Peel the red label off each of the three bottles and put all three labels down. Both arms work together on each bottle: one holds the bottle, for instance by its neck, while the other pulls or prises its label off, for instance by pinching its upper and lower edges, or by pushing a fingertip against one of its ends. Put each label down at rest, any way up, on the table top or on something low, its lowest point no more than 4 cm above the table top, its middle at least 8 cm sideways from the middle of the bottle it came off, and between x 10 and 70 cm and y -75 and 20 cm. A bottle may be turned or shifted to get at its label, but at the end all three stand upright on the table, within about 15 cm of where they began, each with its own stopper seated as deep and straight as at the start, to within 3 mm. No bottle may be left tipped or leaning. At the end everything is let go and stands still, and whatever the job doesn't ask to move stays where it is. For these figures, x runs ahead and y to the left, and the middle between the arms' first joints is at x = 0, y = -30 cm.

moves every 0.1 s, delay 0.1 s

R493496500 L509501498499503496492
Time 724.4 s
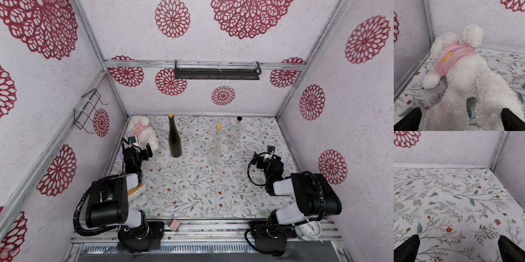C550 R599703380513531594599495488094 L422693385484532593598494519094

R487493499500498500500 L519502496499506493493
R478486498501497500500 L533502493498511488488
R474480498502497501500 L544499490498514484492
R481485498 L535497492499511486495
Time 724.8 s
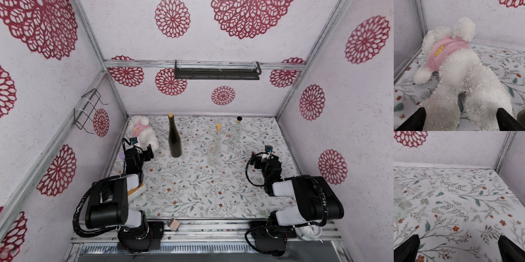C550 R594701380509531595600494492094 L428694384492535593598488513082

R482486498500500501500 L537498490497512485492
R481485498500500501500 L540501488496513483492
R484485500 L534500489496511486500
R482481499501499502500 L536499488496512485492
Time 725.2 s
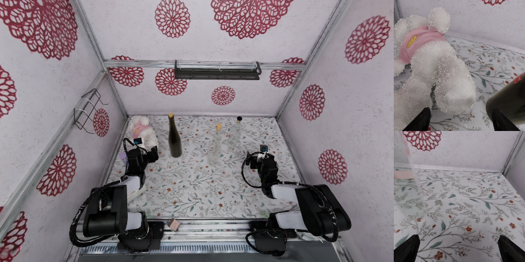C550 R586697378505531595600494497094 L439694382508538592597474502072

R481482498500500502500 L539500487495513483492
R485484498 L533499489496511486495
R481482498501499502500 L537499486496512485492
R481482496500500502500 L539499484495513483492
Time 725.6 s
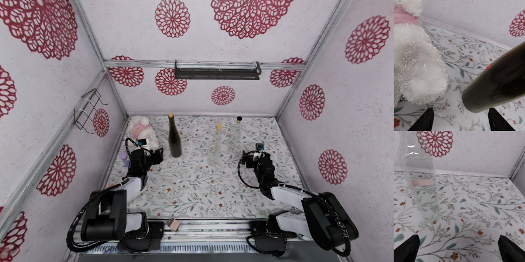C550 R579693377501530595600495501094 L448694379522539589592462494065

R486484497 L533498486496511486495
R482479496501500502495 L535497485495512485491
R482479495501500502495 L538497483494513484492
R486483496 L531496485496511487500
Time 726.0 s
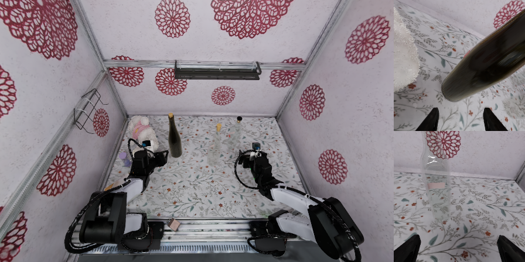C550 R572689375498530595600495504091 L459695375539540583584448486051

R483479495501499502500 L534496483494512486492
R482478494500500501500 L536496481494513484492
R486480496 L531495484495511487495
R483477494501500502500 L532494483494513486500
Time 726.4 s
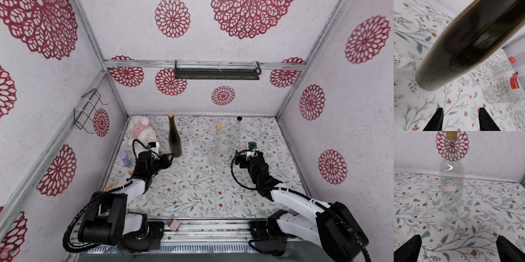C550 R565684373493530595600495508090 L469695370553539575574436481042

R483479492500500502500 L535492483494514485500
R479474490500499502500 L542491479492516482500
R475469489501498502500 L545490478491518481500
R477469490501499502500 L543490478490518481500
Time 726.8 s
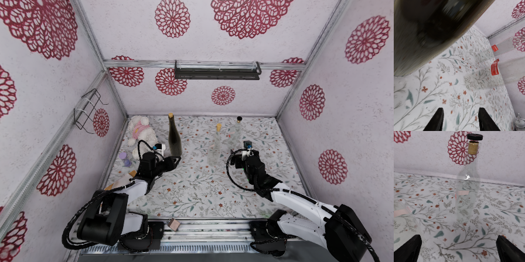C550 R557678370489530595599496513090 L480695365568536564561424478042

R479472489500499502500 L542488479490518481500
R479473489500499502500 L541485481490518481500
R479472489500500502500 L541481483490518481500
R478470491500500502500 L540478488491518482500
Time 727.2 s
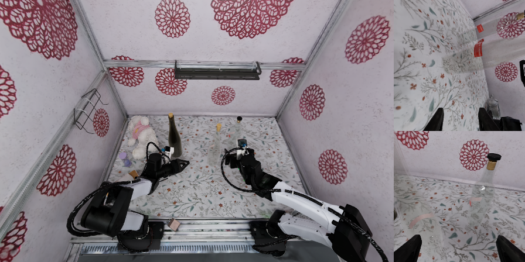C550 R548670366483530594598497519090 L492695358583532546544412482042

R477470494500500501500 L539474492492519482500
R477473498499501501500 L537472495492519482500
R478477501498501500500 L534474495491518483500
R486484502 L525477495494514487500
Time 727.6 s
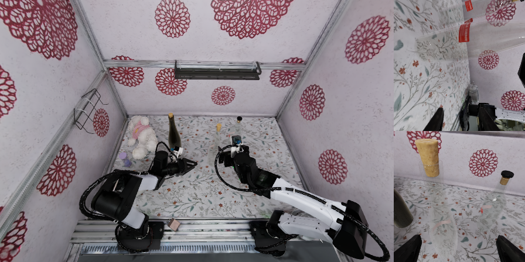C550 R538661364479530593597498523090 L503693355593523528527404489042

R489486504 L522479496496513489500
R491487504500502500500 L519480497497512490500
R489485505 L518482498497512491500
R490485504 L516484498497511492500
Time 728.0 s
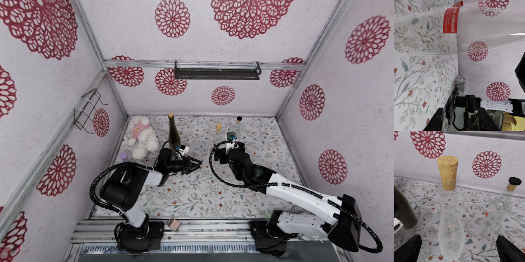C550 R534658365479531593597497523090 L509690354597516517518402494042

R493487504 L513485498498509493500
R494489504500501502500 L511486498499508494500
R495489504 L510488498500507495500
R494488504 L510488499500507495500
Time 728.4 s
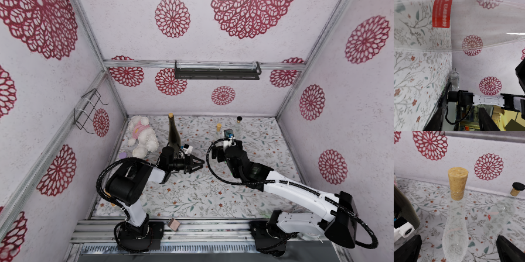C550 R531656366479531593597497523090 L512688354599512508512401499042

R494488505 L510489499500507495500
R494489504 L509489499500506496500
R496492503 L507490499501505497500
R497493502 L506491499502504497500
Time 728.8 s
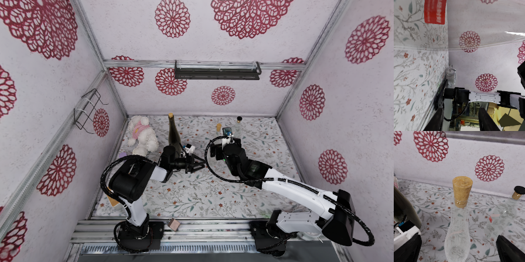C550 R529654367479531593597497523090 L514687354600509503508400502042

R498494501 L504492500503503498500
R498493501 L504494500503502498500
R499493501 L504493501503502498500
R499493501 L504494501503502498500
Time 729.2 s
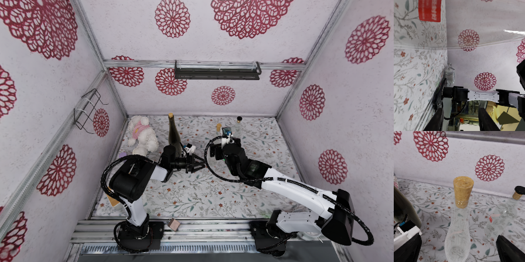C550 R529654367479532593597497523090 L515686353600508502508400502042

R499494501 L503495501502501499500
R499497500 L501497500
hold
hold
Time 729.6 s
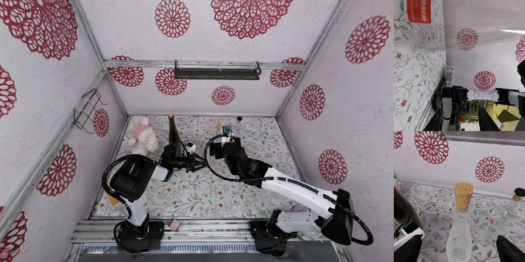C550 R528652367479531593597499523090 L516685354600507501507400500042

hold
hold
hold
hold
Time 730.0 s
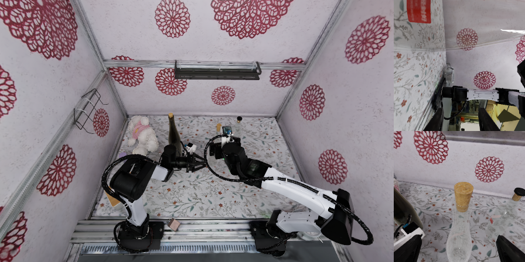C550 R528652367479531593598499522090 L516685354600507501507400500042

R499502510500501500490
R498504519499501500490
R496507532499501500486
R495507540500501501490
R494503532501499502495
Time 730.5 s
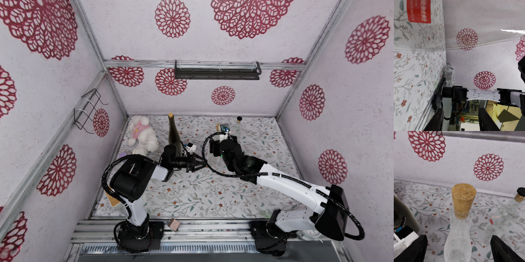C550 R528654371482533593598498520076 L516685354600507501507400500042

R492499522502497502491
R493495515503496502491
R494492511503497502479
R496494508503498502483
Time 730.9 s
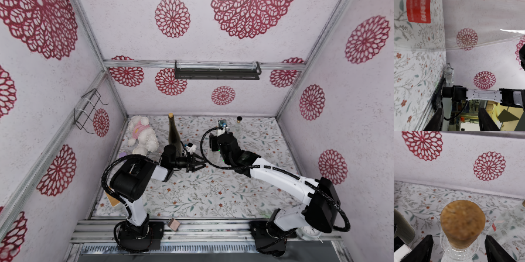C550 R527657380483534592598498519059 L516685353600507501507400500042

R497495505502498501491
R498495504502498501500
R498496503502498501500
R498496504
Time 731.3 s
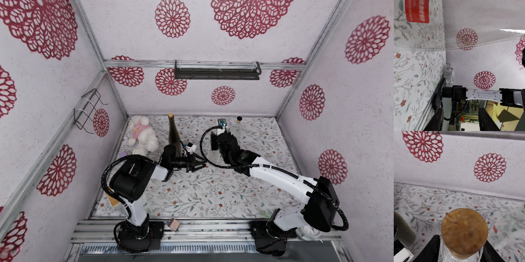C550 R526657381482533593598499519047 L515685353600507501507400500042

R499497503502498501460
R500499502501499500460
R500500501500499500474
R500500500500500500474
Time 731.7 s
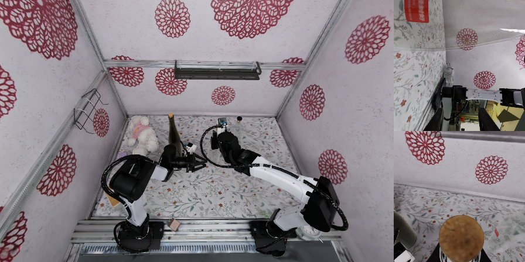C550 R526656382481532593598499521027 L515685353600507501507400500042

R500500500500500500474
R501492498500498500490 L501500502
R502484496500496500490 L502500504500501500500
R504478489500489500490 L504500508500502500500
R506471481500483500490 L505501511500503500500
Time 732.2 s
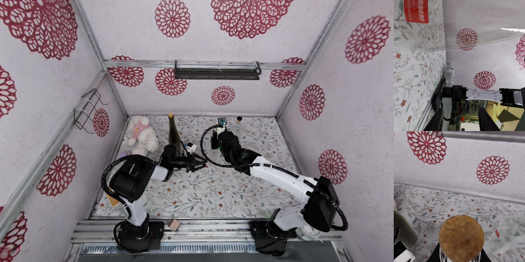C550 R526656382478533592597499523027 L516684354600506501506400500042

R509469473501478500490 L506504513499504500500
R509468470503475502490 L506510513497504501500
R508469470505474505490 L507513511496504501500
R504469472506474507490 L508512510497504501500
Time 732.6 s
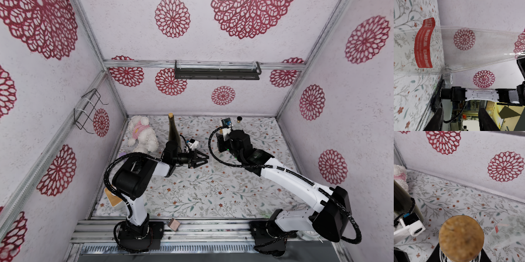C550 R529656377466540585592497539027 L518682357600505498505400497042

R499468478508479507490 L506510507497503501500
R496467480509481508490 L505510506497503501500
R496467482509482508490 L505510504497502501500
R498467483509484508490 L506511504497502501500
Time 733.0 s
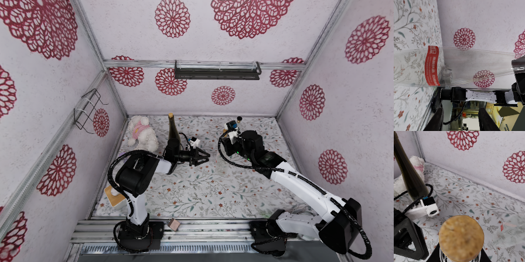C550 R532656371449542575582499557027 L519682360600505496505400497042

R499466484509485508490 L507511503497502501500
R498466486509488507490 L506511503497502501500
R498466486509488507490 L506511503497502501500
R499467485509488507490 L506511503496502502500
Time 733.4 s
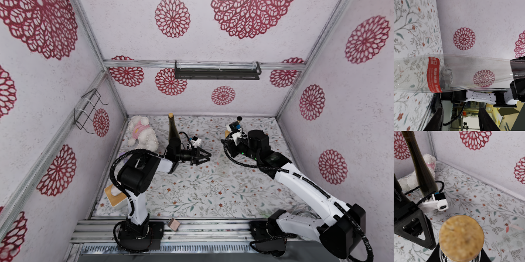C550 R534656369441542569576501565027 L521682361600505495505400496042

R500466485510488508490 L506511503496502502500
R499467487510491507490 L505511502496501502500
R496467489510493507490 L503512501497501501500
R495468491510495507490 L502512501497501501500
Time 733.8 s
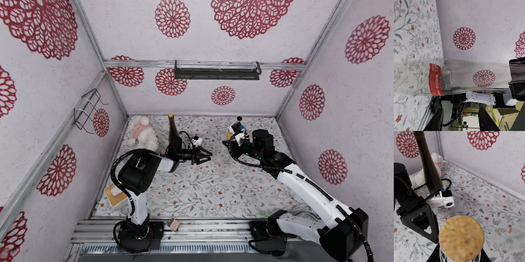C550 R535656366435542563571502571027 L522682361600505494505400496042

R496468493509496507490 L502512501497501501500
R497468494510497507490 L502511501497501501500
R497467494510497507490 L501508501
R497469496509498507490 L501503501
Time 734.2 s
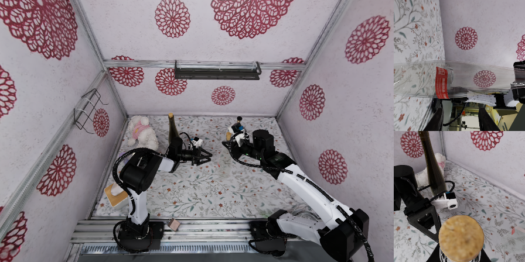C550 R534655365433541562569503572027 L522684361600506494506400499042

R497475499508499505490
R497483502506499504490
R498490503503500502490
R498493502
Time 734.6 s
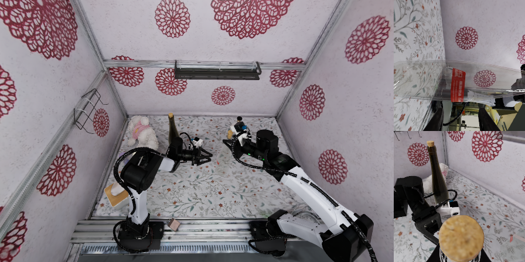C550 R534649364430534563567501574027 L522685362600506493506400499042

R499496501
R500496501
R500496501
R499496501 L506500500502500498500
R500497501 L511501499504500497500
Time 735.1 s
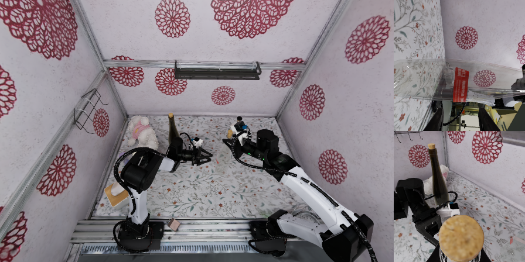C550 R534648364430533563567500574027 L523685362600506493506400499042

L514501500505499497500
R501502501 L512499501505498497500
R500502501 L509496504505497497500
R500502501 L508496505504497497500
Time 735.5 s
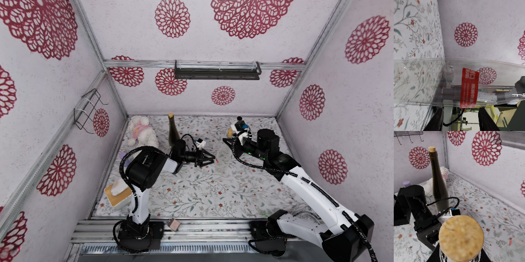C550 R534647364430532564567500574027 L526687360599504491504400496042

R500502501 L508497505503497498500
R500502501 L509498504502498499500
R500502501 L508498504
L505499504
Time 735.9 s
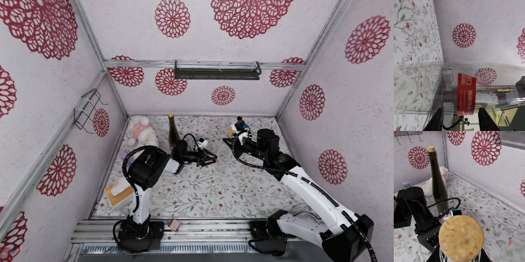C550 R534647365431532564568500573027 L529686360600502491502400494042

R499502499 L503499503
R499502499 L503499502
R499502498 L503499502
R499502498 L503499502
R499501498 L503499501
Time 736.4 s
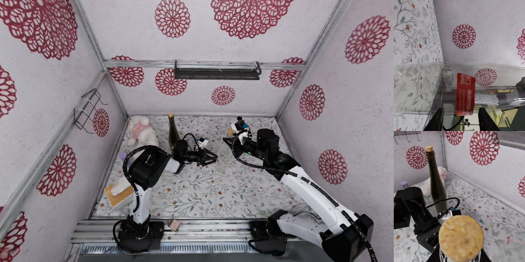C550 R534647365431532565569500573027 L529686361600502492502400493042

R499501498 L502499501
R499501498
R498501498
R498501498
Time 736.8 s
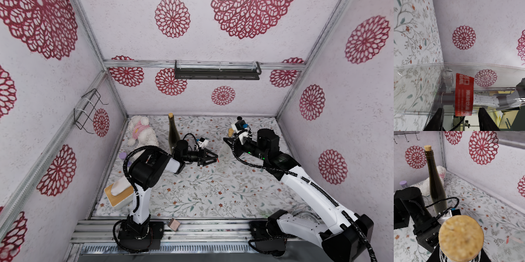C550 R535647365432533565569500572027 L530686361600502493502400493042

R498500498
R498500498
R498500498 L500500500500499500460
R498500498 L500500500500500500460
R498499499 L499501500500500500481
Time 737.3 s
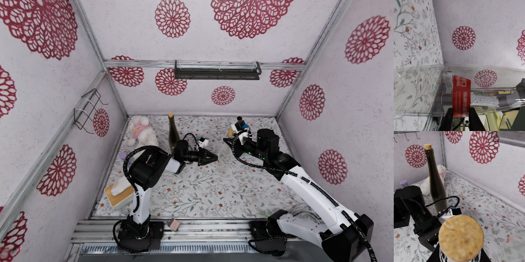C550 R535648365432534565569500573027 L530686361600502493502400493019

R498499499 L499500500500500500483
R498499499 L499500500500500500483
R498499499 L499500500500500500483
R499499499
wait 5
L495500500
L491500500
L488500500
L487500499
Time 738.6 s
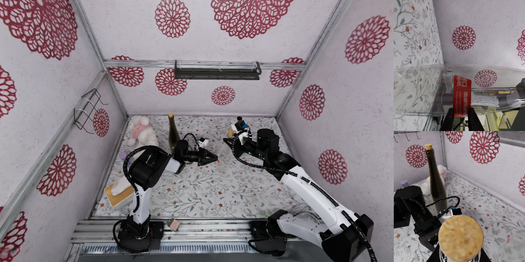C550 R534648365431533564568500573027 L530686361600502492502400493018

L485500500
L483500500
R502499502 L478500502
R503500503 L474501503
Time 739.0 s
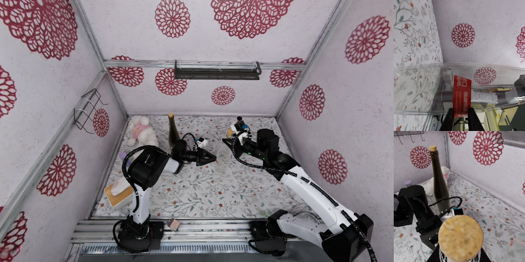C550 R533647364429532562566501575027 L528685360600502490501400493018

R504502505500504499490 L469512495498495504490
R503504507500504498490 L467522487496493508490
R503504508501504498490 L472521479497494509490
R503508509501505497490 L483522475498495511490
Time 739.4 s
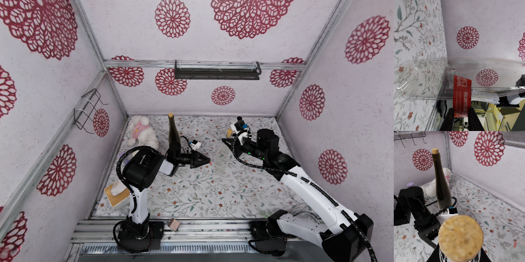C550 R532647364428531562566503575027 L520689360600505495505400496018

R502511511501505496490 L490526473498495514490
R502515511500506496490 L494531471497495515490
R504519512500506495490 L502533468497496518490
R505522512500506495490 L508535467496497520490
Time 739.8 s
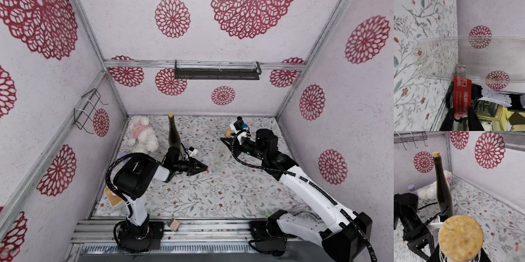C550 R531646364427529562566503575027 L517696350598518500518402498018

R506520512500506495490 L508531472497497518490
R506520511500506495490 L508531473497497520490
R506518510501506496490 L507532474497496520490
R506517510501506496490 L506528477497497519490
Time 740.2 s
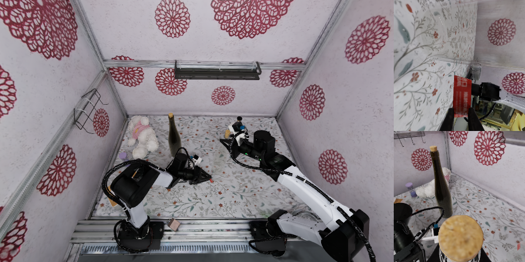C550 R531650365428530563566503575027 L522704341594535499535406499018

R506517509501506496490 L503524480497497517490
R506515509501505496490 L500521485498496516490
R506514509501505496490 L500516488499497513490
R506513509501505496490 L501511490499498511490
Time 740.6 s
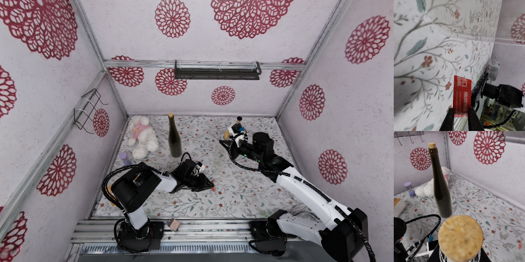C550 R531652365428530563567503574027 L525712333587550499550413502018

R506513509500505495490 L501507493499498509490
R506514509500505495490 L502503495500498507490
R507513508500505495490 L501501497500498505490
R507513508500505495490 L499501498500498503490
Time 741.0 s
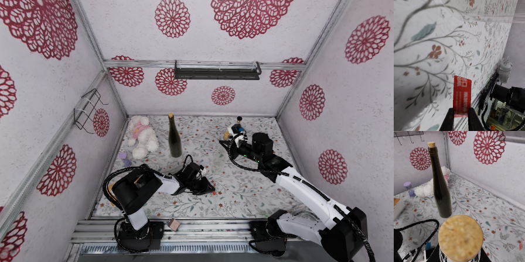C550 R530653366428530563567503574027 L526716330582558499558418502018

R507513508500505495490 L499502500
R507513508500505495490 L500504499499499502490
R507513508500505495490 L500504498
R507513508500505495540 L500504498499499501518
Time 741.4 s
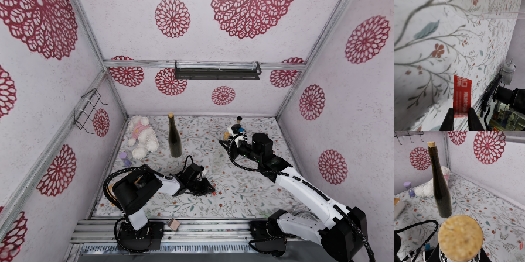C550 R530653366428530563567503574027 L526717330581559500559419501018

R507513507500505495540 L499503499498499501518
R507513506500505495540 L499503500498499501515
R507525502494504493516 L499503500
R506530500491503492510 L499503500
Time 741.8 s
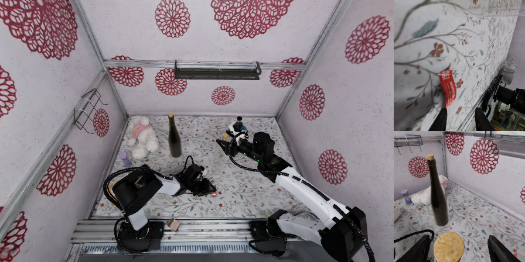C550 R531649368429522567569500573073 L527717330580560500560420501034

R504530498491501493500 L499503500
R503530496491500493500 L499502500
R502526496491500494500
R501520497493500496500
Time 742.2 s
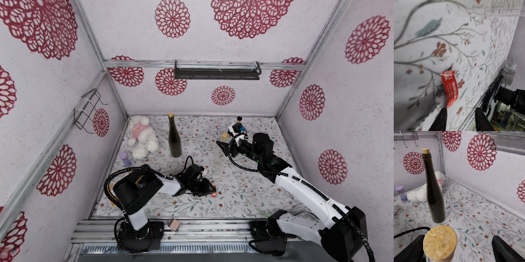C550 R532652368431526568570499571079 L526717330580560500560420502034

R501512498495500498500
R500506498497499499500
R499502498
hold
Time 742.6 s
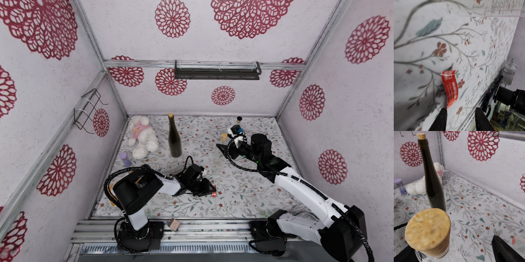C550 R532656368433532567570500571079 L526717330580560500560420503034

R499498500
R499497500
R499497500
R499497500
R499497500
R499497500
R499497500
R500497500
R500497501
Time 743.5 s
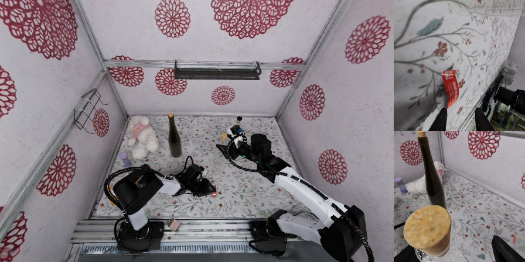C550 R532657367433533566570500571079 L526717329580560500560420503034

R500497501
R500497501
R500497501
R500497501
R499497501
R499497500
R500497501
R500497501
R500497501
R500497500
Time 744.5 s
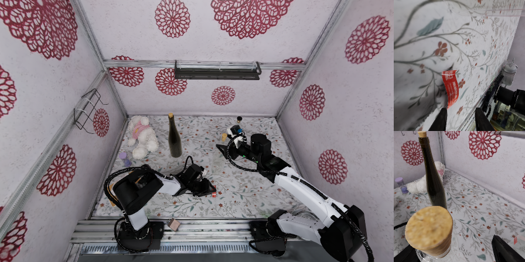C550 R532657367432533566570500572079 L526717329580560500560420503034

hold
hold
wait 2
R505500492 L495491510501499497500
R509499484499501500500 L489483520501497494500
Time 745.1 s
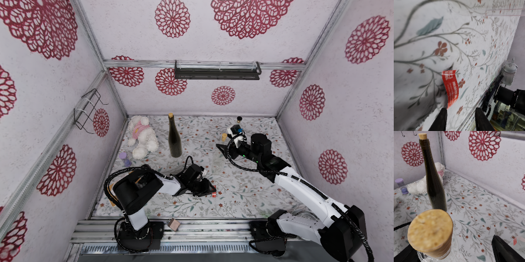C550 R532656368432532566570500572079 L526717329580560499560420503034

R517500479499503500500 L484474529502495491500
R525506478497504499500 L483467532503495489500
R529515480494505497500 L484461531505496488500
R522521487492504496500 L490468520504499490500
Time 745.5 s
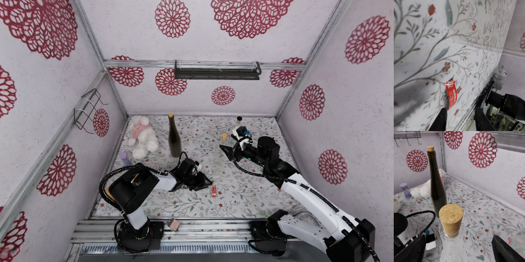C550 R536650362432527568570499571079 L521713338584555505554416508034

R524524494492506496506 L490468520504499491500
R526526499492507496506 L490467522504499490500
R532526502492508496500 L486462529504497489500
R524522500493506497500 L490468522505498491500
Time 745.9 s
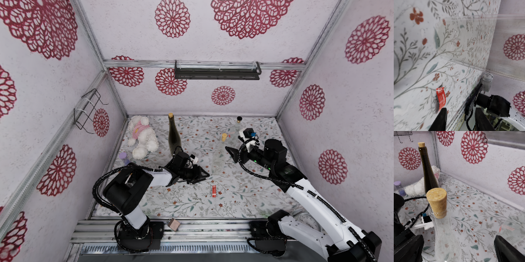C550 R543651361437529572575500566085 L517705346588547509547412509034

R519521505494505497500 L494467522505498491500
R516522510494505497500 L496466524504499491500
R520523517493506496500 L495461533504497489500
R515522513494505497500 L496469526503497491500
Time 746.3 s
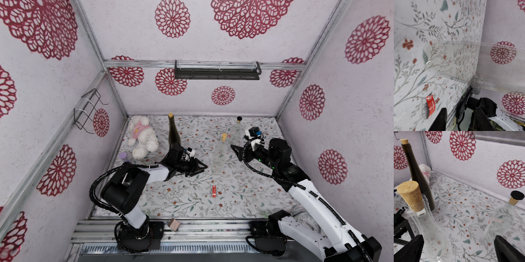C550 R550653364443531576580500560085 L515697355591540513539408507034

R512517515495504497500 L502476524502498492500
R509512518497504498500 L508479526501499493500
R511511525497505498500 L512474536502498492500
R509506520499504499500 L508476529503498493500
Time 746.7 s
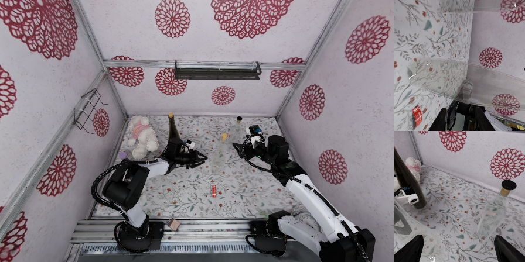C550 R554658370448537577583502556085 L516690364593533516532406507034

R509502521501505499500 L514478527503498492500
R509500523502505499500 L520482525501499492500
R510502529501506499500 L528482530501499492500
R509503523501505499500 L522483522502499493500
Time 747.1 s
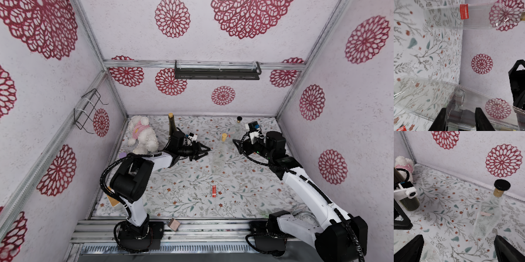C550 R555660377451539578585502553085 L521685373595527518527404507034

R509503522501506499500 L527484519503500493500
R510502524501506499500 L530487520502500492500
R511503529501507499500 L537489526502500491500
R511503523500506499500 L528491519502499493500
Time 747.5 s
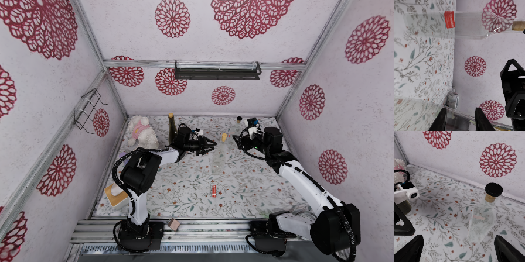C550 R557662384454539580587502549085 L530683380596521516521402506034

R510505522500506499500 L526495518502500492500
R510503522501506499500 L524497517502502490500
R510504523501506499500 L526501519501503490500
R510505520500506499500 L524502514500504490500
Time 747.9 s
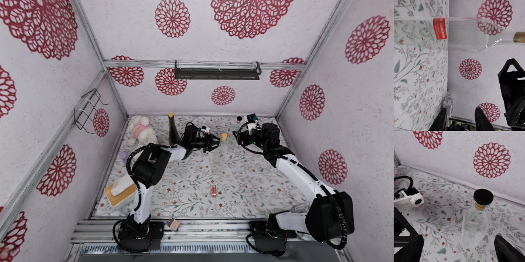C550 R558663391458540581589501546085 L538684386598515515514401506034

R509504516500505499500 L519497508501504492500
R508502514500505500500 L516493505502504492500
R508502512500504500500 L513494503503503492500
R508503511500504500500 L511497502502503493500
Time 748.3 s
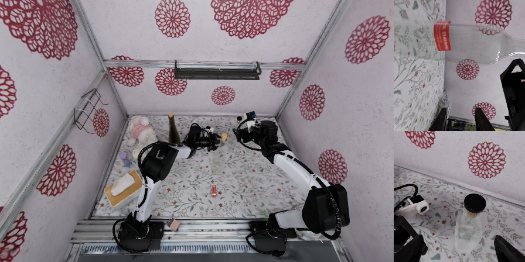C550 R559664396461540583590500543085 L544687390599510511509401508034

R508503510500504500500 L509500500501503494500
R507504509500504500500 L509500500501503495500
R507503509500504500500 L509498500502503495500
R507503509499504500500 L509498501502503495500
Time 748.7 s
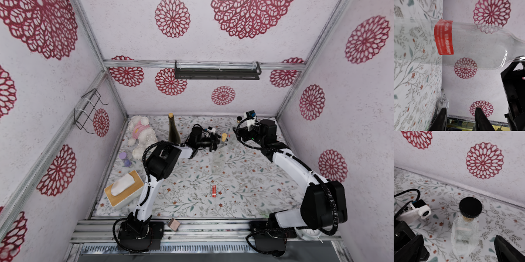C550 R560665398462540583591500542085 L546689390599506508506401509034

R507503507499504501500 L507498500502502495500
R506503505499503501500 L505497499502501496500
R506504503 L503496499502501497500
R506504503 L502494499502500498500
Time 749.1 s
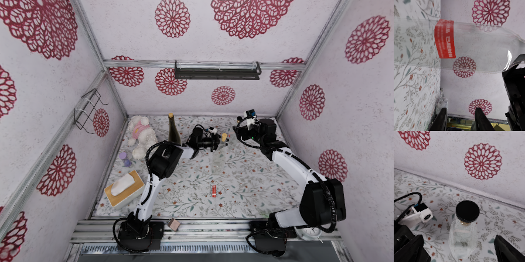C550 R560665399463540584591500541085 L548690391600503506503400509034

R506504503 L502495499502500498500
R505504503 L502496499
R504503502 L502496499
R502501501 L501498500
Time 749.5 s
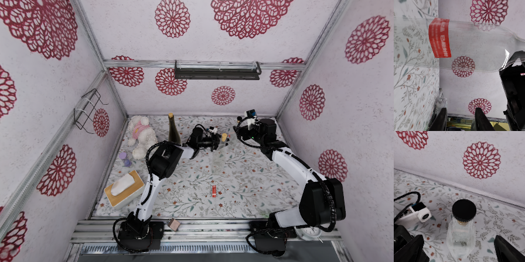C550 R561665400464540584592500539085 L548689390600502506502400508034

hold
hold
hold
hold
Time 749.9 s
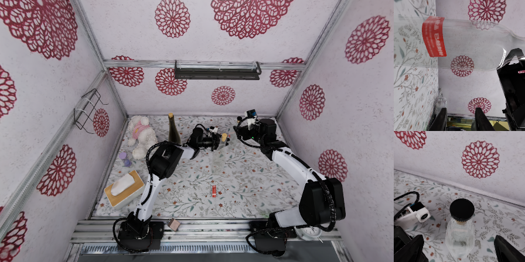C550 R561665400464540584592501539085 L549688390600501506501400507034

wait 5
R498503507500500500494
R496506514500500500494
R492510525500501500488
R489514531500501500491
R489510525501500500487
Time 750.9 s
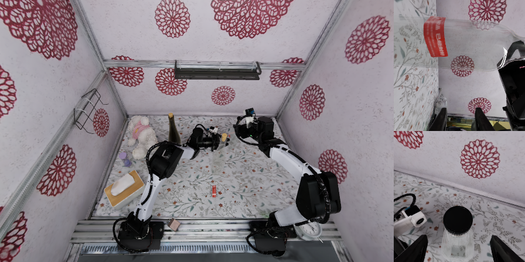C550 R561668406465541584593501538074 L549688390600501506501400507034

R491506517502500500491
R492499507502499500479
R493495503502499500483
R493496501502499500492
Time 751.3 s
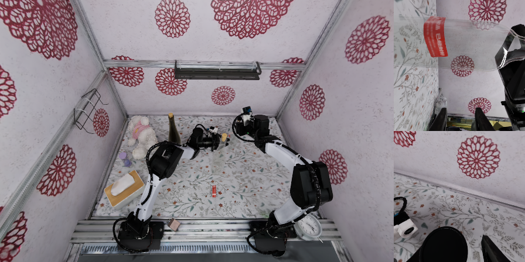C550 R560671412467541585593500536051 L549688390600501506501400507034

R494499500
R495500499
R495501499
R496502499500499500460
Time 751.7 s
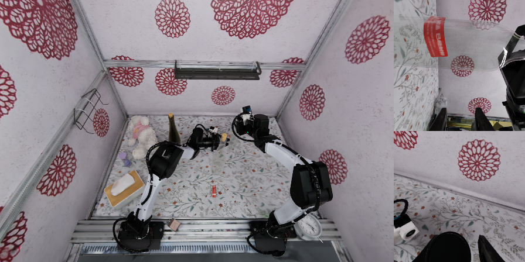C550 R559670412466540585593500537047 L549688390600501506501400507034

R497502499499499500460
R499504499499500500472
R499504499499500500472
R499504499499500500472
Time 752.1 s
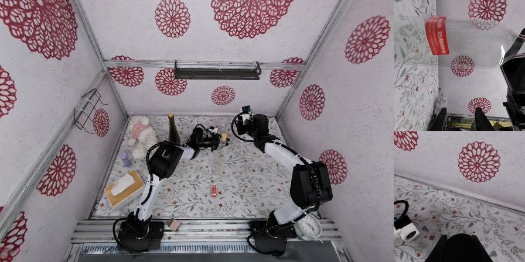C550 R559669412466539586593500537029 L549688390600501506501400507034

R500497496499498500490 L501500500
R502490494499497500490 L503500500
R506483483499490500490 L506499500
R508477474499485500490 L508499500
R508476472499485500490 L508499500
R507475471501484500490 L508500500
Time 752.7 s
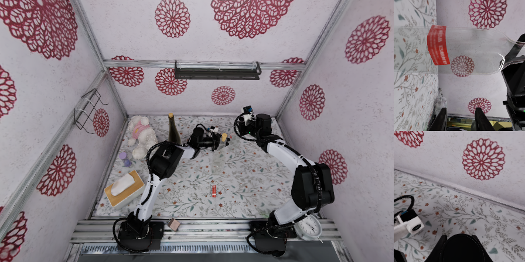C550 R560669410462542583591501541029 L549688390600501505501400507034

R503473473504484501490 L507500501
R501472474506484501490 L507500501
R501471477508486501490 L506500501
R499470481509488501490 L505499501
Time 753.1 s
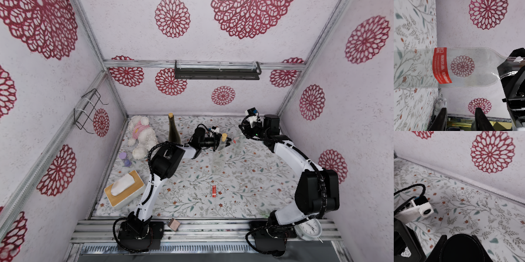C550 R564669403453547575586504552029 L551688390600502505501400507034

R499470483509489501490 L505499501
R499469484510489501490 L504499501
R500469484510489502490 L505500500
R501469485510490502490 L505500500
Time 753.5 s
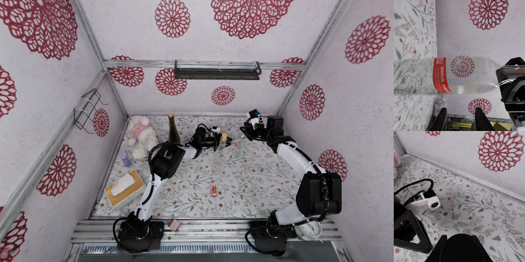C550 R564669399447547571582505557029 L552688390600502505501400507034

R500469486510490502490 L504500500
R498469488510492501490 L503499501
R497470490511493501490 L502499501
R496469492511494501490 L502499501
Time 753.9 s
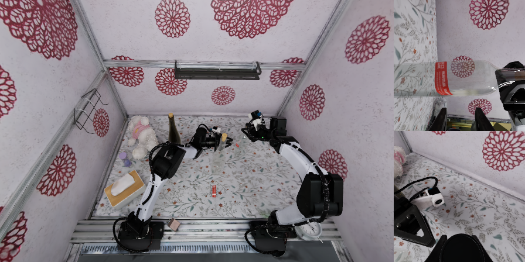C550 R566669397444547568579506561029 L553688390600502505501400507034

R497469493511495501490 L502499501
R497469494511496501490 L502500500
R498469494510496502490
R498472495510496502490
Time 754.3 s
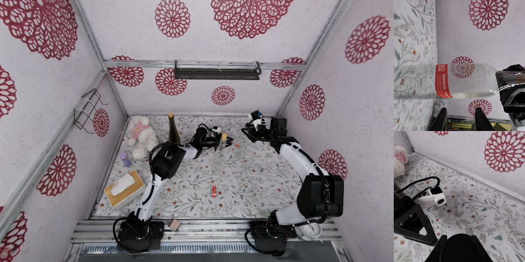C550 R565668396443546568578505563029 L553688390600502506501400507034

R498480498507497501490
R498490501505499500490
R500497503
R500499503
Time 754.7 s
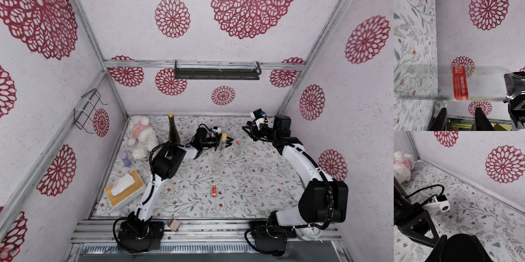C550 R565662395440541569576502565029 L554688390600502506501400507034

R500500502
hold
R500502501
R500502501
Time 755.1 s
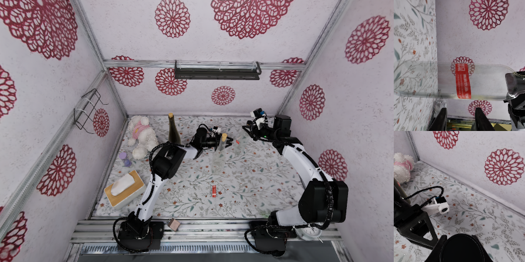C550 R565661395440539570576501565029 L554688390600502506501400507034

R500502501
R501502501
R501503501
R501502501
R501502500
R501502500
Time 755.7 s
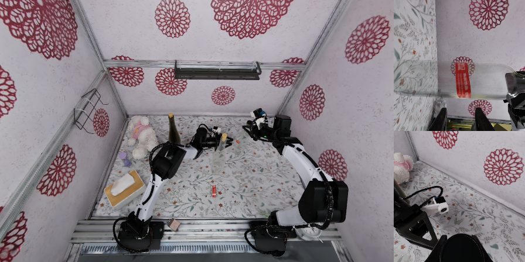C550 R565661395441540570576500565029 L554688390600502506501400507034

hold
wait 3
L506499502497501500500
L510499504495501501500
L513499505493500501500
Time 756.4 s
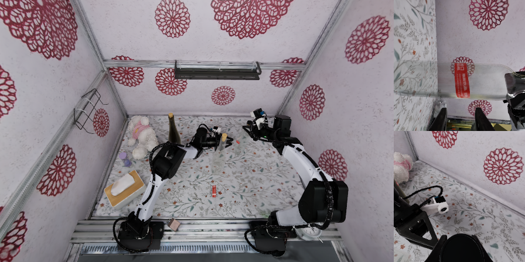C550 R565661395441540570576501564029 L554688390600502506501400507034

L513500503491500502500
L510502502492500502500
L509503502493500502500
L509504503494499502500
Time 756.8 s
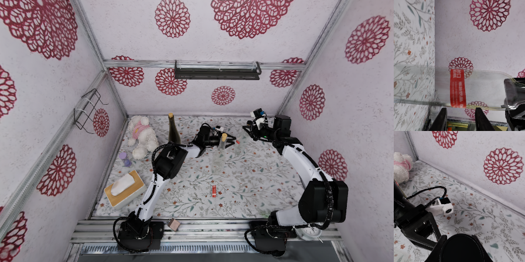C550 R565661395441540570576501564029 L558687392600502505501401512034

L510503502495499502500
L509503501496500502500
L506502501497500501500
L504502501
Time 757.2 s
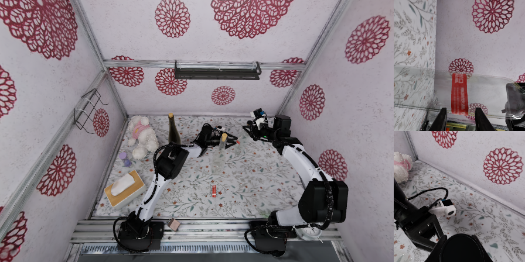C550 R565661396441540570577500564029 L560688392600503505502401514034

L503501500
L503501500
L503501499
L502501499
L502501499
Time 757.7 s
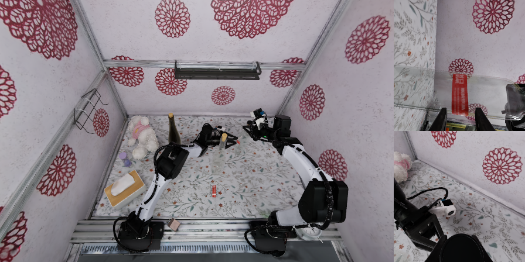C550 R565661396442540570577500564029 L560688393600503505502401515034

L502501499
L502501499
hold
hold
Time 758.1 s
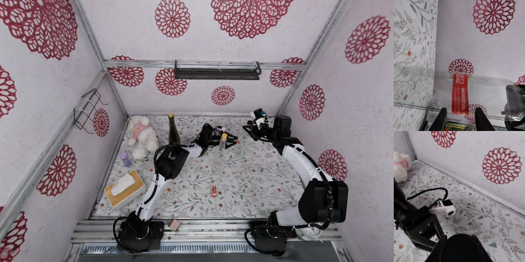C550 R566661396442540571577500564029 L561688393600503505502401516034

hold
hold
L500500499500500500466
L500500499500500500466
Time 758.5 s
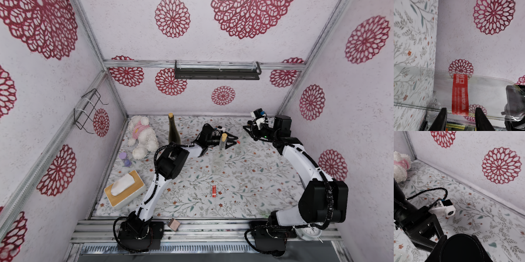C550 R566661396442540571577500564029 L561688393600504505503401517026

L500499499500500500483
L500499499500500500483
L500499499500500500483
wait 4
L496499499
L492499499
L488499499
L485498499
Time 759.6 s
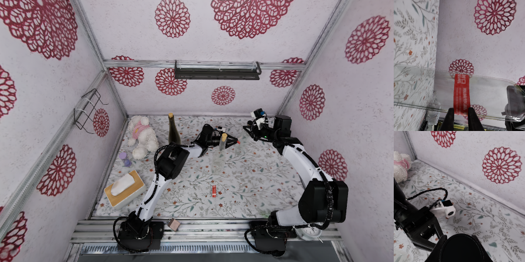C550 R566662396442541570577500564029 L561689392600504505503402517018

R499497501 L477496500
R500495502 L470494500
R500495504 L461486499505497503490
R501495507502503499490 L454478498507495506490
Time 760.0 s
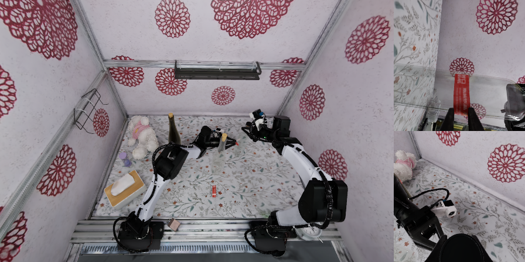C550 R563663394438541567574503567029 L558689390600505506503402519018

R504495509502504499490 L453473499509493508490
R507497513503507497490 L452468499510492508490
R504498514503506496490 L454465496511491508490
R501500515502506496490 L453466494511491509490
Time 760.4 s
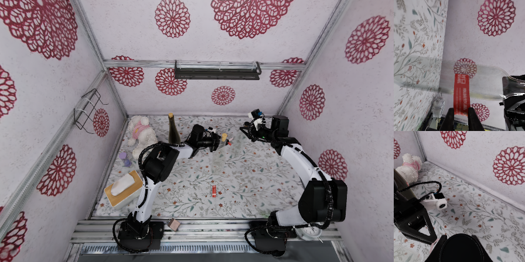C550 R561662394436539566573505568029 L546684387599512511510402517018

R503500514502506496490 L464475497509493507490
R501499513502506496490 L462480497508493508490
R502498514503506497490 L459485494507493509490
R500498515503506497490 L451486489507492511490
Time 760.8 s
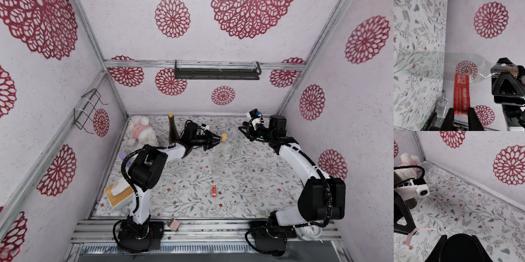C550 R559663395436540566573505568029 L536677384597519518517402510018

R502498514503506497490 L461483494507494507490
R502499514502506496490 L462486490508496508490
R502498515503507496490 L462496484506498509490
R500499516503507496490 L455504477504499511490
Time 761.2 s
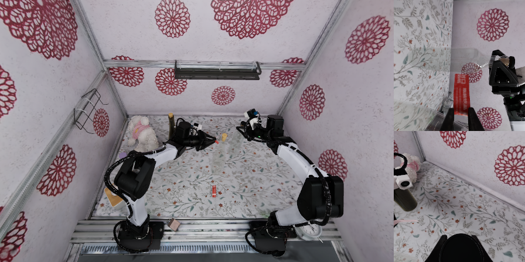C550 R557663396436540566573505568029 L527673382594524524523403507018

R499500516503507497490 L460509473504500511490
R500501516503506497490 L468514470503502511490
R501500516503507497490 L475522466502503512490
R504499515503507496490 L481518477501502509490
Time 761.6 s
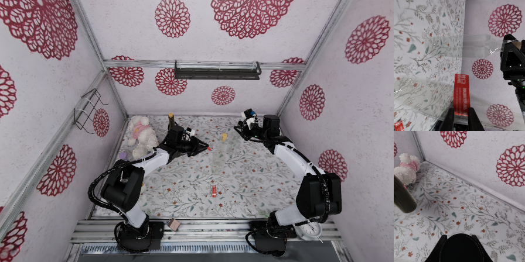C550 R554665397437540566574505567029 L516678372590535524535407506018

R503499514503507496490 L486522481501502508490
R502499515503506497490 L489526484500502507490
R501500515504506497490 L489534481499502508490
R503500515504506497490 L492525486500502506490
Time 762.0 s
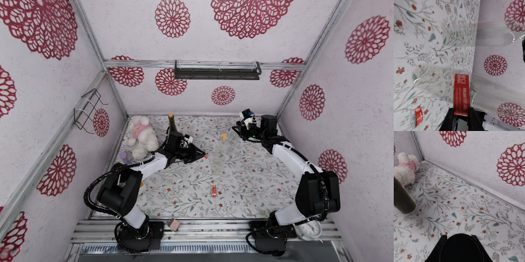C550 R552666398437541567574505567029 L513685366588543521542410507018

R504500514504506497490 L494526489500502505490
R504502514503507497490 L495530491500501506490
R503505514503507496490 L495541489498501507490
R503505513502506496490 L496534492498501505490
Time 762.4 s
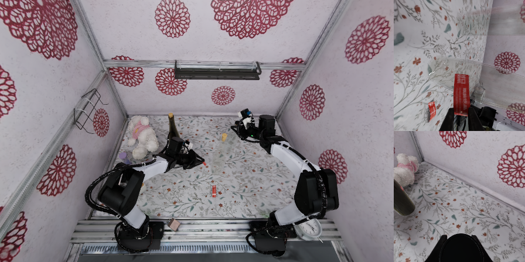C550 R551667399438540567574505567029 L512696360585550518549414510018

R505506512502506496490 L496530496499501504490
R507507511502506497490 L497524499501500503490
R507506511503506497490 L498524498502501503490
R507507510503506497490 L497524496501501503490
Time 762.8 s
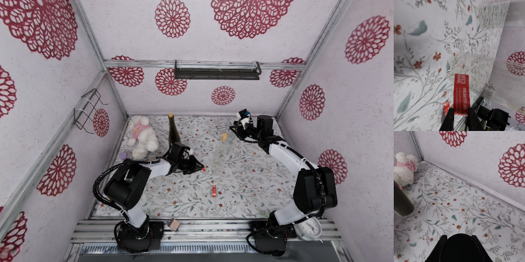C550 R550668400438540567575504567029 L512706358582556514554417513018

R506509509502506496490 L497519498501500503490
R507512508501506496490 L497515499
R507512508500506496490 L497510500502500501490
R508512508500506496490 L496510501
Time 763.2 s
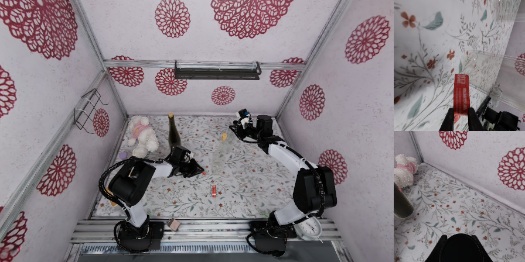C550 R549667401437539568574503567029 L512712356580559513557419514018

R508511508500506496490 L496510501501500501490
R508510508501506496490 L496511501
R508510507501506496490 L496511500
R508510507501506496490 L496510500
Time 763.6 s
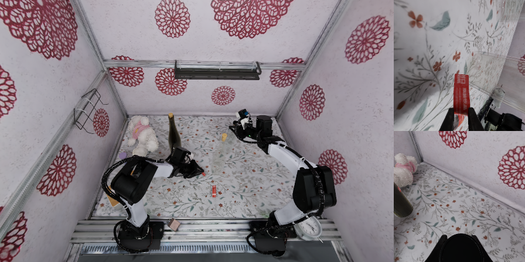C550 R549668401438539568575503566029 L512715356579560513558420515018

R508509506500505497540 L497507500501501500518
R506506505500504497540 L497504500501501500518
R505507503499503498540 L497502501502501500515
R504514499495502498513 L497501501
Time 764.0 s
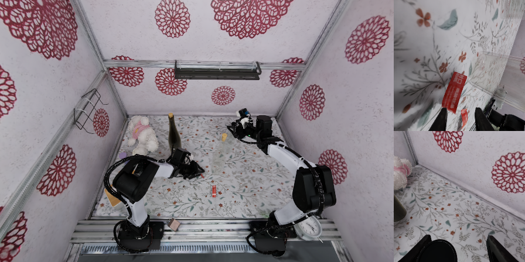C550 R550667404441535572577499564069 L512717356579560513559420515034

R503516497494501498508 L497501501
R502516496494500498500 L497501501
R501515496494500499500 L497501501
R501514496495500499500 L497501500
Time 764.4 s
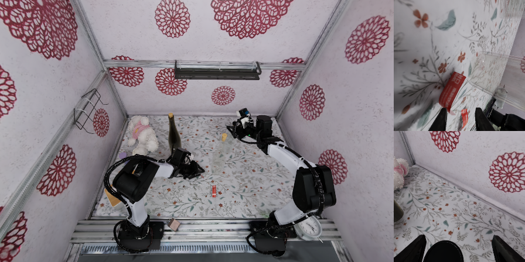C550 R551667404442536573578499562079 L512717356579560513559420513034

R500511497496500499500 L498501499
R500507498
R500503499
hold
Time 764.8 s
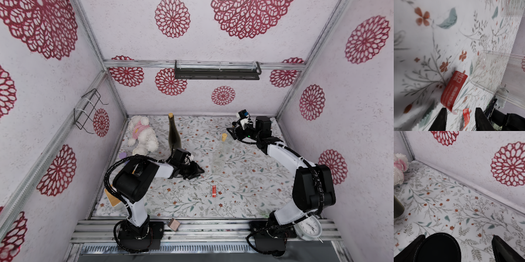C550 R551670403443540572578501562079 L512717355579560513559420512034

hold
hold
hold
hold
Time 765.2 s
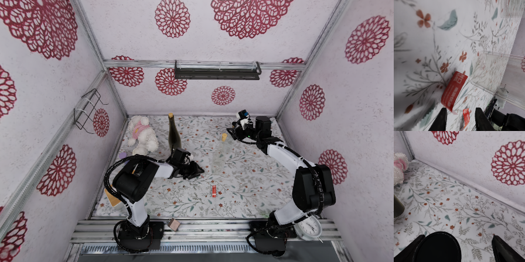C550 R551671403443540571578501562079 L511717356579560513559420512034

hold
R498486499 L500496500500499497500
R497473498 L499493500501498496500
R492458499 L498488500501497494500
R488444500503500501500 L499482501503497492500
R487442499503500501500 L500476503504497491500
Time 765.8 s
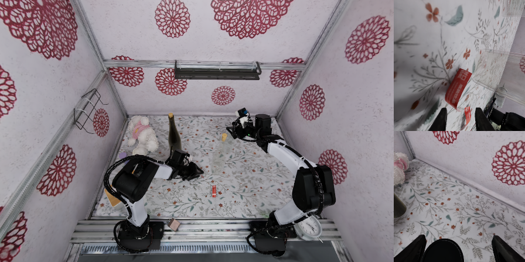C550 R550669403443542570578502562079 L510718354580559513557419514034

R481451499502501501505 L501472504505497490500
R475458500500503501505 L502470505506497489500
R470464502499503501500 L502472504505497489500
R467471503498504501500 L502472503505497489500
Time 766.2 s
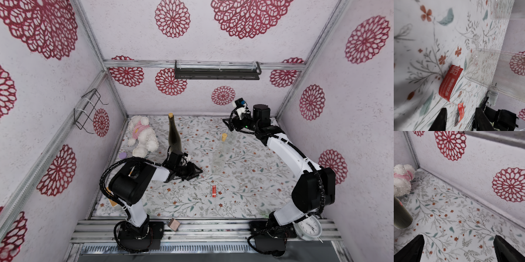C550 R542651404442539572577498564084 L509714354584552517550415514034

R468479503497505501500 L501471503505497489500
R468483502496506501500 L501470504506497490500
R467483499497506502500 L501469504506497490500
R466481496498506502500 L501469504506497489500
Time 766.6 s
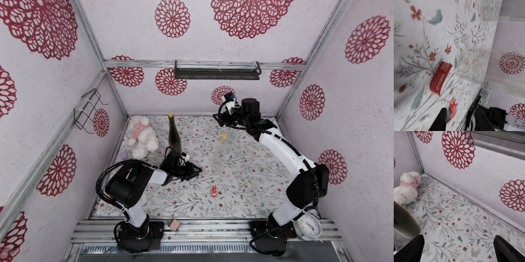C550 R529644404443540572577498563084 L509710354587545520543411513034

R466482494498506502500 L500471503506497489500
R466485491499506502500 L499471503505497489500
R466488490499506502500 L499469503506497489500
R468491489498507501500 L499468504506498489500
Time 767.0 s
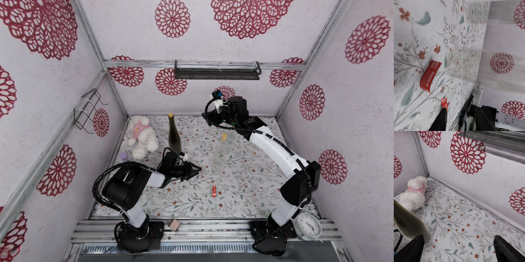C550 R515640400443540572578498563084 L508705354590538524536407512034

R467493489499507502500 L499467503507498489500
R467495487499507502500 L499468503506498490500
R468498487500507502500 L498469502506498490500
R467500488500507502500 L498468502506497490500
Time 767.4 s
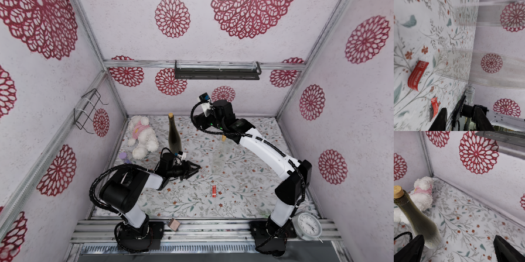C550 R502641394445542572579498561084 L507700354592530527528405510034

R467501489501507503500 L497468502506497489500
R468502490501508503500 L497468502506497489500
R469502493502508504500 L496468502507498489500
R471500497502508505500 L496469502507498490500
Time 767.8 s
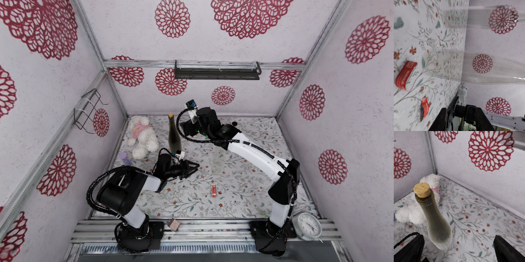C550 R489645388447543573580497560084 L505695354593522530520402509034

R475498501503508506500 L497470501506498491500
R479494503504507506500 L498472501506498492500
R485491504504506506500 L499476501505499493500
R488488506504506507500 L498479501505499494500
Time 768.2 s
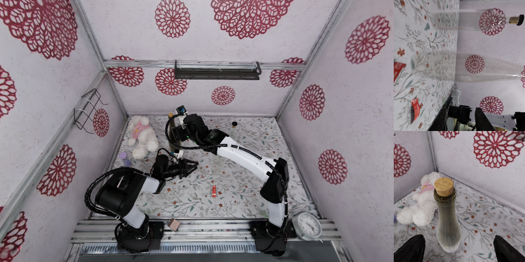C550 R481651385450544575582496557084 L504690354594515532514401506034

R490487507504506507500 L498481501504499495500
R490488507503505507500 L499483501504499496500
R490490506503504507500 L499483501504499496500
R490491506503504506500 L499483501504498496500
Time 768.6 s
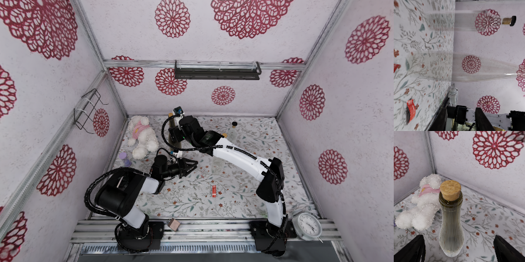C550 R478651386452543577584496555084 L504689354594512532511401505034

R490491506503504506500 L498483500504498496500
R489490506503503506500 L498483500504498496500
R492489505503503506500 L498484502504498496500
R495487504503503506500 L499485502504499497500
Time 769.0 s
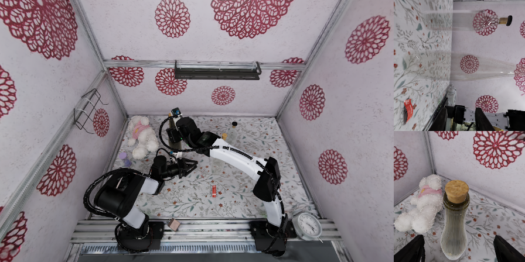C550 R476653387453542578584496553084 L504687353594510533509401505034

R497486504502503506500 L499487502503499497500
R497485504502502506500 L500488502503499498500
R497486503502502506500 L500488502503499498500
R497488503502502505500 L500489502503499498500
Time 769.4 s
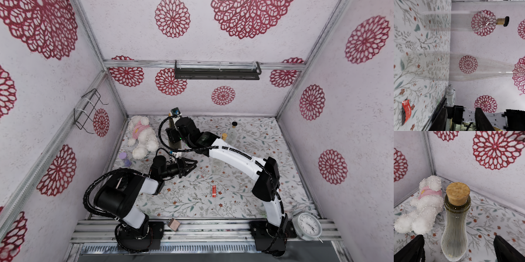C550 R475653387453541578585496553084 L503686354594509533508400504034

R497490503502502505500 L500492502502499498500
R498493502501501503500 L500496502
R499497501 L500498502
hold
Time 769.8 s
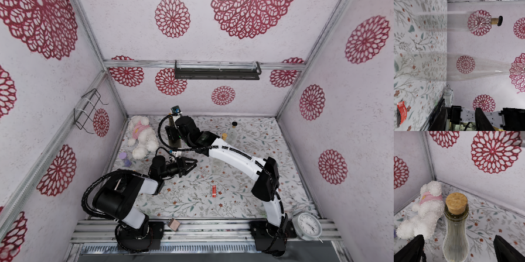C550 R474650388453538580586499551084 L503684354594507533506400502034

hold
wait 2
R496502505500500500496
R491503511
R486507519500500500488
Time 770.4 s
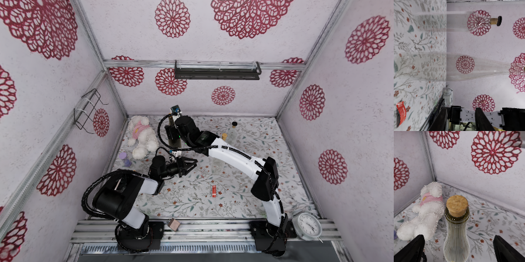C550 R474650388453537580586499551083 L503683354594506533506400502034

R485512524499500499490
R490515519498500497486
R497514515497500496491
R503511509497500496479
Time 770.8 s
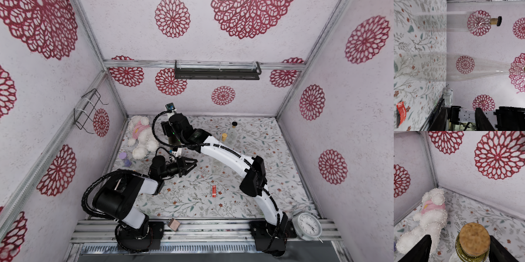C550 R466651394452535581586501551065 L503683354594506534506400502034

R505506505498499497483
R505505502498499497492
R505506502498499497500
R505505502498499497500
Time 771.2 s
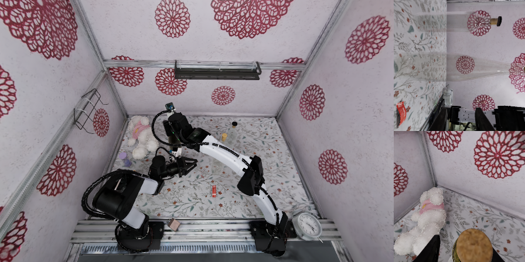C550 R466652395453535581586500551046 L503683354594506534506400502034

R505505502498499497500
R504504502499499497460
R503502501499499498460
R501501499500499499473
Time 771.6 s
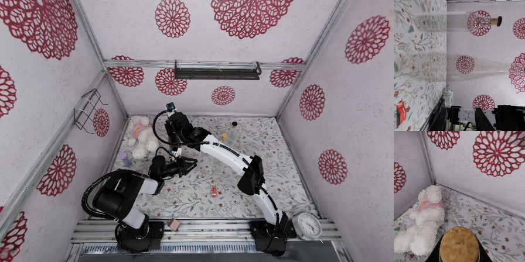C550 R467653396453537580586500550029 L503683354594506534506400502034

R500501498500499499473
R500501498500500499473
R503493500500498499490 L497499501
R506485501500495499490 L493499501
R515478503500488499490 L488499506501501501500
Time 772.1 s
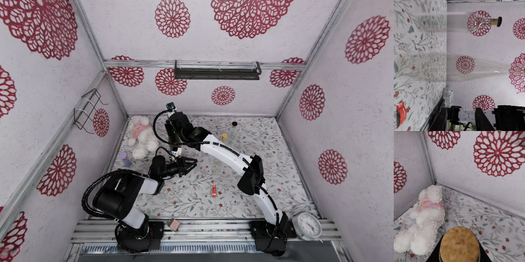C550 R467653396452538579586500552028 L503684354594506534506400502034

R523471506501482500490 L485498510501503501500
R530470505502477500490 L486498514500505501500
R535468502503475501490 L489501514499506501500
R533468496505473502490 L492505513497507502500
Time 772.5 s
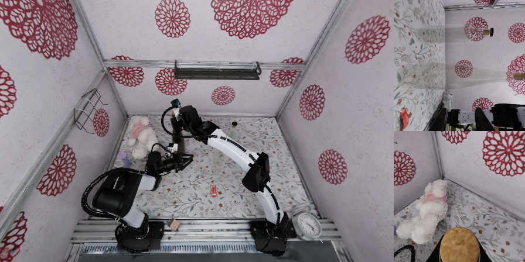C550 R473653399441543568576502565028 L498681360593505536505400499034

R528468491506472504490 L494506513497507502500
R523467485507470505490 L494506514497507501500
R521467482507469506490 L494506515497506501500
R522467479507469507490 L495507515497506501500
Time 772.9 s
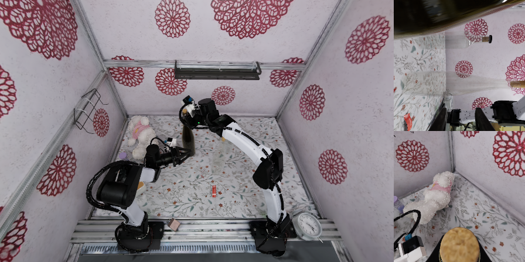C550 R485653401427545551559503581028 L495681368594505533506400499034

R524467476507469507490 L496505515497506501500
R525467471507469506490 L497505516497506501500
R523467468506470506490 L497505515497506501500
R515467470506476506490 L498506509497505501500
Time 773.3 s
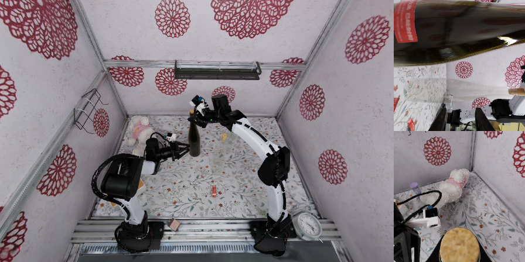C550 R493653399415544530536505593028 L493681375595505530506400499034

R513466470505479506490 L500507506497505500500
R510466470505481506490 L502507505497504500500
R510466472505481507490 L502506506497504500500
R509466476505483508490 L502504505497503500500
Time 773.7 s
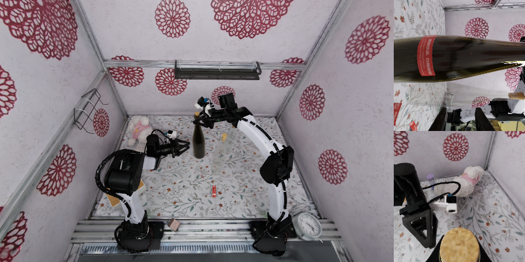C550 R499653394412544515520505598028 L493681379596505527506400499034

R505466480506486508490 L501503503497503500500
R502466483507487509490 L501505502497503501500
R500466484507487509490 L502506502496503501500
R501465484507486510490 L502506502496502501500
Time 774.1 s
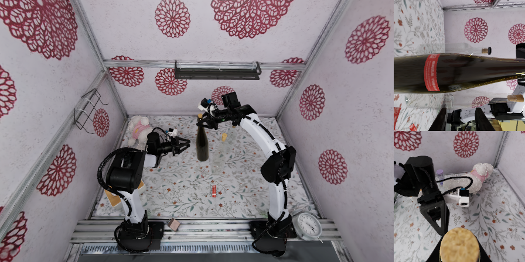C550 R502653391411546508512507599028 L494681381596505526505400498034

R502465485507487510490 L502506502496502500500
R502466486506488510490 L502507500497502500500
R500467487506490510490 L502506499497502500500
R497468488505492510490 L502504498497502500500
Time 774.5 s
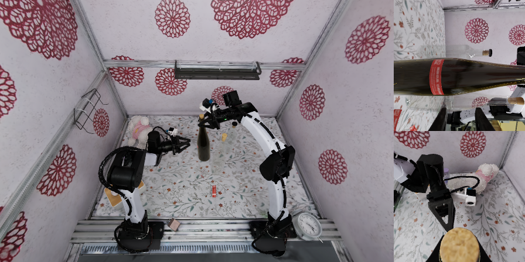C550 R504652390411546502505506600028 L494681383596505526506400499034

R496468488505493510490 L502502497498502500500
R495468489505493510490 L502502497498502500500
R495468490505493510490 L502503497497502500500
R496469490505494510490 L501503497497502500500
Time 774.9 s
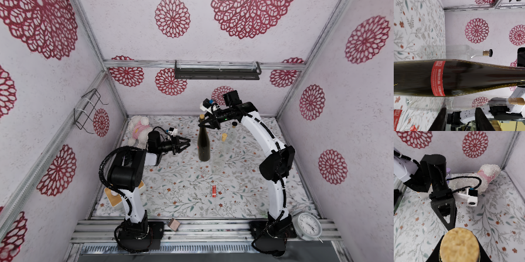C550 R505651389411545500503506600028 L494681383596505526506400499034

R496473492504495509490 L501503497498502500500
R498481494503496506490 L501503498
R499485495503498504490 L501502499
R501488496502499502490
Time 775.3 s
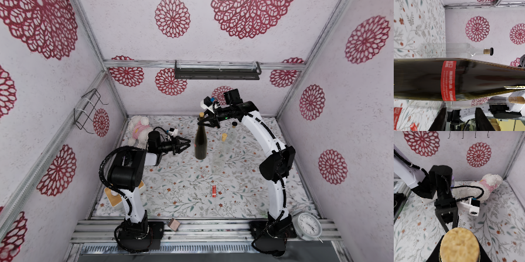C550 R503647388408539497499504600028 L494682382597505524506400500034

R501491498
R502492498
R502494498
R502496498
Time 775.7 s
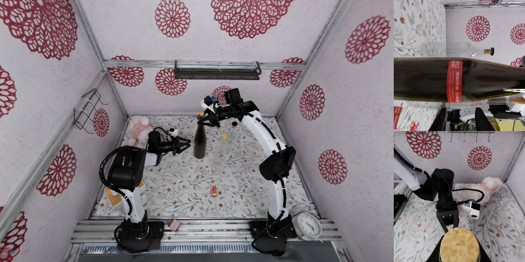C550 R503645387407537497497502600028 L494682382597506524506400501034

R501498499
hold
R500503500
R500503500
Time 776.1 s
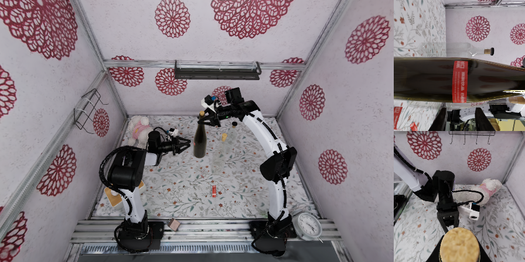C550 R503644387407537497497501600028 L494682382597506524506400501034

R500503501
R500503501 L504501503500500499500
R500502501 L507502505501500498500
R500502501 L509503507502499497500
L510501506503499497500
L509497505504499497500
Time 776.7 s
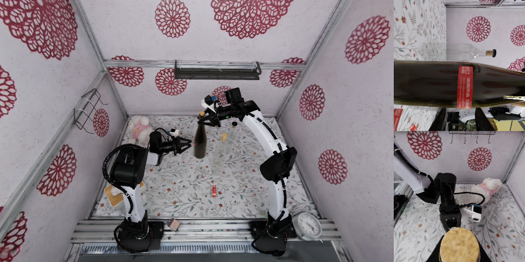C550 R503644386407537497497502600028 L496684384597505523504400503034

L508493506505499498500
L508493506505498498500
L509494505504498499500
R500502501 L507497503503498499500
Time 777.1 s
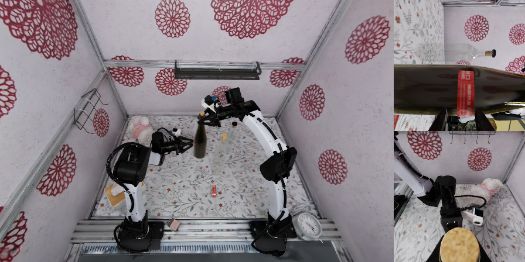C550 R503644386407537497497502600028 L498684385597503522502400501034

R500502501 L504497503503498499500
R499502501 L502497503503499500500
R499502500 L502497502
R499502500 L502497502
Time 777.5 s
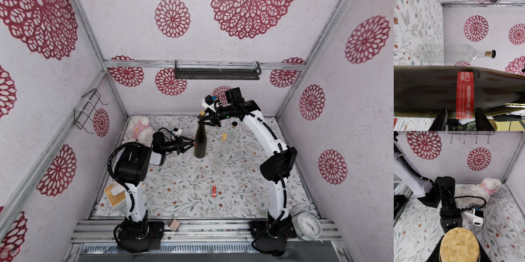C550 R504644387407537497498502600028 L499684385597502523502400501034

R499502500 L501499501
R499502500
hold
hold
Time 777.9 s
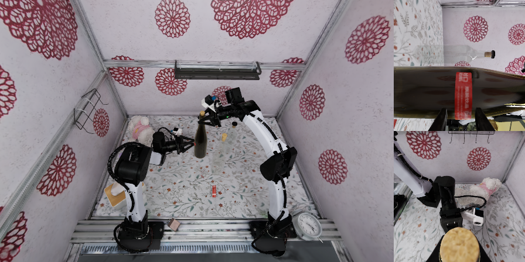C550 R504644387407538497498502600028 L499684385597502523502400500034

hold
hold
L501499500
L502499500
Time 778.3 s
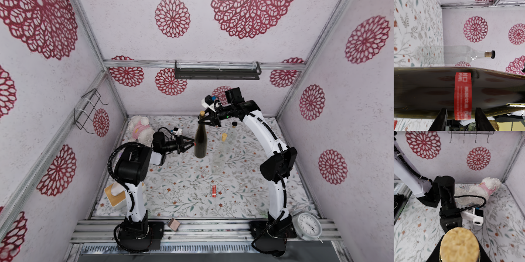C550 R504644387407538498498502600028 L499684385597502524502400499034

L502499500500500499466
L502499500500500499466
L502500500500500499483
L501499500500500500483
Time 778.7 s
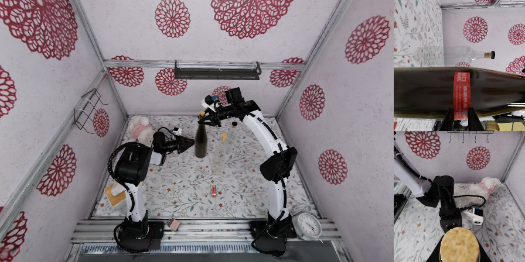C550 R504644387408538498498502600028 L500683386597502524502400499018

L501499499500500500483
hold
hold
hold
hold
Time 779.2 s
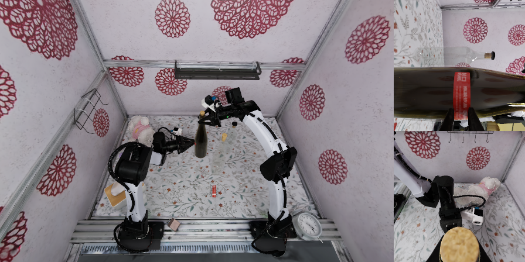C550 R504644387407538498498501600028 L500684386597502525502400499018

L501499498
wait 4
L496499498
L492499498
L489499497
L486499496
L485498495
L482498495
L476498494
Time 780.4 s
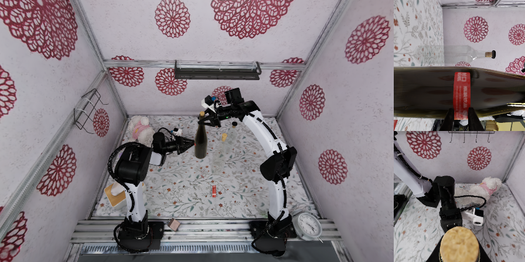C550 R504645387407538497498502600028 L499684385597502524502400500018

R501499502 L472498494
R500499502 L468508487499496503490
R498501504 L467519480497493506490
R496501503 L472523476496493508490
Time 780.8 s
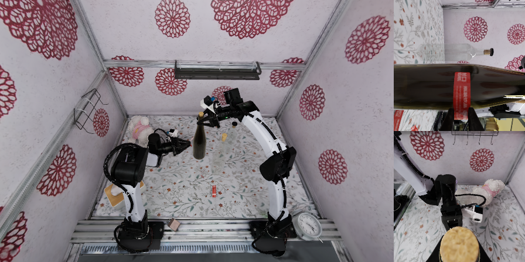C550 R502644385407536495496503600028 L493685382597503525503400500018

R492502503 L480528473495494510490
R488503503 L484532472494493512490
R486505503502502498490 L486538470492492514490
R482508504 L492541470491493517490
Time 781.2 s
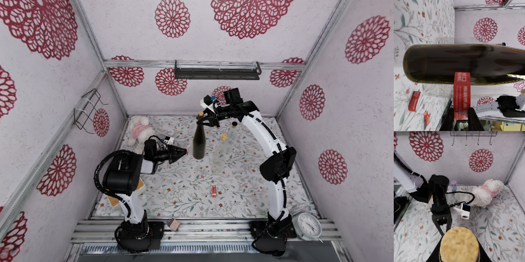C550 R502644386407536495496503600028 L489690374595511529510401503018

R480511506 L498542470490494519490
R483513508 L500537475491495517490
R484517512501502498490 L503539473490496519490
R485521515501502497490 L502538475489496520490
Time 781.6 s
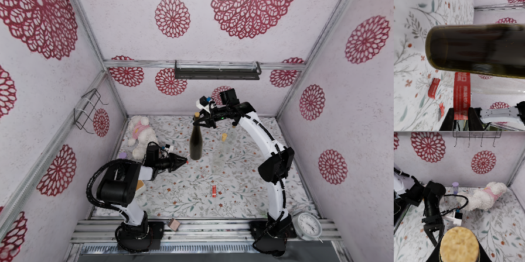C550 R498643384407536494495503600028 L489699365591526532525404509018

R486523516501502497490 L501534477490497518490
R488522515501503497490 L498531479491497517490
R490519512501503497490 L495529482491496516490
R491516510502502498490 L495527482491497514490
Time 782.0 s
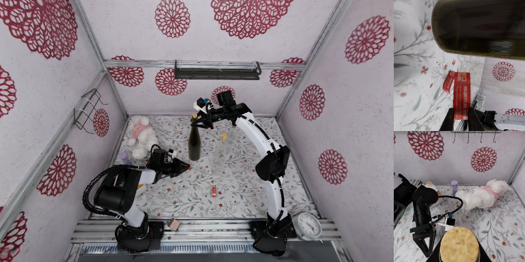C550 R495647386407537494495504600028 L493706359585542530540409514018

R491518509501502498490 L494523484492497512490
R492520509501502497490 L493520486493498511490
R493521509500502497490 L493517487494498509490
R493519508500502497490 L493516489495498507490
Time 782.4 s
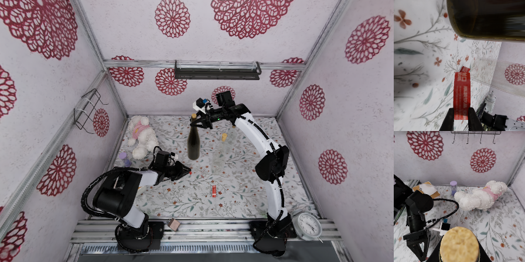C550 R494648386407536494495502600028 L494711355579554529550416519018

R494520509500503497490 L493516491495498505490
R494520508500503497490 L492518492495498505490
R494518508500502497490 L493517492495499504490
R495513507501502497540 L493515493496499504518
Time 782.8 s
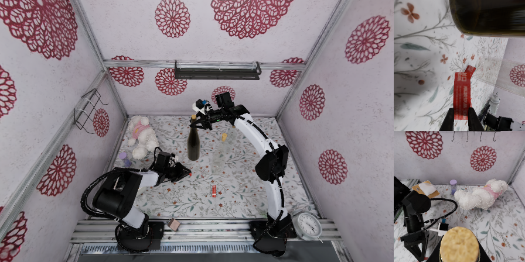C550 R494650387407537494495503600028 L494713354577556529553417520018

R494510506501502498540 L493515493495499503518
R495510506501502497540 L493514493495499503515
R496519505498503495515 L493513493495499503500
R498522505496504494510 L493513493495499502500
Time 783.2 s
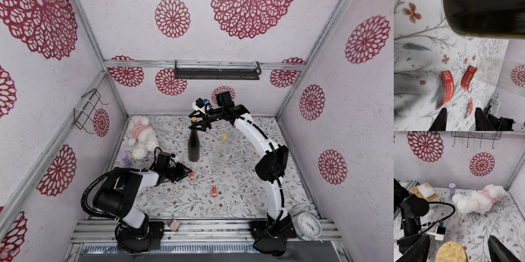C550 R493647387406534494493498600073 L494713354577557529554418520034

R499523506496504494500 L494512493495499502500
R501522506495504494500 L496509495496499502500
R501520505495503495500 L497504498
R501518503495501496500
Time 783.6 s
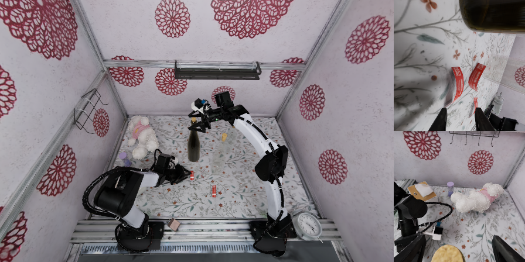C550 R492649388407536497496498600079 L493716352576560527555420523034

R500515502496500497500
R500510501497500498500
R500503500
R500496499
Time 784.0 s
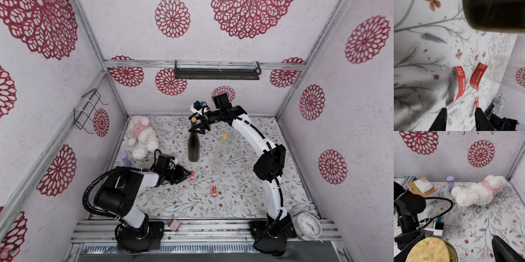C550 R492654388408540496497503600080 L493717352575560526556420523034

R500495499
R500495499
R500495499
R500495499
R500495499
R500495499
R500495499
R500495499
R500495499
R500495499
R500495499
R500496499
R500495499
R500496499
R500496499
R500496499
R500496499
R500496499
R500497499
R500497500
R500497500
R500497499
R501499499
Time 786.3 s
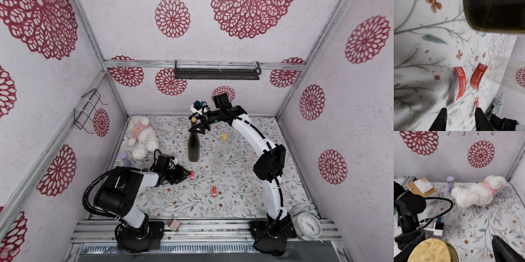C550 R492653388408539496497503600080 L493717352575560526556420524034

hold
hold
R500503500
R500504501
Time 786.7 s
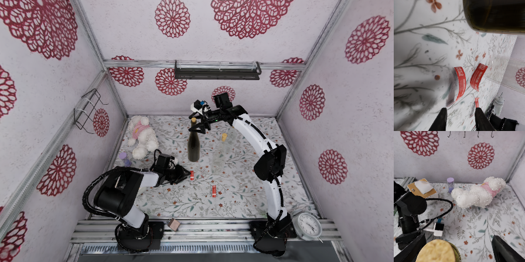C550 R492652388408539496497502600080 L493717352575560526556420524034

R500504501
R508498497499500500510 L498488500
R516492494499500500510 L496478500
R524488493499500500510 L495467499501501499522
R529484496499500500505 L496464500501501499522
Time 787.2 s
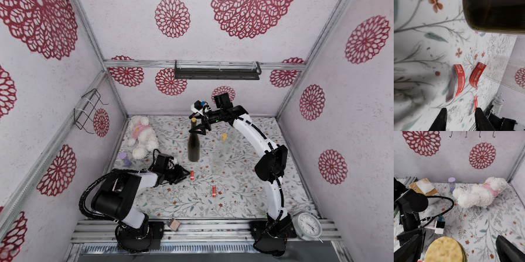C550 R493651387408538496496502600090 L491714352575560527555420524039

R530487499 L497469497500502499512
R526494500 L498477494497503500500
R519497499 L499484493497503500500
R515492494 L498479493498502500538
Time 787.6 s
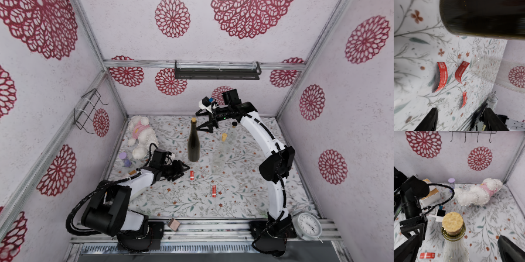C550 R501646387407538497497501600093 L490705353575560529555420523056

R514485492 L497473493499502499538
R511488493 L498476495500502499520
R509493496 L501483497
R507501498497500498500 L502494496498503499500
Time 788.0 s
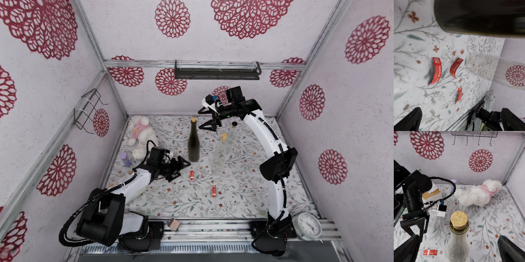C550 R504642385407537496496500600093 L489699352575560529555420523093

R505503500497501498500 L502496497498502499500
R505503501 L503494499
R504507503497501499500 L503493500
R503507503497501499500 L503494501
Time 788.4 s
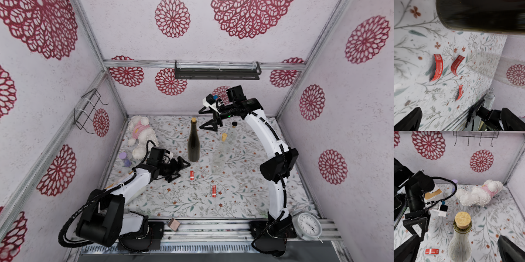C550 R505640384408538496495500600093 L488699351575561527556421525093

R502506502 L502496500
R500506501 L502498500
R500506501
R500505501
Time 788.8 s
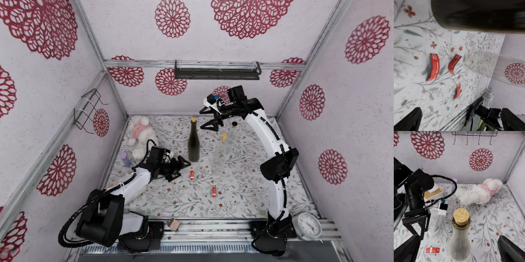C550 R506641385408538496496501600093 L489698351576560527555420524093

R499503501
R499502501
hold
hold
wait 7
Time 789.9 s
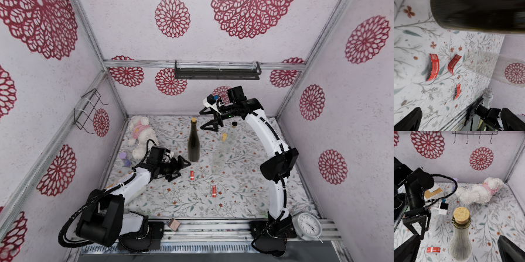C550 R506642385408539496496502600093 L489697351576560527555420524093

hold
hold
hold
hold
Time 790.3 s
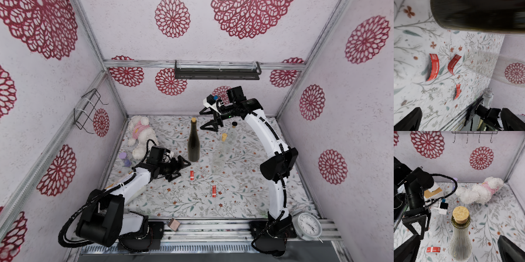C550 R506642385408539495496503600093 L489697351576560527555420524093

hold
hold
hold
hold
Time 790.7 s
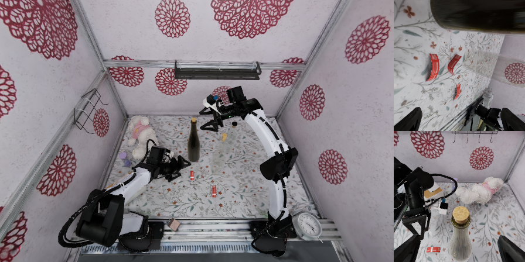C550 R506642385408539495496503600093 L489697351576560527555420524093

hold
hold
hold
hold
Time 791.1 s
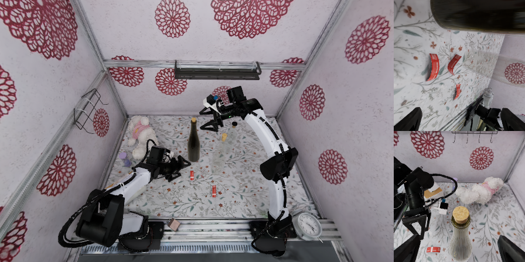C550 R506642385408539495496503600093 L489697351576560527555420524093

hold
hold
hold
hold
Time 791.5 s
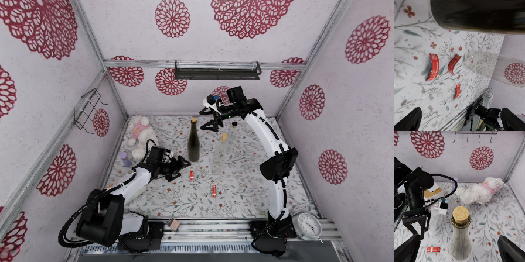C550 R506642385408539495496503600093 L489697351576560527555420524093

done
